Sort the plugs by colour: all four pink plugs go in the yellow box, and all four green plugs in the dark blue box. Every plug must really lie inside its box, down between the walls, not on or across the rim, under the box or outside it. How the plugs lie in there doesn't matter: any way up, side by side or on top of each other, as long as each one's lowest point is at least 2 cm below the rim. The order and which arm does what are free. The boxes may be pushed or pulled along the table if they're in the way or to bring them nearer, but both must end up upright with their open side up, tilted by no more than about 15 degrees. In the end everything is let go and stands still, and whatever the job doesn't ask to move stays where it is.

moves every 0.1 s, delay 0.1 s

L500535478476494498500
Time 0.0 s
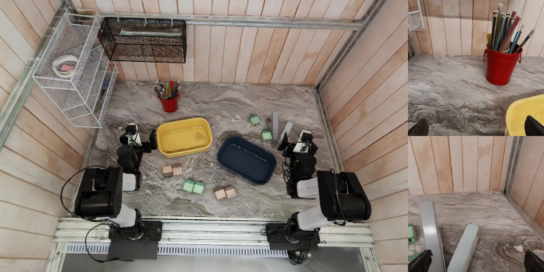C562 R602713365523513596597499476093 L437714373507517598600494494094

L500569456453488496500
L508566431441484497500
L512558413435483499500
L520532412438484500500
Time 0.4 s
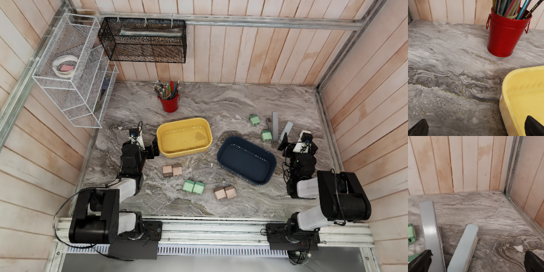C562 R602713365523513596597499476093 L440725362502550587600491503094

L526509411441485501500
L534498414442487501500
L538493417442489502500
L537495428447491503500
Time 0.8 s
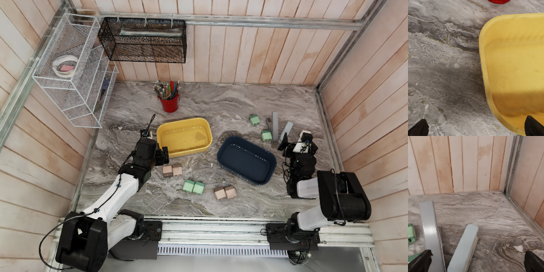C562 R602713365523513596597499476093 L454722348501580560599491509094

L532499441453492504500
L519506459466493505500
L513507475478495503500
L507511488489496501500
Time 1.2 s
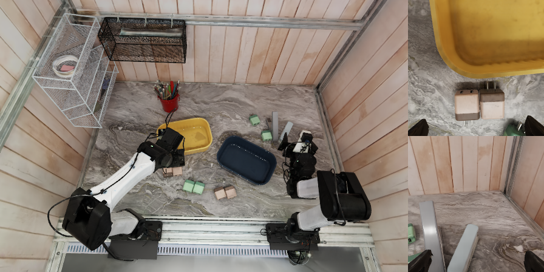C562 R602713365523513596597499476093 L466721339498595532599498512094

L505513498497497500500
L500514496498498500500
L496516492496499502500
L495513490495499502500
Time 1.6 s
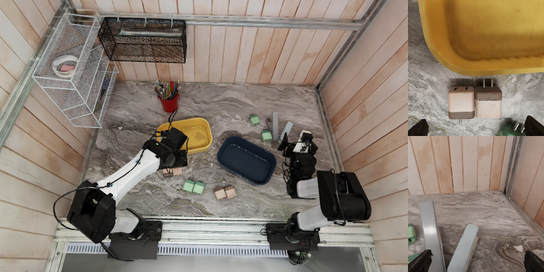C562 R602713365523513596597499476093 L467724338498596528599498514094

L496509492496499502500
L496506493497499502500
L496505493497499502500
L496505493496499502500
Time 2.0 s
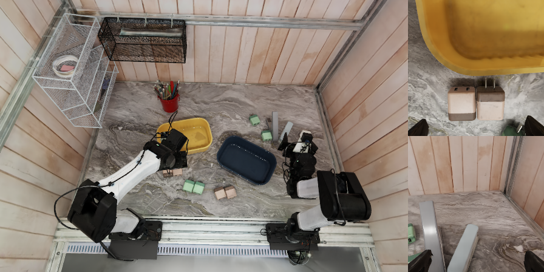C562 R602713365523513596597499476093 L467725338498596528599498515094

L496505493496499502500
L496505493496500502500
L496504493497500502500
L497502495
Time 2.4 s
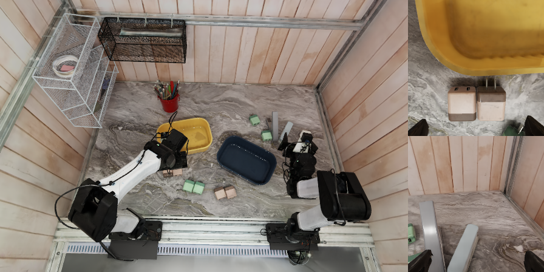C562 R602713365523513596597499476093 L467726338497596527599499515094

L498501496
hold
hold
hold
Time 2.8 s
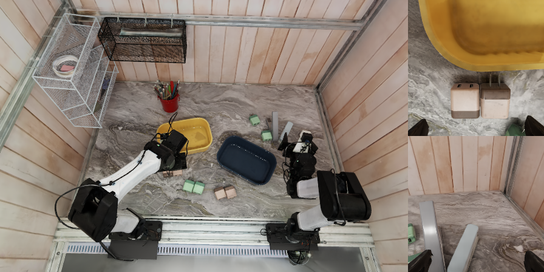C562 R602713365523513596597499476093 L466726336496597525599500515094

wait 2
L506506504503500498500
L511512506505500497500
L511521505505501497500
L510524506505501497500
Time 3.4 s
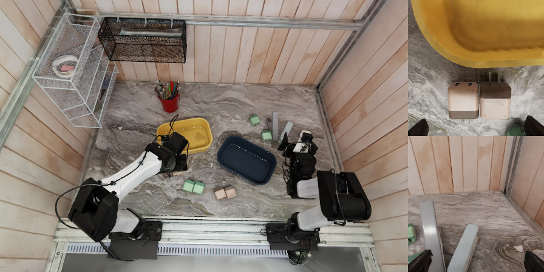C562 R602713365523513596597499476093 L468730335497597525599500514094

L507523506504500498500
L505520506503500498500
L504516507503500499500
L502514505
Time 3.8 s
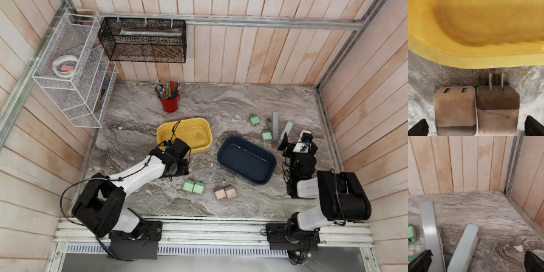C562 R602713365523513596597499476093 L468738334496597524599500513094

L501511503501500500500
L499509502
L500505503
L501502503
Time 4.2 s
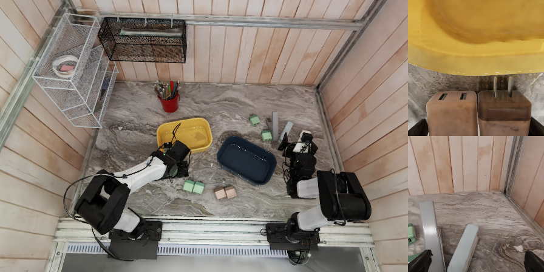C562 R602713365523513596597499476093 L468741333496597524599501513094

L501500504
L501500504
L501500504
L501500504
L501500504
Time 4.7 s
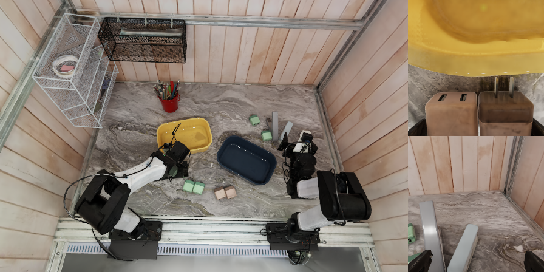C562 R602713365523513596597499476093 L468741333496597524599500513094

L500500503
hold
hold
hold
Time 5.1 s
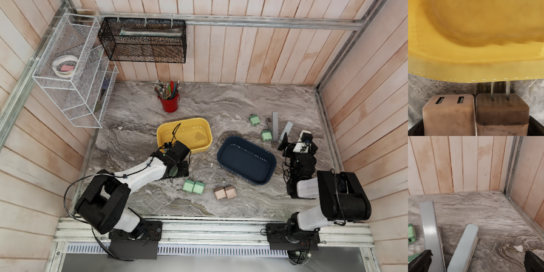C562 R602713365523513596597499476093 L468741334497597525599500513094

hold
L499500500499500501472
L500500500499500501472
L500499500499500501483
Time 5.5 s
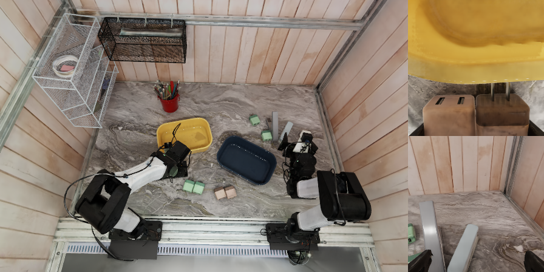C562 R602713365523513596597499476093 L468741334497597525599500513084

L500499500500500500483
L500499501500500500483
L496488495497500502490
L493478488494500504490
L491461486494500504490
L491447486495500503490
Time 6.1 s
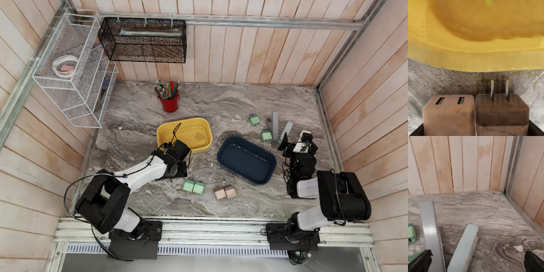C562 R602713365523513596597499476093 L467738332493598520599504513084

L497436506499500500490
L503432523501499499490
L509446554504498498490
L512462575505498497490
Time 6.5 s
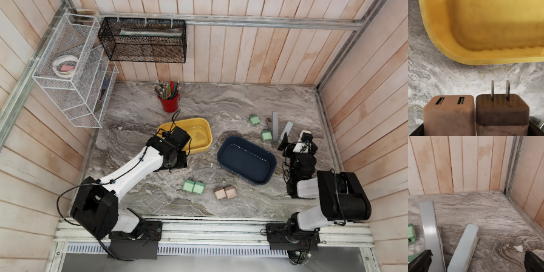C562 R602713365523513596597499476093 L469720338495597523599502515084

L511485577503498498490
L510495573503498498490
L511498558505500497490
L511498548507500496490
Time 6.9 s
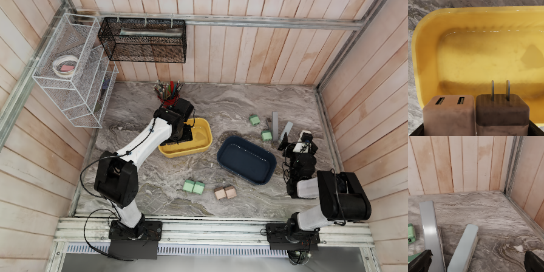C562 R602713365523513596597499476093 L474716366494596526598500520084

L507507526504501496490
L504515513502501497490
L501515503500501498490
L500515498498501499490
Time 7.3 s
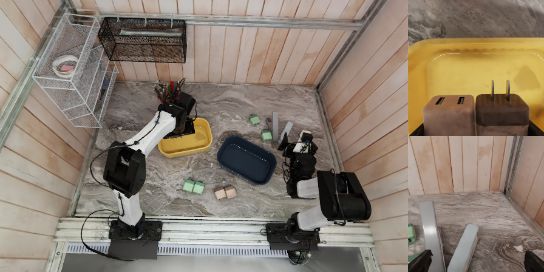C562 R602713365523513596597499476093 L475719371494596528598500521084

L500509498
L501504501
L501501501
hold
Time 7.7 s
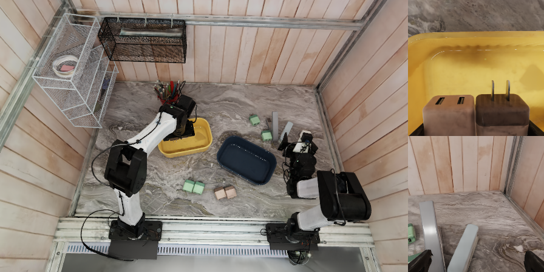C562 R602713365523513596597499476093 L474722370493596526598501521084

hold
hold
hold
L502499501
L502498501
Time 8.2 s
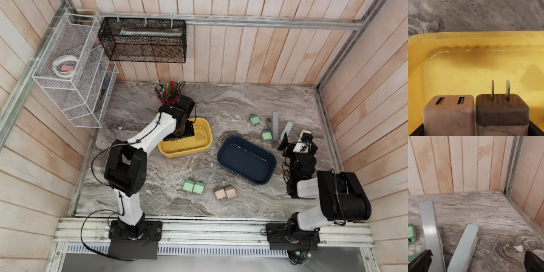C562 R602713365523513596597499476093 L474723370495597526598500520084

L501498500
L503506506503500498490
L506513513505500498490
L506524512504499498490
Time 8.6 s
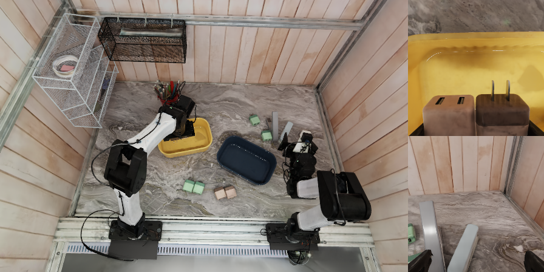C562 R602713365523513596597499476093 L475725371496596527598498520084

L505532511503499499490
L502537505500499500490
L500536501498499500490
L500526499498499501490
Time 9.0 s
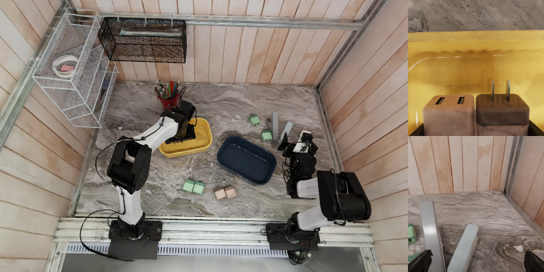C562 R602713365523513596597499476093 L476735372496596526598499520084

L499518498497499501490
L499510499
L499506499
L499504499
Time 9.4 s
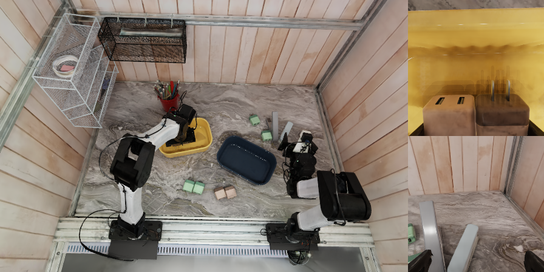C562 R602713365523513596597499476093 L475739371496597525598500520084

L499504500
L499504500
L499504499
L500503499
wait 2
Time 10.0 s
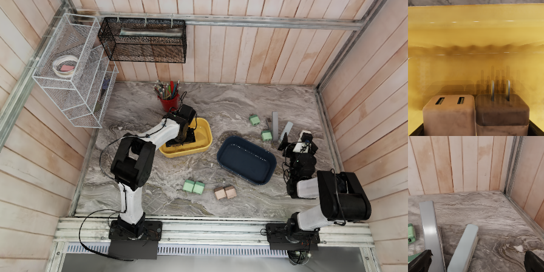C562 R602713365523513596597499476093 L475740371495597524598500520084

hold
hold
hold
L500499500501500500514
L500499500501500500511
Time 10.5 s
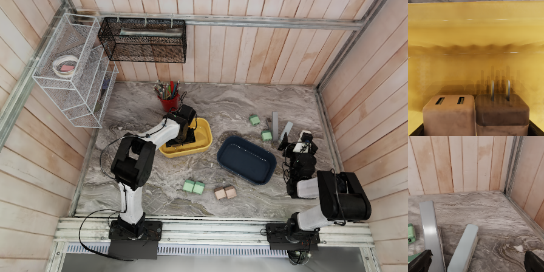C562 R602713365523513596597499476093 L475740371495597524598500520084

L500499500500500500509
hold
hold
hold
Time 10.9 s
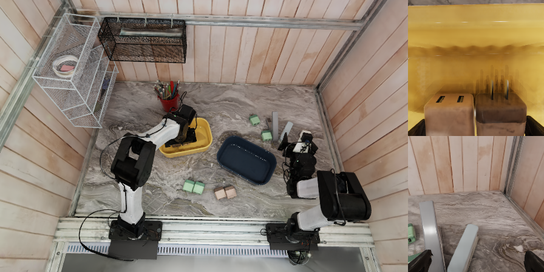C562 R602713365523513596597499476093 L475740371495597524598500520093

L498488496499500501500
L496476492497499502500
L498462488497498501500
L501449487499496501500
L514443477502495500500
L526444466503494500500
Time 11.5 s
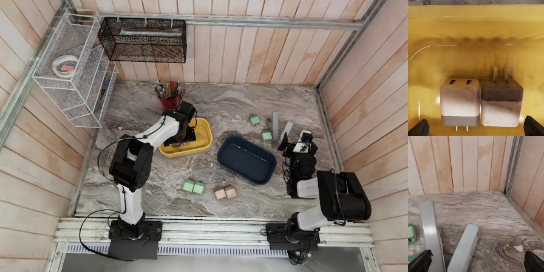C562 R602713365523513596597499476093 L475732369493598521597502523093

L539454453503494500500
L544462447503493499500
L544470445503492499500
L543475445503491499500
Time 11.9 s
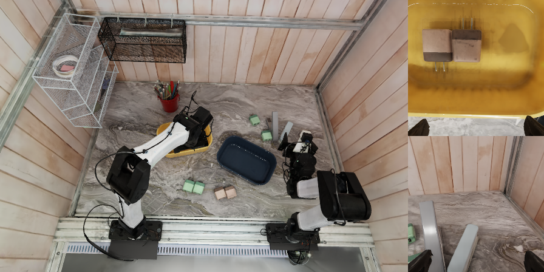C562 R602713365523513596597499476093 L492720351495597523597499524093

L543483445502490500500
L544488446502490500500
L546491447503490500500
L547496448502491500500
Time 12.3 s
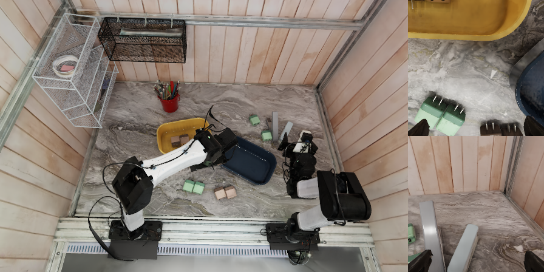C562 R602713365523513596597499476093 L509716332497597524596497526093

L543503453502492500500
L539507458502493500500
L532508471502494499500
L528508482503496497500
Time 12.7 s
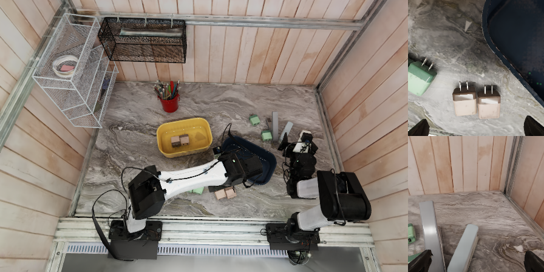C562 R602713365523513596597499476093 L522718316498597524596495528093

L513515493502497499500
L503521499502498501500
L495522501501499504500
L491521500500500506500
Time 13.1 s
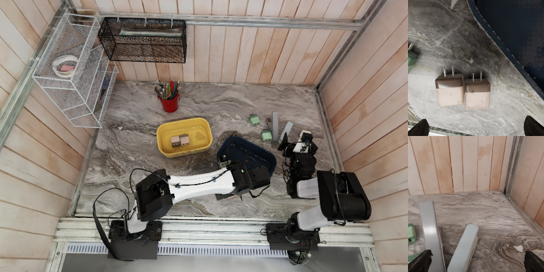C562 R602713365523513596597499476093 L527723312499597525595493530093

L493513501500500505500
L495506501501500504500
L495504501501500503500
L495504501501500503500
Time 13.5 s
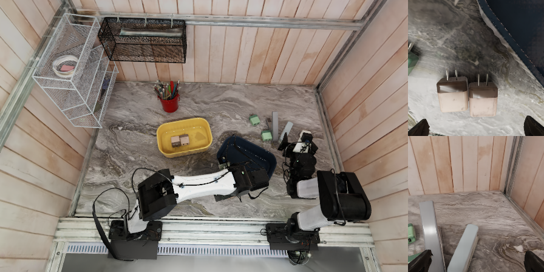C562 R602713365523513596597499476093 L526726312497597524595495530093

L495504501501500503500
L495504501501500503500
L495504501501500503500
L496503500
L497502500
L498500500
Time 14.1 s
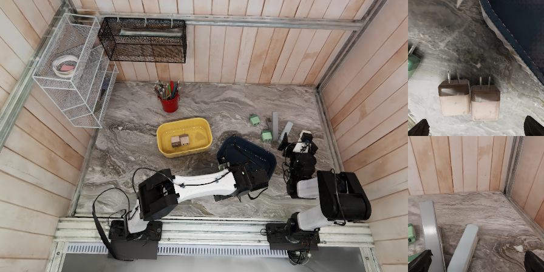C562 R602713365523513596597499476093 L526726312496597526595496530093

L498500500
hold
hold
hold
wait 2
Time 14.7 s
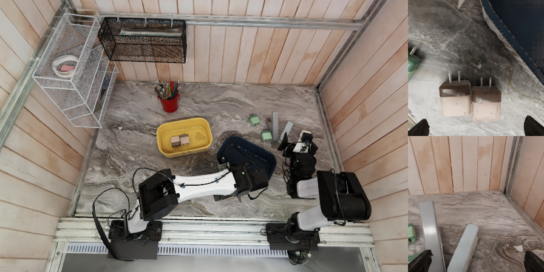C562 R602713365523513596597499476093 L525726312495597526595497530093

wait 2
L503507498500499499500
L506515496500499497500
L506523495
L508527495500499497500
L509524497500499497500
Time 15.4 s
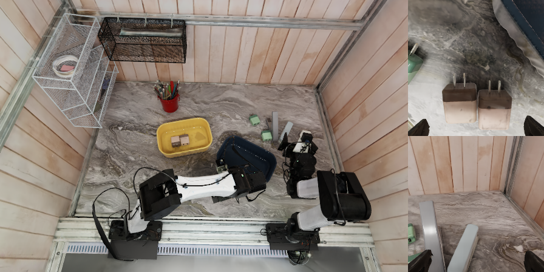C562 R602713365523513596597499476093 L523732311493597525595499531093

L510521498500500497500
L508516499500500498500
L507514499
L504512498499500499500
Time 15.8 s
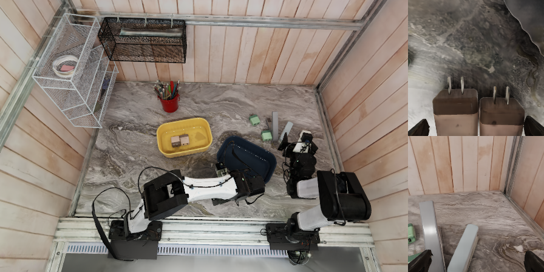C562 R602713365523513596597499476093 L524738311491597525595500532093

L503509498
L505504499
L505502499
L505500499
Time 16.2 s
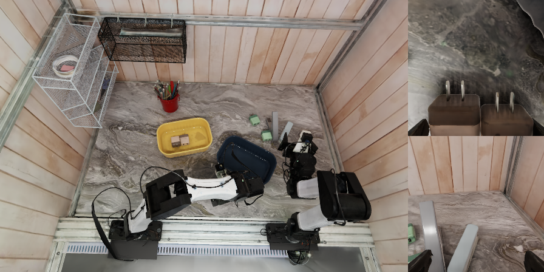C562 R602713365523513596597499476093 L523741311490596524595502532093

L505500499
L505500499
L505500499
L505500499
L504500499
L503500498
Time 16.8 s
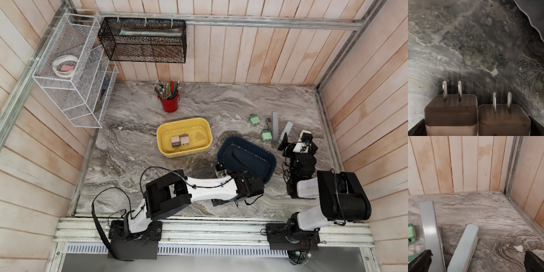C562 R602713365523513596597499476093 L524741311491597525595500532093

L502500498
hold
hold
hold
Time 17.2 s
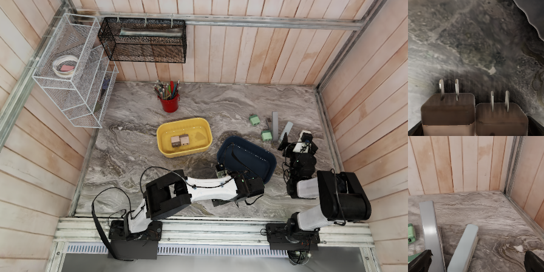C562 R602713365523513596597499476093 L524741310492597524595500532093

hold
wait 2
L500499500500500501473
L500499500500500501473
L500499500500500501483
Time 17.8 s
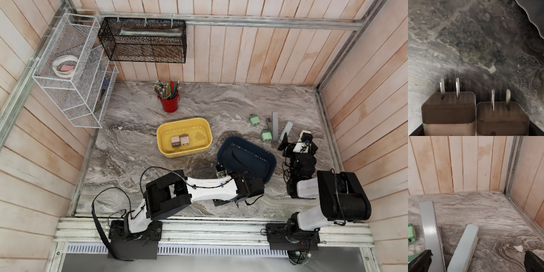C562 R602713365523513596597499476093 L524741310492597524595500532084

L500499500500500501483
L500499500500500501483
L498487500500502502490
L495474499500503503490
L496460502500513502490
L497451505500523502490
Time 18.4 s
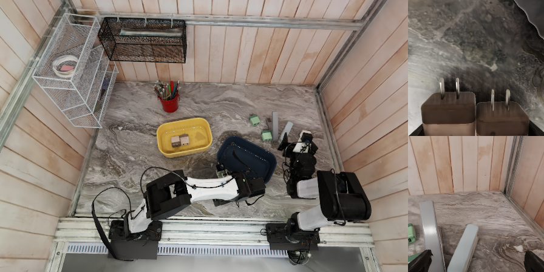C562 R602713365523513596597499476093 L524739310490597523595502531084

L491445518500537500490
L487442531501547499490
L482447549502554497490
L479455560504558496490
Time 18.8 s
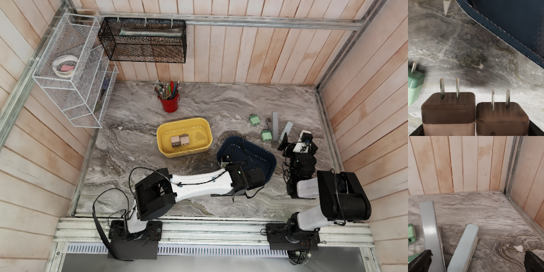C562 R602713365523513596597499476093 L522725315498597524600502500084

L475468563505560497490
L476475562506562497490
L477480562506563496490
L479481564506564495490
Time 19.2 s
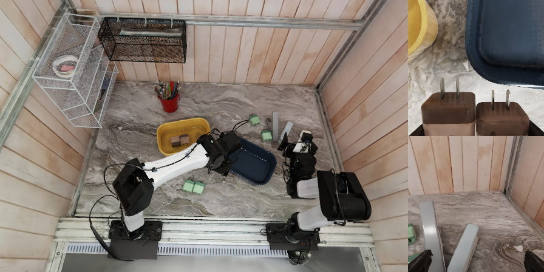C562 R602713365523513596597499476093 L511717336509597521588502453084

L477483563506563494490
L476486562505562494490
L476494556505555495490
L477499550504549496490
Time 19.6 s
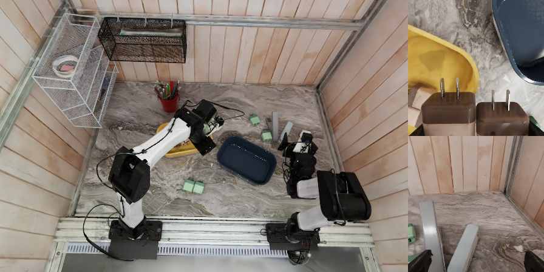C562 R602713365523513596597499476093 L498715360521597513550501413084

L486499542506538495490
L493497538508529495490
L500504525507518495490
L504512517505510496490
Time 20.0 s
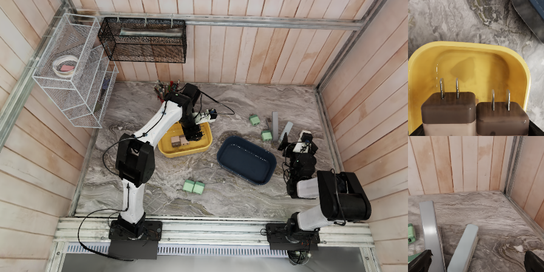C562 R602713365523513596597499476093 L493718373524597509525503403084

L506514509503506496490
L505513505502504496490
L505508504502503496490
L506502505503503496490
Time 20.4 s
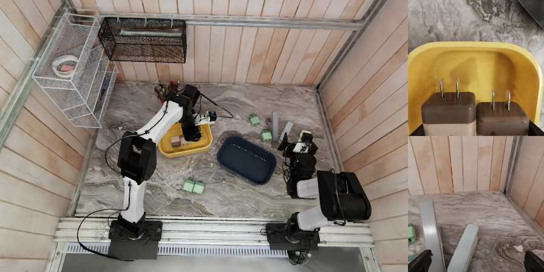C562 R602713365523513596597499476093 L492722373523597507522502402084

L506499507503503495490
L506499507503503495490
L506499507503503495490
L506499506503502495490
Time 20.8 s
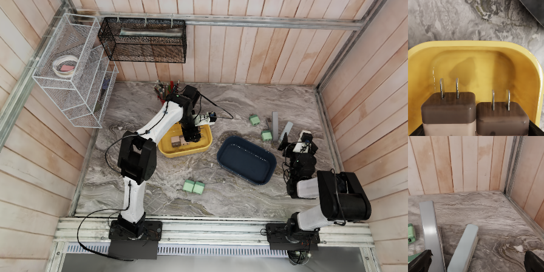C562 R602713365523513596597499476093 L493722373523597507521502402084

L505499506503502496490
L503499504502501497490
L501498503
hold
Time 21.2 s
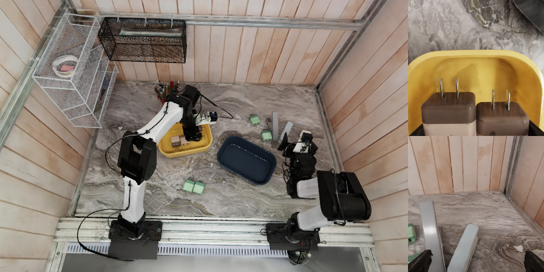C562 R602713365523513596597499476093 L495722374527596508519503402084

hold
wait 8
L500507504
L501515510502499500490
L501529510501499500490
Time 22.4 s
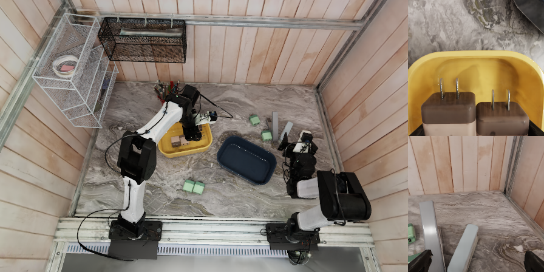C562 R602713365523513596597499476093 L494723375528596509520504402084

L501541509499499501490
L500545505497499502490
L500542503497500502490
L499530501497500502490
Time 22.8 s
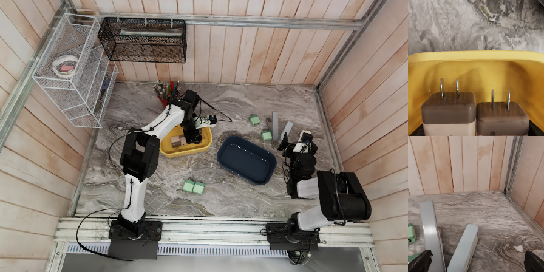C562 R602713365523513596597499476093 L494734375526596506520501402084

L499521500498499502490
L499513501
L499510501
L499508501
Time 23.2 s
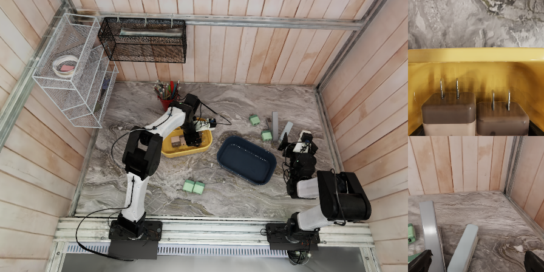C562 R602713365523513596597499476093 L494738375526596505520500402084

L499508501
L499508501
L499508500
L499508500
L499505500
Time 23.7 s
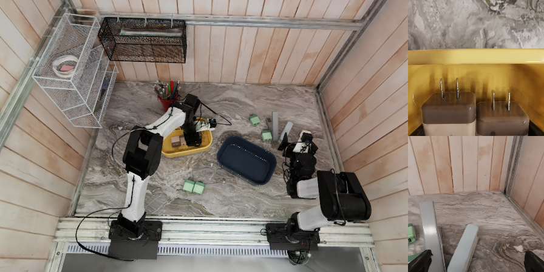C562 R602713365523513596597499476093 L494739375526597505520499402084

L499502501
hold
hold
hold
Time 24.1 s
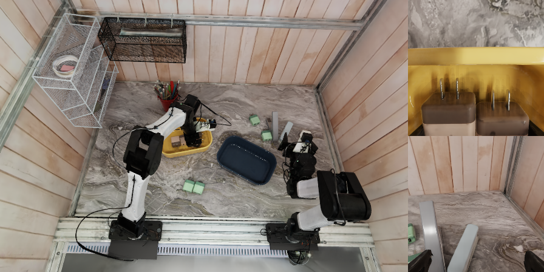C562 R602713365523513596597499476093 L494740375525597504520499402084

hold
hold
L500499500500501500514
L500499500500501500510
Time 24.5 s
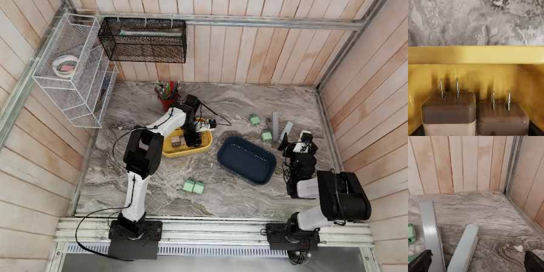C562 R602713365523513596597499476093 L494740375524597505520499402085

L500499500500501500509
hold
hold
hold
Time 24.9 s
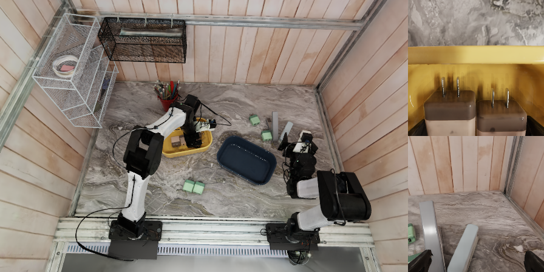C562 R602713365523513596597499476093 L494740375524597505520499402093

R499527483484506499500 L500486499499499500500
R497553465468513497500 L499473497499498500500
R481549452462515494500 L497457498500489498500
R471538445461516492500 L494447498501480497500
R462521445466513492500 L479438491504469494500
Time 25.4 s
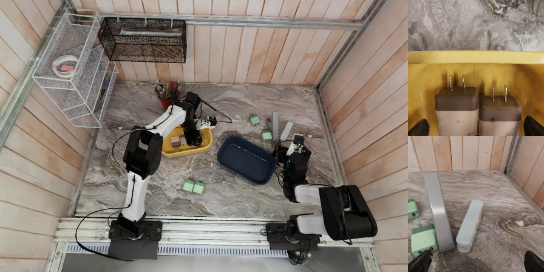C562 R593720358527532591596492474093 L494735375524597504524498403093

R459508446471512493500 L466430487508460492500
R453507446471511495500 L446437474509454491500
R450506446472510497500 L435449468509451492500
R447505448472511500500 L428466462508450493500
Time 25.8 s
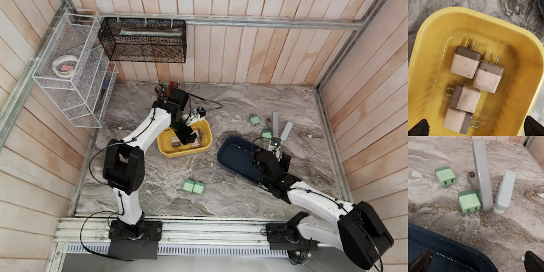C562 R566719347524556579597488479093 L479715367526594521562500421093

R446504449473512502500 L426476460507450495500
R448505450473514504500 L425484457508451496500
R446506451473513505500 L425488456508451497500
R443507451472512506500 L430492458508455498500
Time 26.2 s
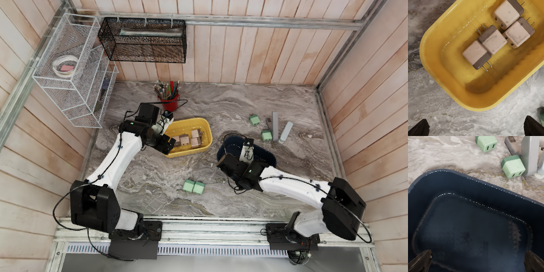C562 R542718338521573565597491479093 L457710354517592534589500454093

R441506450472511506500 L434494461508458498500
R440506450472510505500 L446497467507465499500
R439506451473509505500 L455499470506471500500
R445507457476507504500 L471500480504481500500
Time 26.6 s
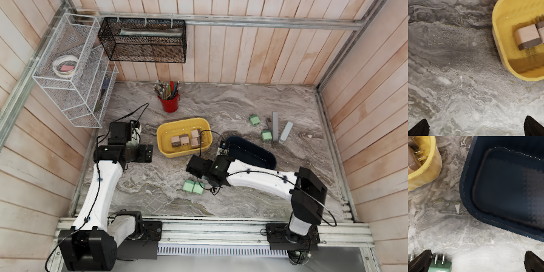C562 R514719328512589545597500474093 L437708343503589546600500494093

R451507462479506503500 L480501486503487500500
R463506473485504502500 L490501492502493500500
R471506481490503501500 L494502495502496500500
R488512488494502498500 L497501496502497501500
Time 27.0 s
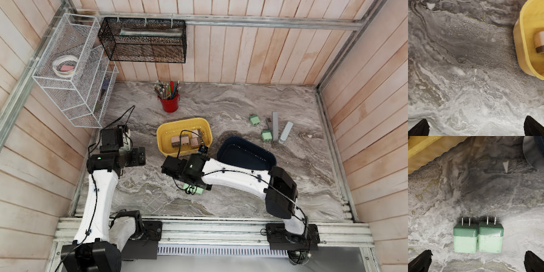C562 R491721321501596529595508470093 L431708339498588548600499506093

R499518494497502496500 L497501497502497501500
R509519494498501494500 L497500497502497501500
R512519494498501492500 L498500498502498501500
R513515494498500492500 L498499499
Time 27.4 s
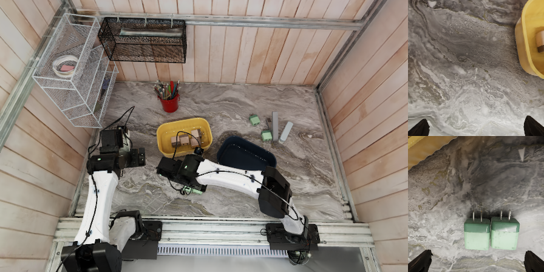C562 R489724320500596527595508469093 L431708338497588548600499508093

R511511494498500493500 L498499500
R511509495499500494500 L499499501
R511508495499500494500 L499499502
R511508495499500494500
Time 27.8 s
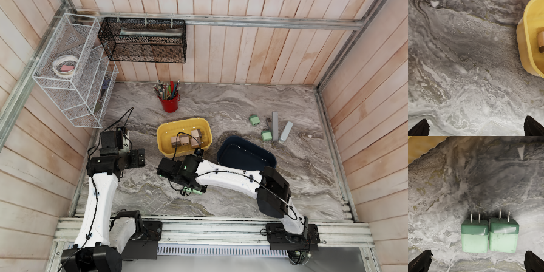C562 R490725320501596527595508469093 L430708338496587548600500509093

R511506495499500494500
R510505495499500494500
R509504496499500495500
R507504497499500496500
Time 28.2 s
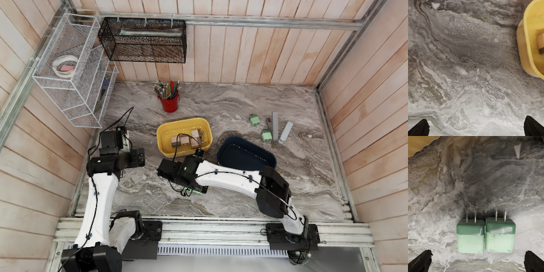C562 R491726319504597526595505469093 L430708338496587549600500509093

R505502499
R503501500
hold
hold
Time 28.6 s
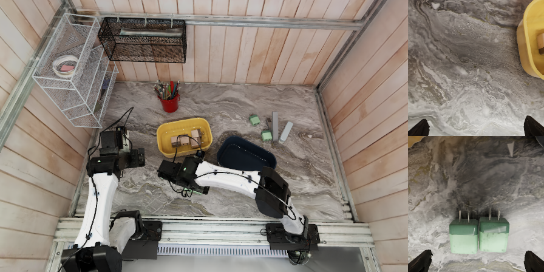C562 R492727319506597525595502469093 L430708338496587549600500509093

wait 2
R495507499501501501500
R491515497501502503500
R491523496501502502500
R491527497
R492524500501501502500
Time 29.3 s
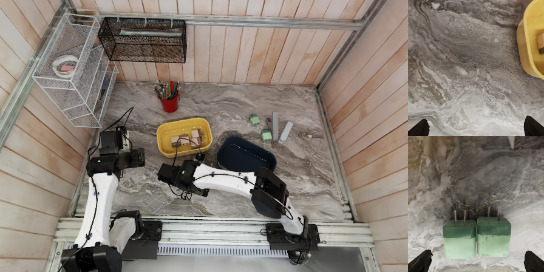C562 R492733317508597524595500468093 L430708338496587549600500509093

R493520501
R493515502501500502500
R495512502
R495509502501500501500
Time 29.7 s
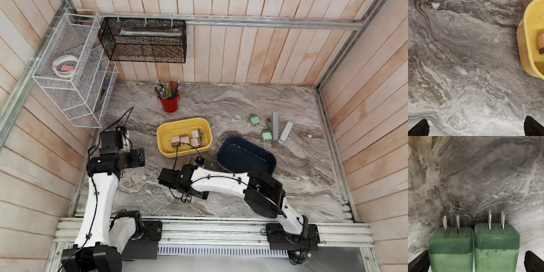C562 R492740317509597524595499467093 L430708338496587549600500509093

R498507501
R496503501
R496501501
R495499502
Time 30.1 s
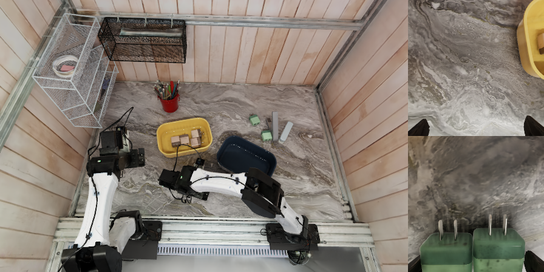C562 R493742316510597524595498467093 L430708338496587549600500509093

R496499502
R496499502
R496499502
R496499501
R497499501
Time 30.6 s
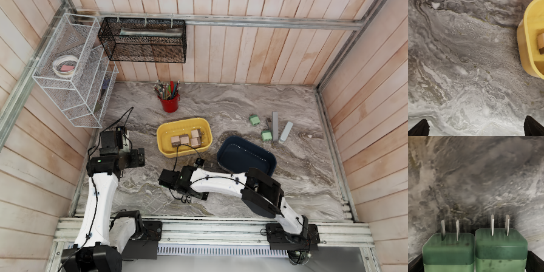C562 R492742317509597524595499467093 L430708338496587549600500509093

R498499501
hold
hold
hold
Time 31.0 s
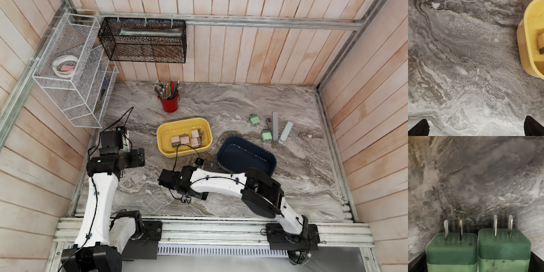C562 R492742317509597525595500467093 L430708338496587549600500509093

R500499500500500500472
R500499500499500500472
R500499500500500500483
R500499500500500500483
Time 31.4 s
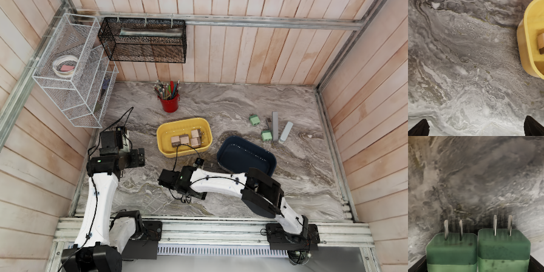C562 R492742317509597525595500467083 L430708338496587549600500509093

R500499500499500500483
R501486500499499499490
R503473499499498499490
R501461502499488500490
R500452504500479501490
R508447513500465503490
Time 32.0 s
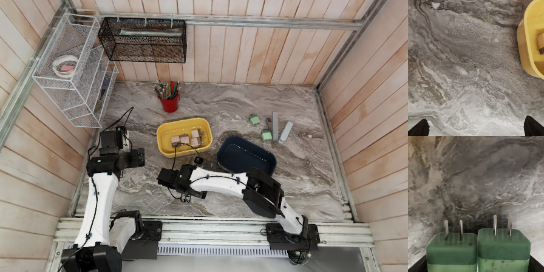C562 R492737317510597524597497474083 L430708338496587549600500509093

R515442523501456506490
R530447533501449506490
R538456541501446505490
R542467541501443504490
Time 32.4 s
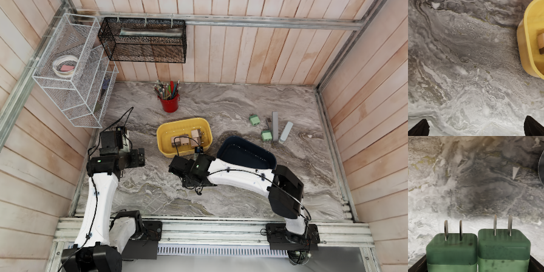C562 R503723325497597525599499514083 L430708338496587549600500509093

R541473538501441504490
R543479536501441505490
R543480536501441506490
R539484535502447506490
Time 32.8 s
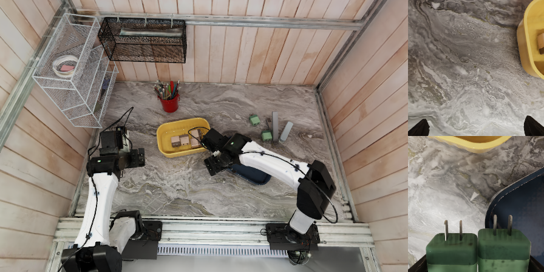C562 R520719336489598519585499553083 L430708338496587549600500509093

R534487534502452505490
R523491526503463505490
R514491523504472505490
R501502516504482506490
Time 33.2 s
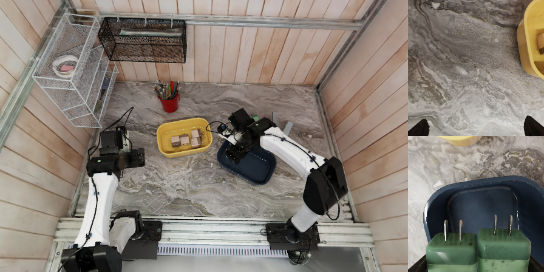C562 R536717348484598514561499579083 L430708338496587549600500509093

R494512511503490506490
R493515504501494505490
R496515498499496504490
R495507499499497505490
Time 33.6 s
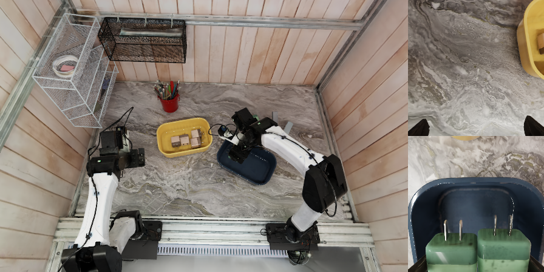C562 R537721349483598513553498584083 L430708338496587549600500509093

R494501501500497505490
R493498503501498506490
R493498503501498506490
R493498503500498506490
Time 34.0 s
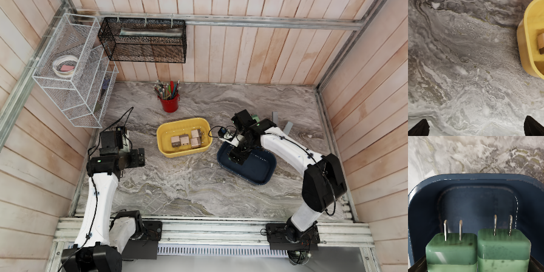C562 R538723349484598513553498585083 L430708338496587549600500509093

R494498502500498505490
R495498501500498504490
R496498501500499503490
R498499500
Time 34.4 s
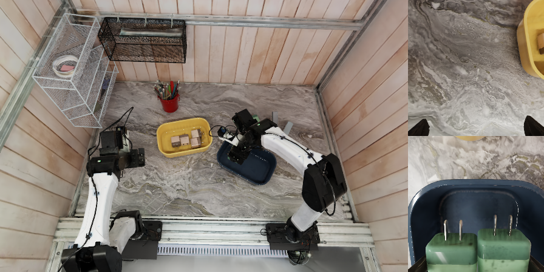C562 R536723349480597512551500586083 L430708338496587549600500509093

hold
hold
hold
hold
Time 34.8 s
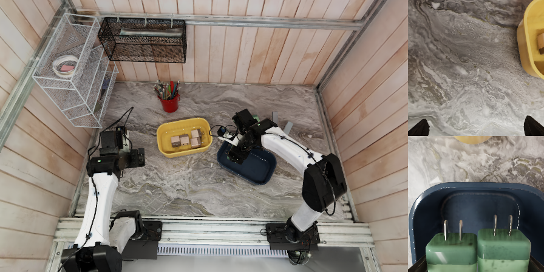C562 R536723349479597512551501586083 L430708338496587549600500509093

hold
R497506508503500502490
R493514516506501504490
R493526516506501503490
R493535514504501502490
R496538507501500501490
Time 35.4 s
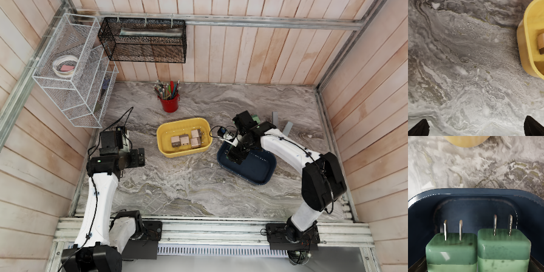C562 R535728351477596515552499585083 L430708338496587549600500509093

R499535503500500500490
R501525500499500499490
R501518498499500499490
R500510499
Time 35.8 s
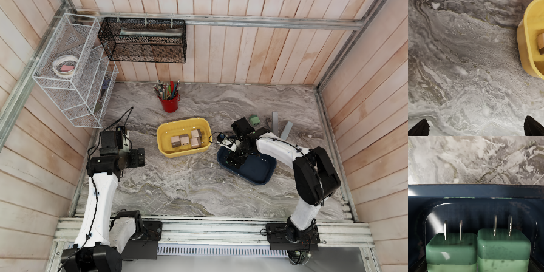C562 R536738351478597513552500585083 L430708338496587549600500509093

R500506499
R499504500
R499503501
R500503500
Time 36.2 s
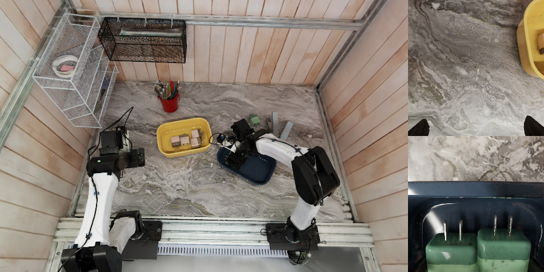C562 R536739350478597513552500585083 L430708338496587549600500509093

R500504500
R500503500
R500503500
hold
hold
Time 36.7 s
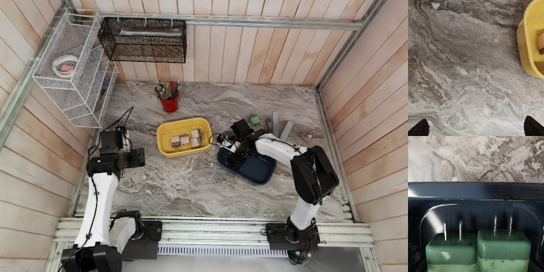C562 R536740350479597513552500585083 L430708338496587549600500509093

hold
hold
R500500500500500500514
R500499500500500500511
R500499500500500500509
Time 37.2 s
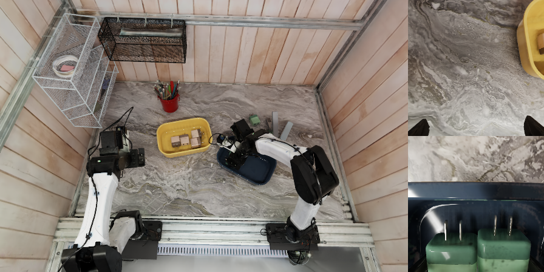C562 R536740351479597513552500585088 L430708338496587549600500509093

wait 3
R502489496498500499500
R505478493496501498500
R506462493496504498500
R506450493497507498500
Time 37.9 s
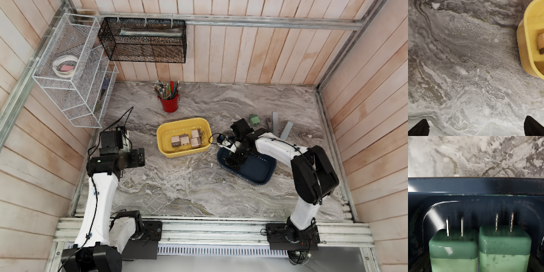C562 R537739350480597511552501585092 L430708338496587549600500509093

R510439510501517502500
R514435525504526504500
R523449549506534505475
R530464565506538505475
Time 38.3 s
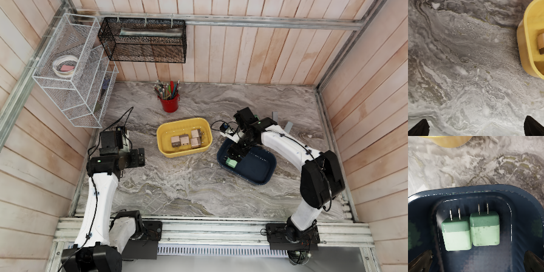C562 R539720357478596518567501575081 L430708338496587549600500509093

R534481574506540504486
R535495578505540504500
R536506574505539503500
R536507574506539503500
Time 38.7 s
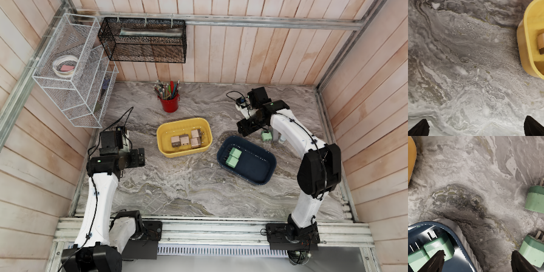C562 R550717381483594530590502544068 L430708338496587549600500509093

R533507568507536502500
R530507563507532502500
R523507547505525502500
R517507535504519501500
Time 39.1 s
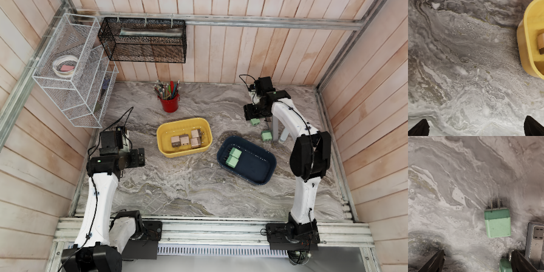C562 R559721398491592537598502518068 L430708338496587549600500509093

R510510520501512500500
R505514511499507499500
R504513507499505499500
R504511506499504499500
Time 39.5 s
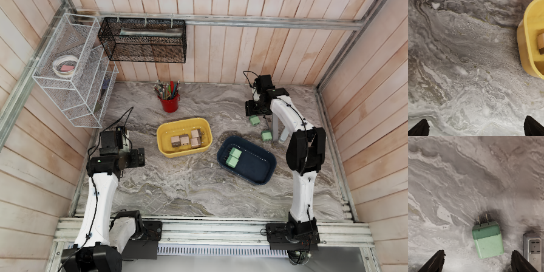C562 R562726403494593537600503508068 L430708338496587549600500509093

R504504506500504499500
R504500507501504499500
R504498506502503499500
R504498505501503499500
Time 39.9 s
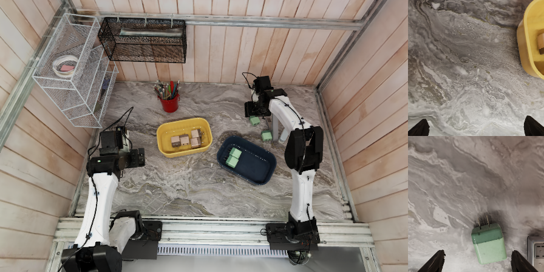C562 R561728403495593536600503508068 L430708338496587549600500509093

R504498504501503499500
R505498504501503499500
R504499503501503499500
R504500502
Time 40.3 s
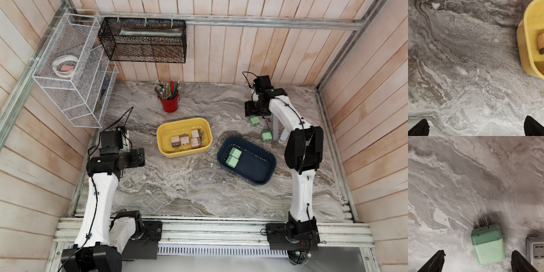C562 R562727404496593536600502506068 L430708338496587549600500509093

R502500502
hold
hold
hold
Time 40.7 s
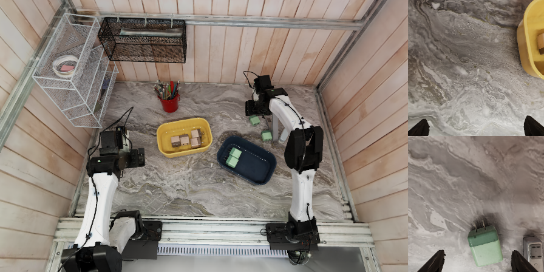C562 R563727405497593537600502505068 L430708338496587549600500509093

hold
R503508497497501499500
R506515495495502499500
R507522494492503498500
R507526494491503498500
R504524496492502499500
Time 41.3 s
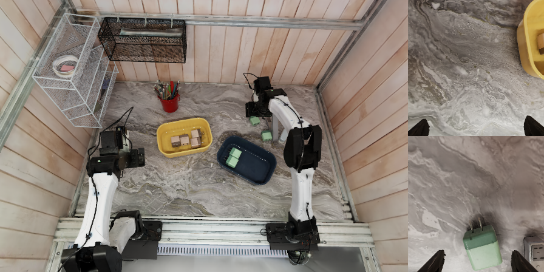C562 R564732404498595533600501502068 L430708338496587549600500509093

R502520496493501499500
R501515497495500499500
R500512499496500499500
R500509499
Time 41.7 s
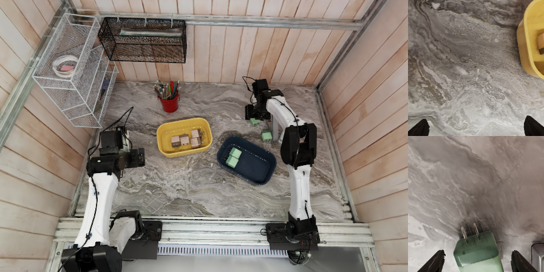C562 R565739404500597526600500501068 L430708338496587549600500509093

R499507500
R500504498
R500502498
hold
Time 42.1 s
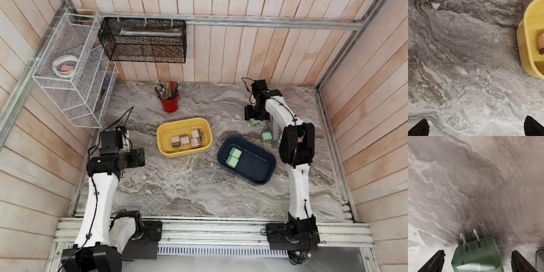C562 R565740404500597525600500501068 L430708338496587549600500509093

hold
hold
hold
hold
hold
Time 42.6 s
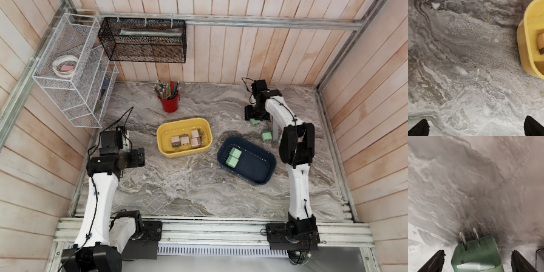C562 R565741404500597524600500501068 L430708338496587549600500509093

hold
hold
R500500500500500500460
R499500500500500500460
R499500500500500500476
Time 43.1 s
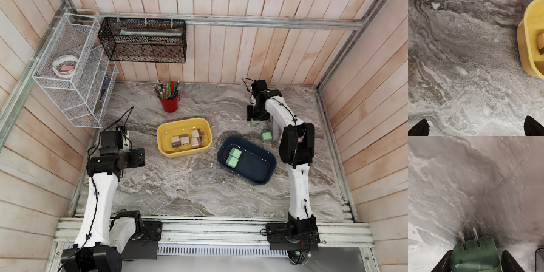C562 R565741404500597524600499501046 L430708338496587549600500509093

R499500500500500501479
R500500500500500501479
R500500500500500501479
R501490494498500500490
R502480488496500499490
R502463490498503500490
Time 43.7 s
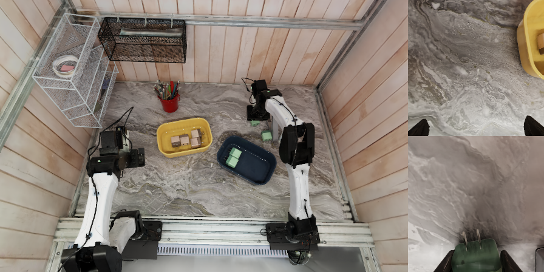C562 R565740402501597522600499501046 L430708338496587549600500509093

R502449495501506500490
R498443483506512501490
R495442468508518501490
R492449440507521501490
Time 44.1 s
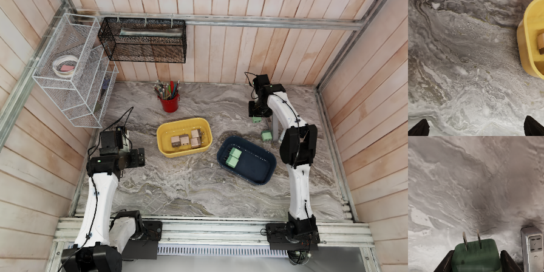C562 R566731400502597522600499493046 L430708338496587549600500509093

R485451429507522501490
R484460421507523501490
R486468420506524501490
R490477417504525500490
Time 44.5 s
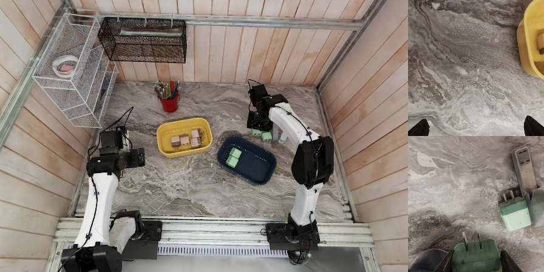C562 R559719372508597522596498473046 L430708338496587549600500509093

R492482415503525500490
R493486423503522500490
R494489429503520501490
R495493450504516501490
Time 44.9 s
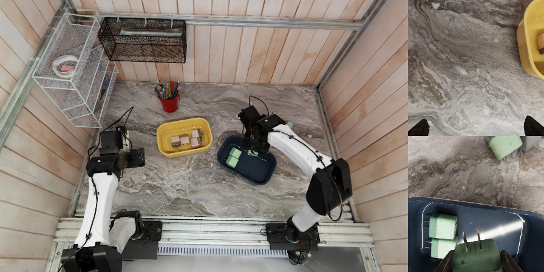C562 R554715350511597522591500457046 L430708338496587549600500509093

R495497464505512502490
R498507482504507501490
R501517492503503500490
R504516496502502498490
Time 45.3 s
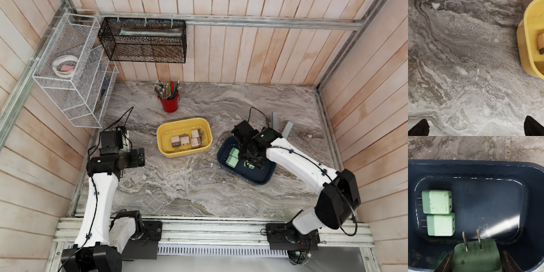C562 R550717338511597521586501449046 L430708338496587549600500509093

R506512495501500498490
R505506497
R505504497
R504502497
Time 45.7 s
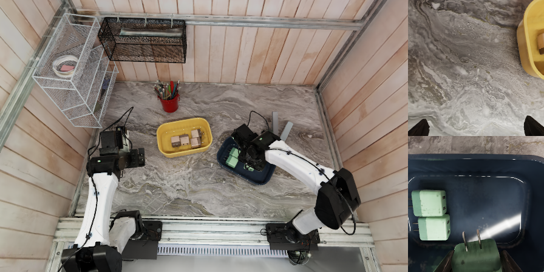C562 R551720338511597521585501448046 L430708338496587549600500509093

R504501497
R505501497
R505501497
R504500497
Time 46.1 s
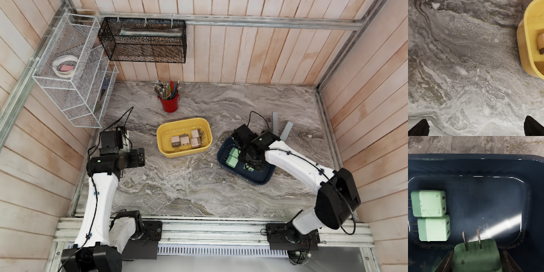C562 R551721337512597521585500448046 L430708338496587549600500509093

R502498499
R500496500
R500496500
R500497500
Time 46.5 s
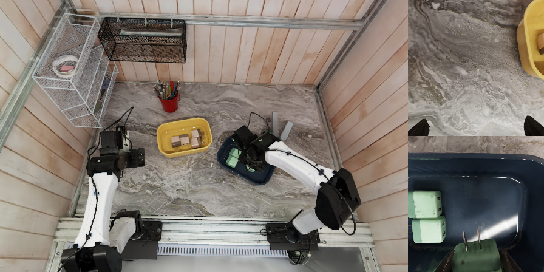C562 R552721337513597521586500448046 L430708338496587549600500509093

hold
hold
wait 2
R494509505502500502490
R488518511505501504490
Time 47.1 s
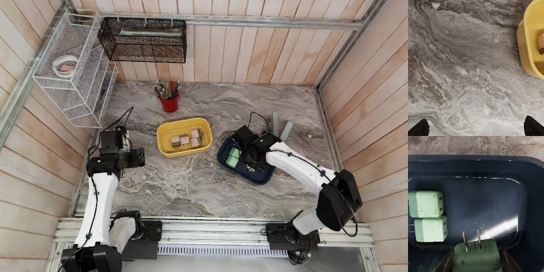C562 R552721337513597523586501448046 L430708338496587549600500509093

R488530510505501504490
R489538509503501503490
R494541505501501501490
R498539502499501500490
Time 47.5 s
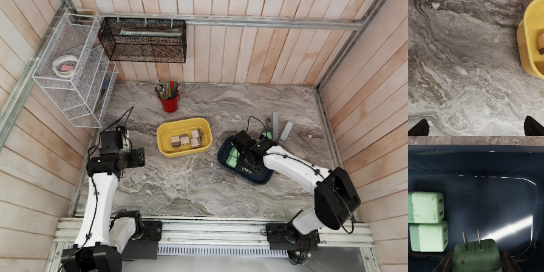C562 R550731338511596525586503449046 L430708338496587549600500509093

R500528499498501499490
R502520497497501498490
R501512499498501498490
R501509498
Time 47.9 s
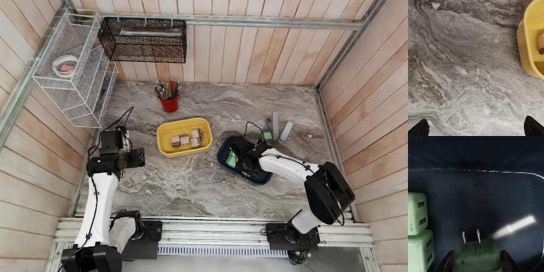C562 R551737337512596523586501449046 L430708338496587549600500509093

R501507499
R501507499
R501507499
R501507499
R501506499
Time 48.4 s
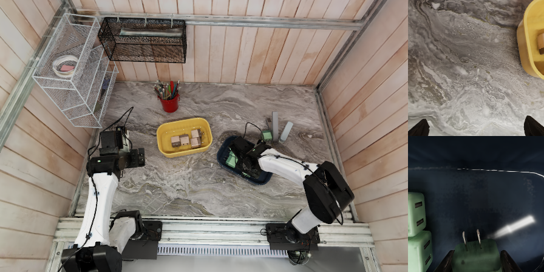C562 R551738337513597523586500449046 L430708338496587549600500509093

R501503499
hold
hold
hold
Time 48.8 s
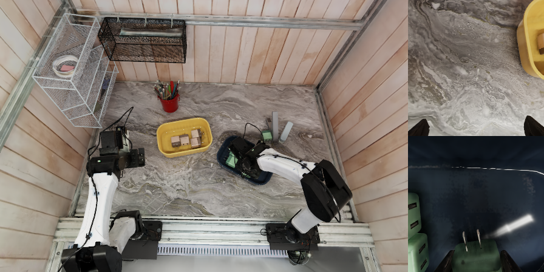C562 R551739337514597522586500448046 L430708338496587549600500509093

R500500500500501500514
R500500500500500500508
R500500500500500500506
hold
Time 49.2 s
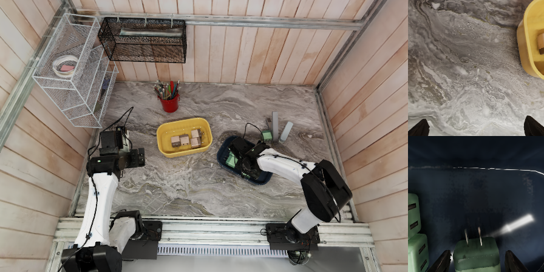C562 R551739337514597522585500448055 L430708338496587549600500509093

hold
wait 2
R504489496498501499500
R508478493497502497500
R512462496499508495500
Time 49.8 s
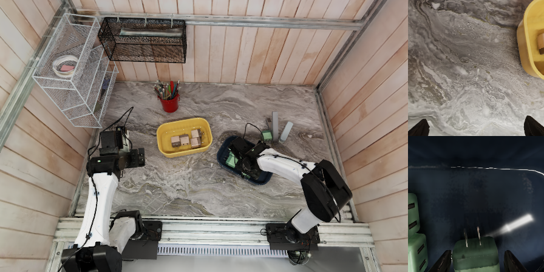C562 R552738335516597520585497448054 L430708338496587549600500509093

R513448502503514495500
R519446521507522494500
R527450535509529493500
R537462550509534491534
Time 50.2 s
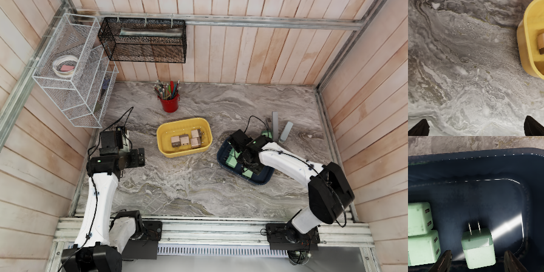C562 R554724342522595523576499434054 L430708338496587549600500509093

R545474558508538490534
R547485559505538488518
R546490558505538488500
R540494553504534489500
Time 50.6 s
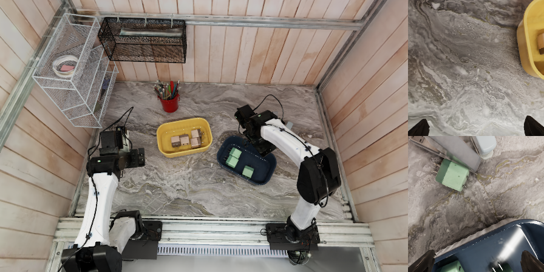C562 R566719363538591518545499410087 L430708338496587549600500509093

R537497547503531490500
R527500538503524494500
R520502532504519496500
R513511517503511498500
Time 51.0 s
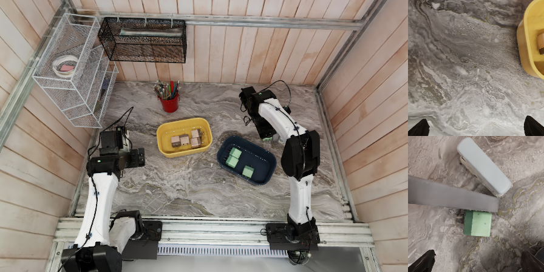C562 R573720379547588513521503402087 L430708338496587549600500509093

R508519508501506499500
R507518499499503499500
R508516497497502498500
R507510498498502498500
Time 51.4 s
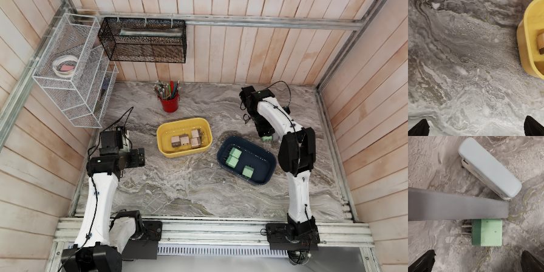C562 R575725382548587511516504401087 L430708338496587549600500509093

R507506499
R507504499
R507503499
R507502499
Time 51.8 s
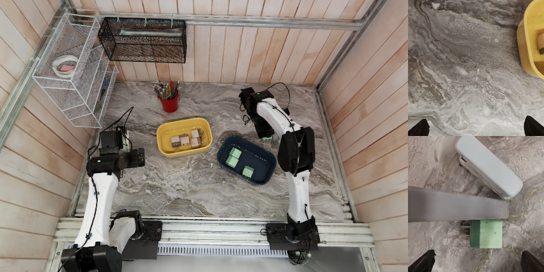C562 R575726382548587511515504401087 L430708338496587549600500509093

R507502498
R507502498
R506502498
R503501499
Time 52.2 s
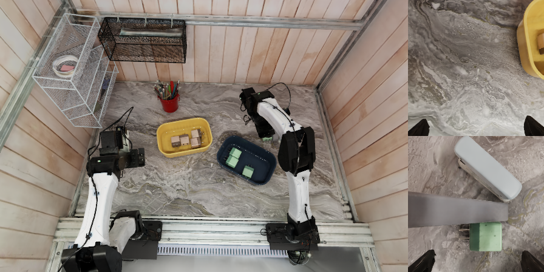C562 R576726382549587510514504401087 L430708338496587549600500509093

hold
hold
R500498499
R499498499
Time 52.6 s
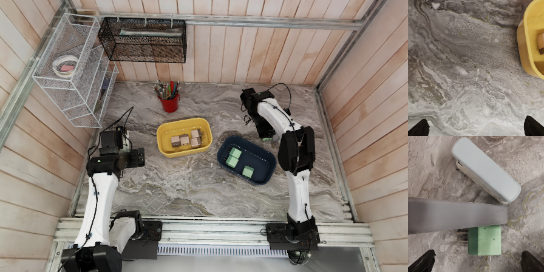C562 R576727381550586509514502401087 L430708338496587549600500509093

R499498500
R499498500
R499498500
R499498501
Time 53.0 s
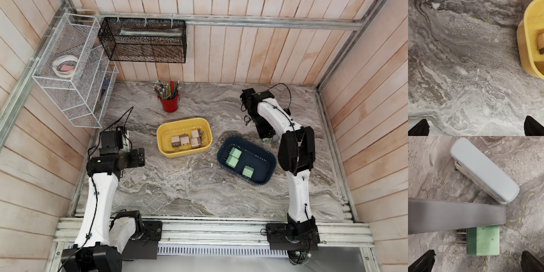C562 R577727381550586509514502401087 L430708338496587549600500509093

R499498501
R500498501
R500506506501499501500
R500513510503497502500
R501521510502497502500
R502529506500498501500
R502528504499498501500
R501528501498498500500
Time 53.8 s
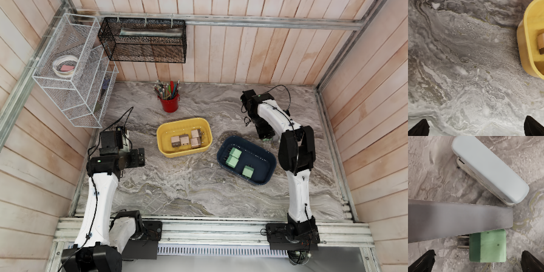C562 R577732382549586510514503401087 L430708338496587549600500509093

R501525500497498500500
R501522500497498500500
R501518499498499500500
R501516497498500500500
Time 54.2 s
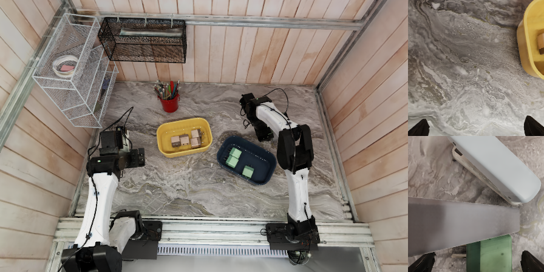C562 R577737382550586509515501401087 L430708338496587549600500509093

R501512497
R501510499
R501509499
R501509499
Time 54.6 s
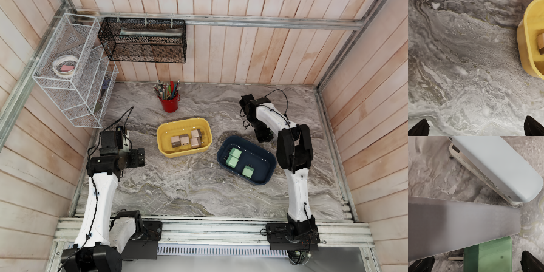C562 R577738382550586508515501401087 L430708338496587549600500509093

R501509499
R501508499
R500505499
R500502500
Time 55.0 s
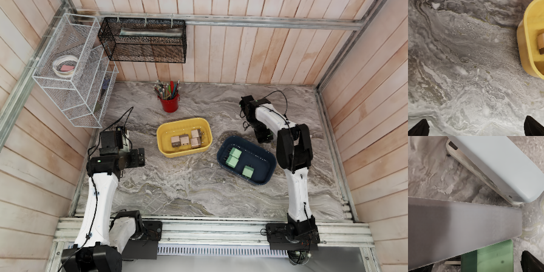C562 R578740381550586507515500401087 L430708338496587549600500509093

hold
hold
hold
hold
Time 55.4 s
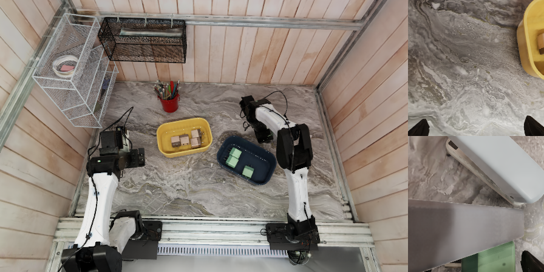C562 R578740382550586508514500401087 L430708338496587549600500509093

R499500499499500501460
R499500499499500501460
R499500499499500501478
R499500499499500500485
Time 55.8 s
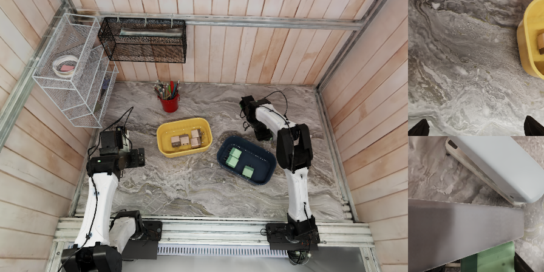C562 R578741382550586508515500401062 L430708338496587549600500509093

R499500500499500500485
R499500500499500501485
R501485496498500500490
R502471492496500499490
R501456492499499499490
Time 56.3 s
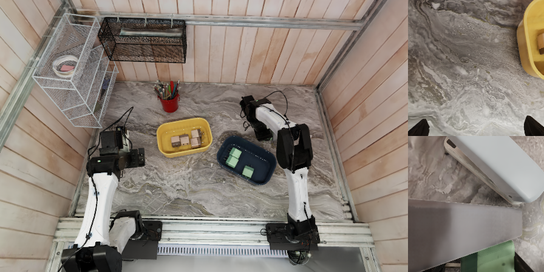C562 R578739381549587505514498401062 L430708338496587549600500509093

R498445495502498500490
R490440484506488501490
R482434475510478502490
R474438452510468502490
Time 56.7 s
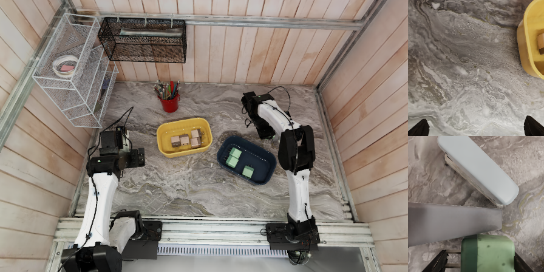C562 R578730377549587506519496402062 L430708338496587549600500509093

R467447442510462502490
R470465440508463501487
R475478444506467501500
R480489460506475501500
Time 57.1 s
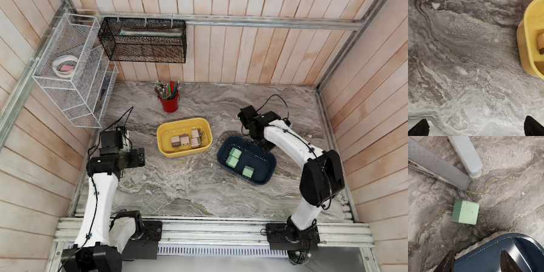C562 R569716355541588525552499415047 L430708338496587549600500509093

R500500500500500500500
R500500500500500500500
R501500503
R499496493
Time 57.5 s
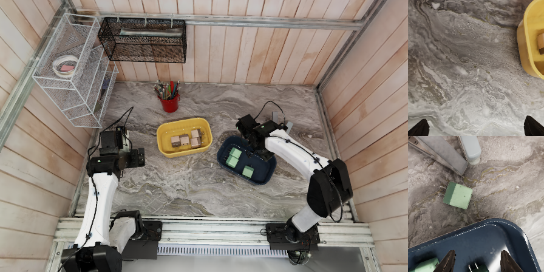C562 R567718348540588525560495421047 L430708338496587549600500509093

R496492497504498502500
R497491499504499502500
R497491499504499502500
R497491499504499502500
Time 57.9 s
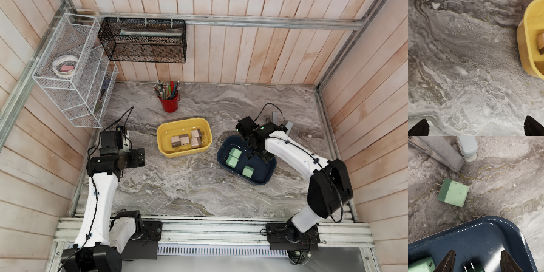C562 R567717348540588525561495421047 L430708338496587549600500509093

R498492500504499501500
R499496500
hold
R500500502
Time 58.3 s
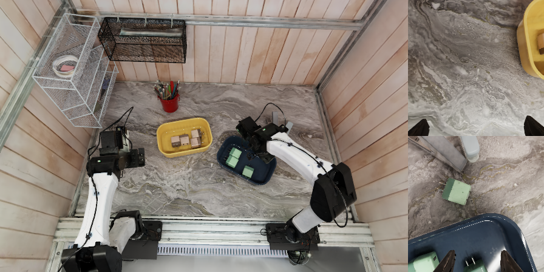C562 R566716347538588528562498422047 L430708338496587549600500509093

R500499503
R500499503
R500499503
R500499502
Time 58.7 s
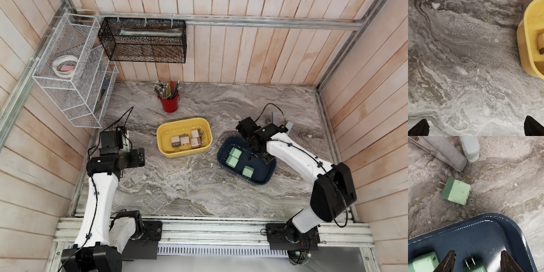C562 R566716347538588528562498422047 L430708338496587549600500509093

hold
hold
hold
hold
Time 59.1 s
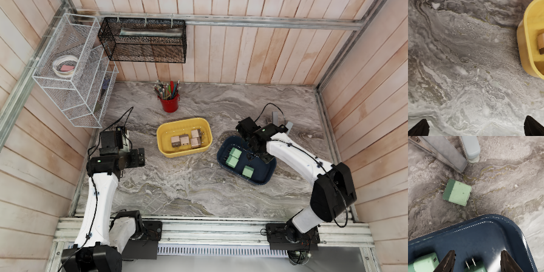C562 R566715348539588529562498422047 L430708338496587549600500509093

R494500505496490507520
R488500508492480513520
R489500513485468518511
R493500516480460520500
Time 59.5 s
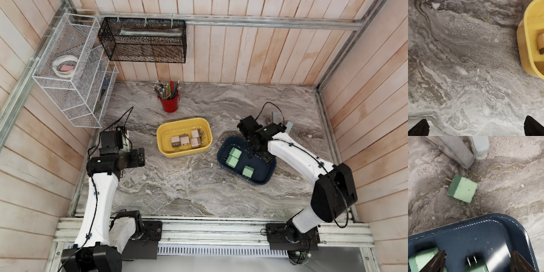C562 R566716349529592528571498430066 L430708338496587549600500509093

R500500512473456519500
R503501506469454518500
R506506502465453514500
R508508498462454512500
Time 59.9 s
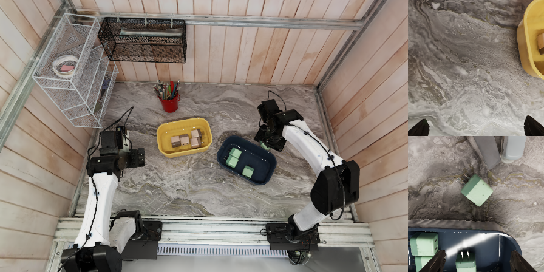C562 R570715357508599511591497460066 L430708338496587549600500509093

R507507503466459510500
R506506507471464509500
R503507508480472507500
R501508510487479506500
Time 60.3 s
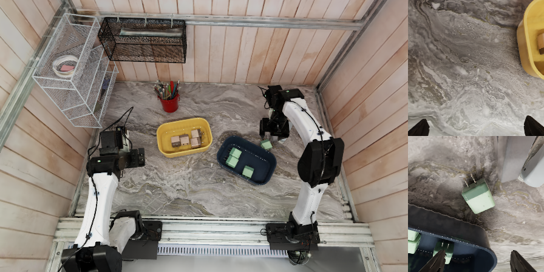C562 R574717365504599489600495494066 L430708338496587549600500509093

R498517506491488505500
R497526505494494505500
R499526497494498504500
R499523494494499504500
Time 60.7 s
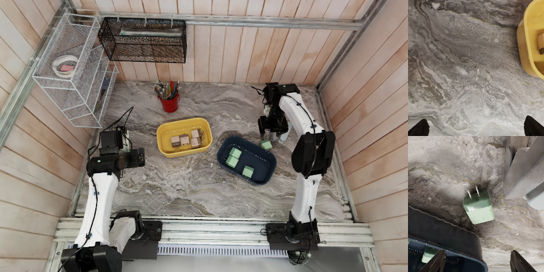C562 R574721368505599485600496503066 L430708338496587549600500509093

R499516494494500504500
R499511496495500504500
R499510497495500504500
R499509497496500504500
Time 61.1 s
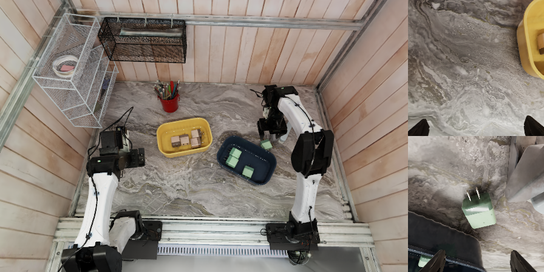C562 R574723367505599484600496504066 L430708338496587549600500509093

R499509497496500504500
R499508497496500504500
R499508497496501504500
R498506497497500503500
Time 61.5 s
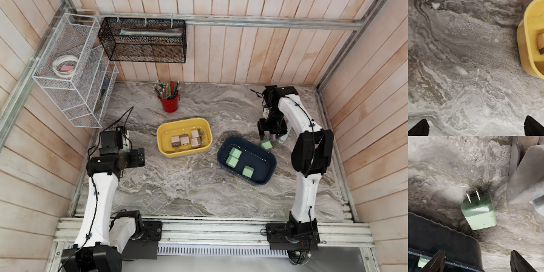C562 R574724367503598482600497504066 L430708338496587549600500509093

R498503497
R498500498
hold
hold
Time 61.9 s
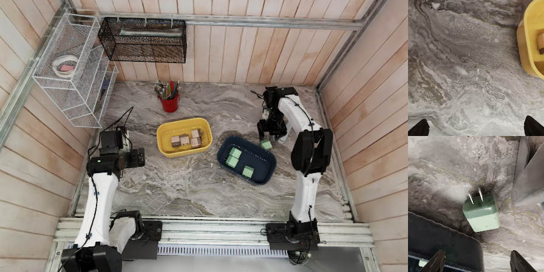C562 R574726366501598480600500504066 L430708338496587549600500509093

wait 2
R502507503
R504515506
R505524505499501500500
R506530503498501499500
R505530501497501499500
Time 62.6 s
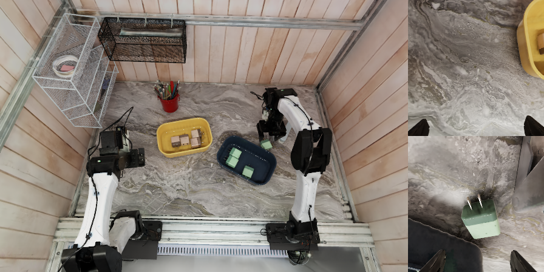C562 R574730367501598479600500504066 L430708338496587549600500509093

R503526501497501499500
R502520502
R502517501498500499500
R502513499
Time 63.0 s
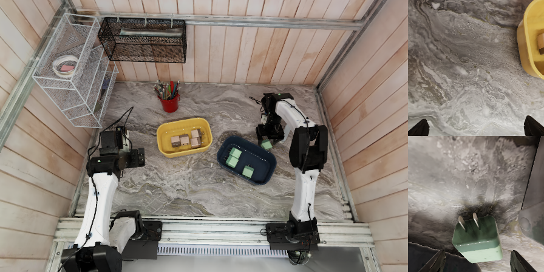C562 R575737366501597476600500503066 L430708338496587549600500509093

R502511499498500499500
R502507499
R502505500
R502504500
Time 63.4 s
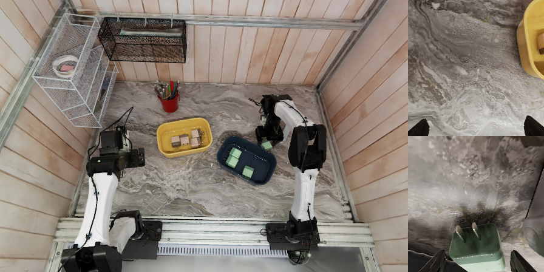C562 R575739366501597475600499503066 L430708338496587549600500509093

R502503500
R502503500
R502503500
R502503500
R502502500
hold
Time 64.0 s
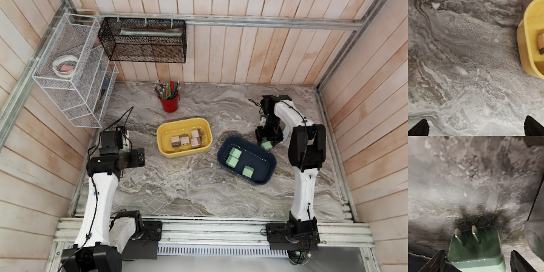C562 R575740366502597474600499503066 L430708338496587549600500509093

hold
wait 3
R500500500500500500460
R500500500500500500460
R500500500500500500477
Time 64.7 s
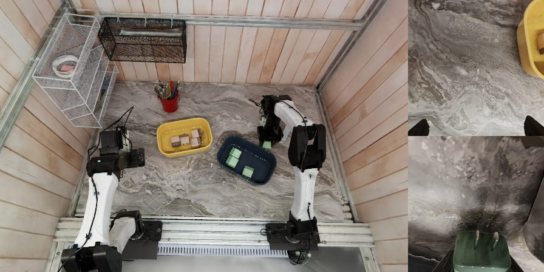C562 R575740366501597474600499503044 L430708338496587549600500509093

R500500499500500500481
R500500499500500500481
R500500500500500500481
R501484495498500500490
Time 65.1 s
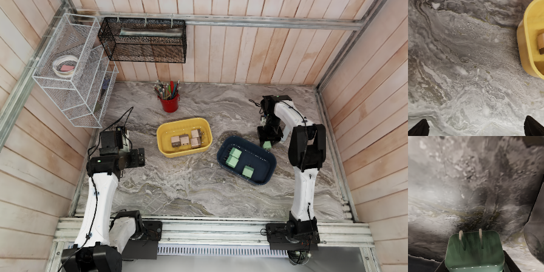C562 R575741366502596474600499503044 L430708338496587549600500509093

R502469490496500500490
R502452489496499499490
R503440490498497499490
R500432489505485500490
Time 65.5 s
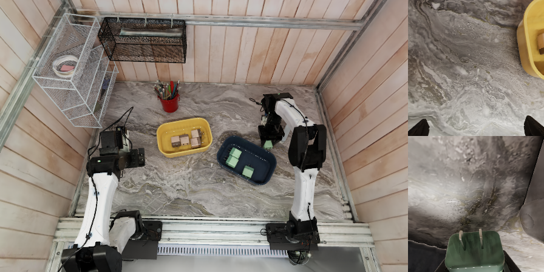C562 R575735365502596471600499503044 L430708338496587549600500509093

R498426485510473501490
R488430473518461503490
R476439463523453505490
R471465449520454506490
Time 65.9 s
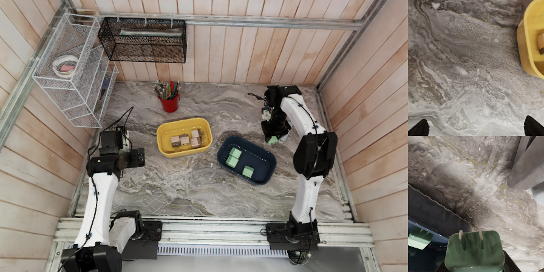C562 R573715356507598483594499533044 L430708338496587549600500509093

R472485452518458507490
R480501464513468506490
R485507475510476505490
R490512491507486503490
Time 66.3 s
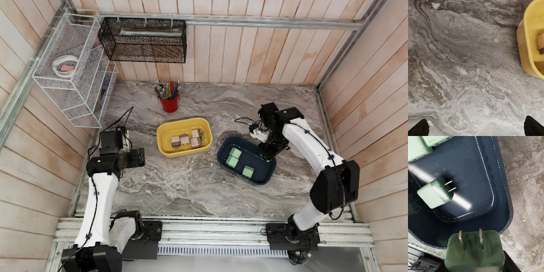C562 R567714340506600494578499562044 L430708338496587549600500509093

R493516498504493502490
R495513502502497501490
R497509500501498501490
R496504501
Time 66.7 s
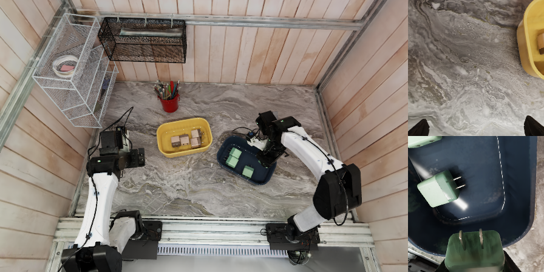C562 R566719337506600495573499568044 L430708338496587549600500509093

R496502501
R496499502
R496499502
R496499501
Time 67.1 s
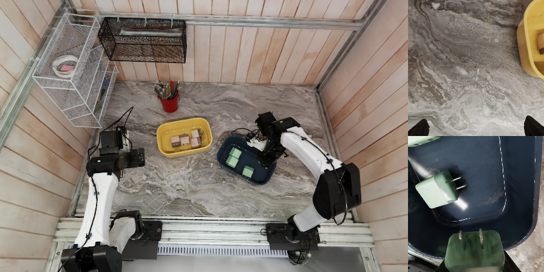C562 R566720337506600495573499569044 L430708338496587549600500509093

R496499501
R497499501
R497499500
R498499500
hold
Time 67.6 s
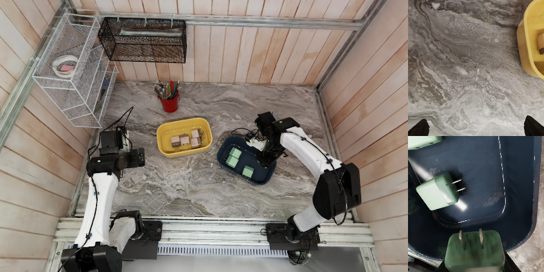C562 R566720337506600495572499569044 L430708338496587549600500509093

hold
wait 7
R498508505503502501490
R495518510506503502490
R495531509505503502490
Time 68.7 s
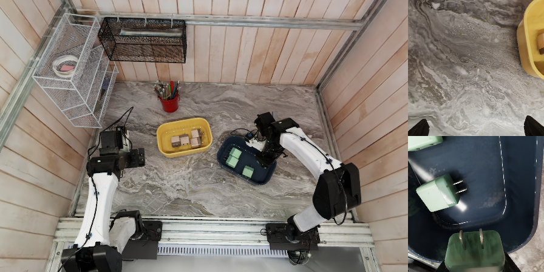C562 R566723337506600496572499569044 L430708338496587549600500509093

R495537508504503502490
R497537506502503501490
R498536503499502499490
R500529500497501499490
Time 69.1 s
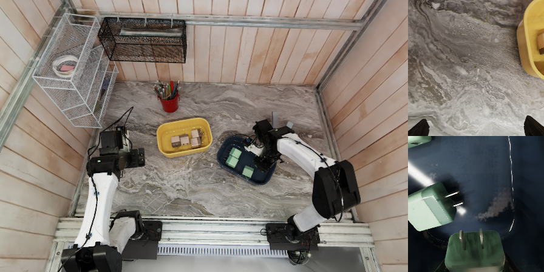C562 R565733336505600497573498569044 L430708338496587549600500509093

R502521496496501498490
R501512497497501499490
R501508499
R500506500
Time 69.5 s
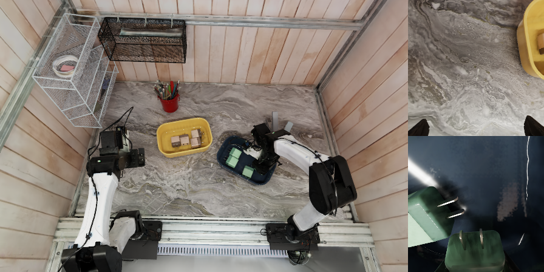C562 R566737336506600495572499569044 L430708338496587549600500509093

R500506500
R501506499
R501506499
R500505500
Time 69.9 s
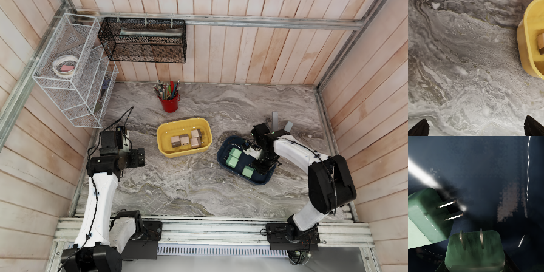C562 R566737336506600495572499569044 L430708338496587549600500509093

R500503500
hold
hold
hold
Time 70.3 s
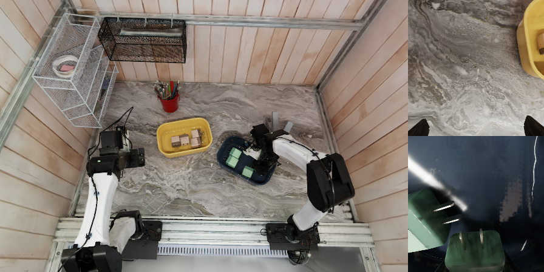C562 R566739335507600494573499569044 L430708338496587549600500509093

R500499500500500500514
R500499500500500500510
R500499500500500500508
hold
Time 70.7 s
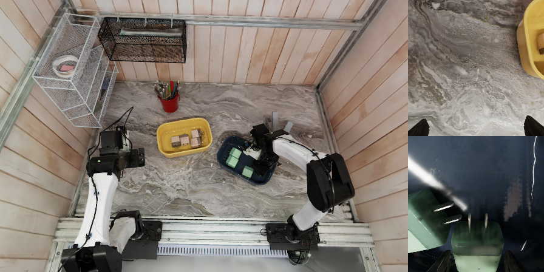C562 R566739335507600494573499569054 L430708338496587549600500509093

hold
hold
R502486495498500499500
R504473490496501499500
R503456490497505501500
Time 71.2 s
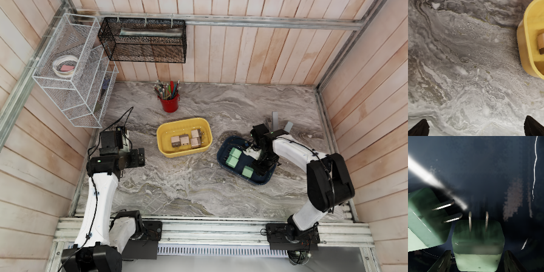C562 R566737335508599491573500568054 L430708338496587549600500509093

R502443490500508503500
R512433495508517508500
R523429499514525512500
R545444502518530512539
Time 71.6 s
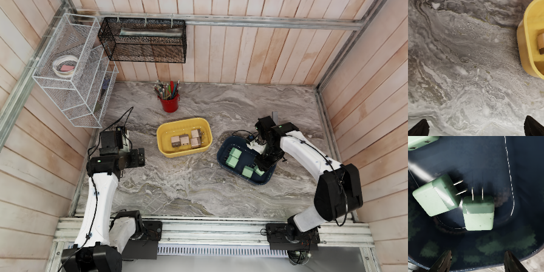C562 R568719335500600499582501558054 L430708338496587549600500509093

R557460506521530511539
R557480504517526508521
R551494502513521505500
R533499501509512503500
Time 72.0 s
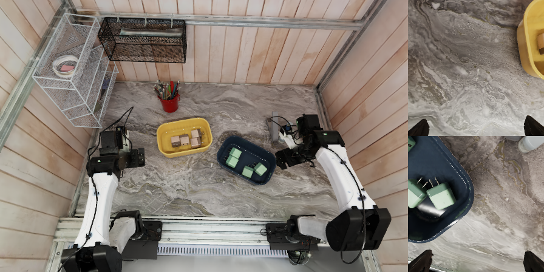C562 R589708334495598519597500525092 L430708338496587549600500509093

R521500500506506501500
R508498501505501501500
R503498502504499500500
R501498503504498500500
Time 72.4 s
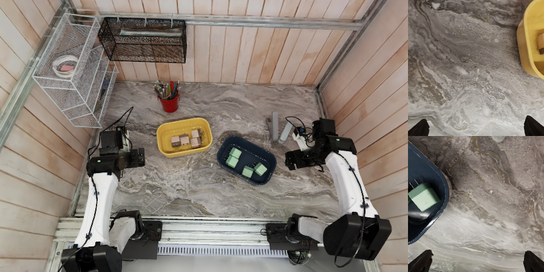C562 R593709333495598521598501518092 L430708338496587549600500509093

R501498503504498500500
R501498503504498500500
R500498503504498499500
R500498502503498499500
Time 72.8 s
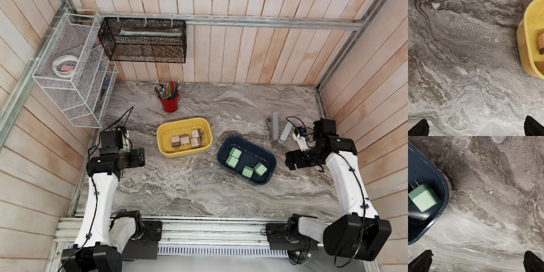C562 R594709333495597522598501519092 L430708338496587549600500509093

R500499502
hold
hold
hold
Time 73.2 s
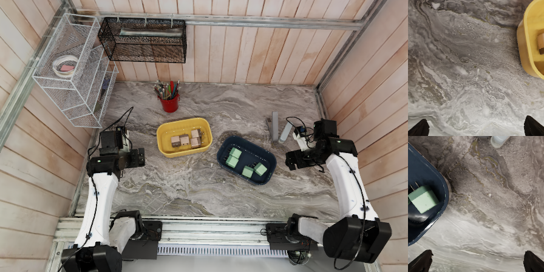C562 R594708334495597525598500520092 L430708338496587549600500509093

hold
hold
hold
hold
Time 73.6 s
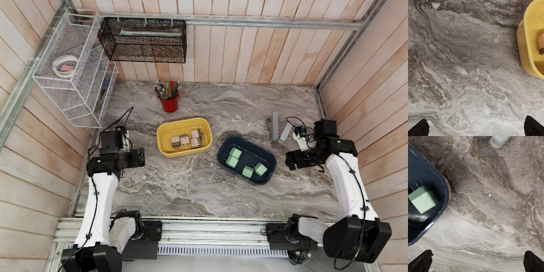C562 R594708334495597525598500520092 L430708338496587549600500509093

hold
hold
hold
hold
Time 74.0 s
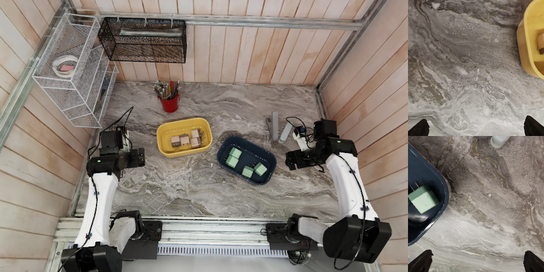C562 R594708334495597525598500520092 L430708338496587549600500509093

hold
hold
hold
hold
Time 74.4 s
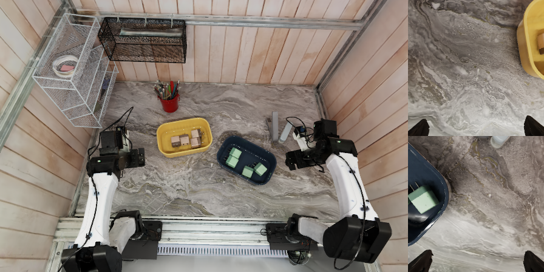C562 R594708334495597525598500520092 L430708338496587549600500509093

done
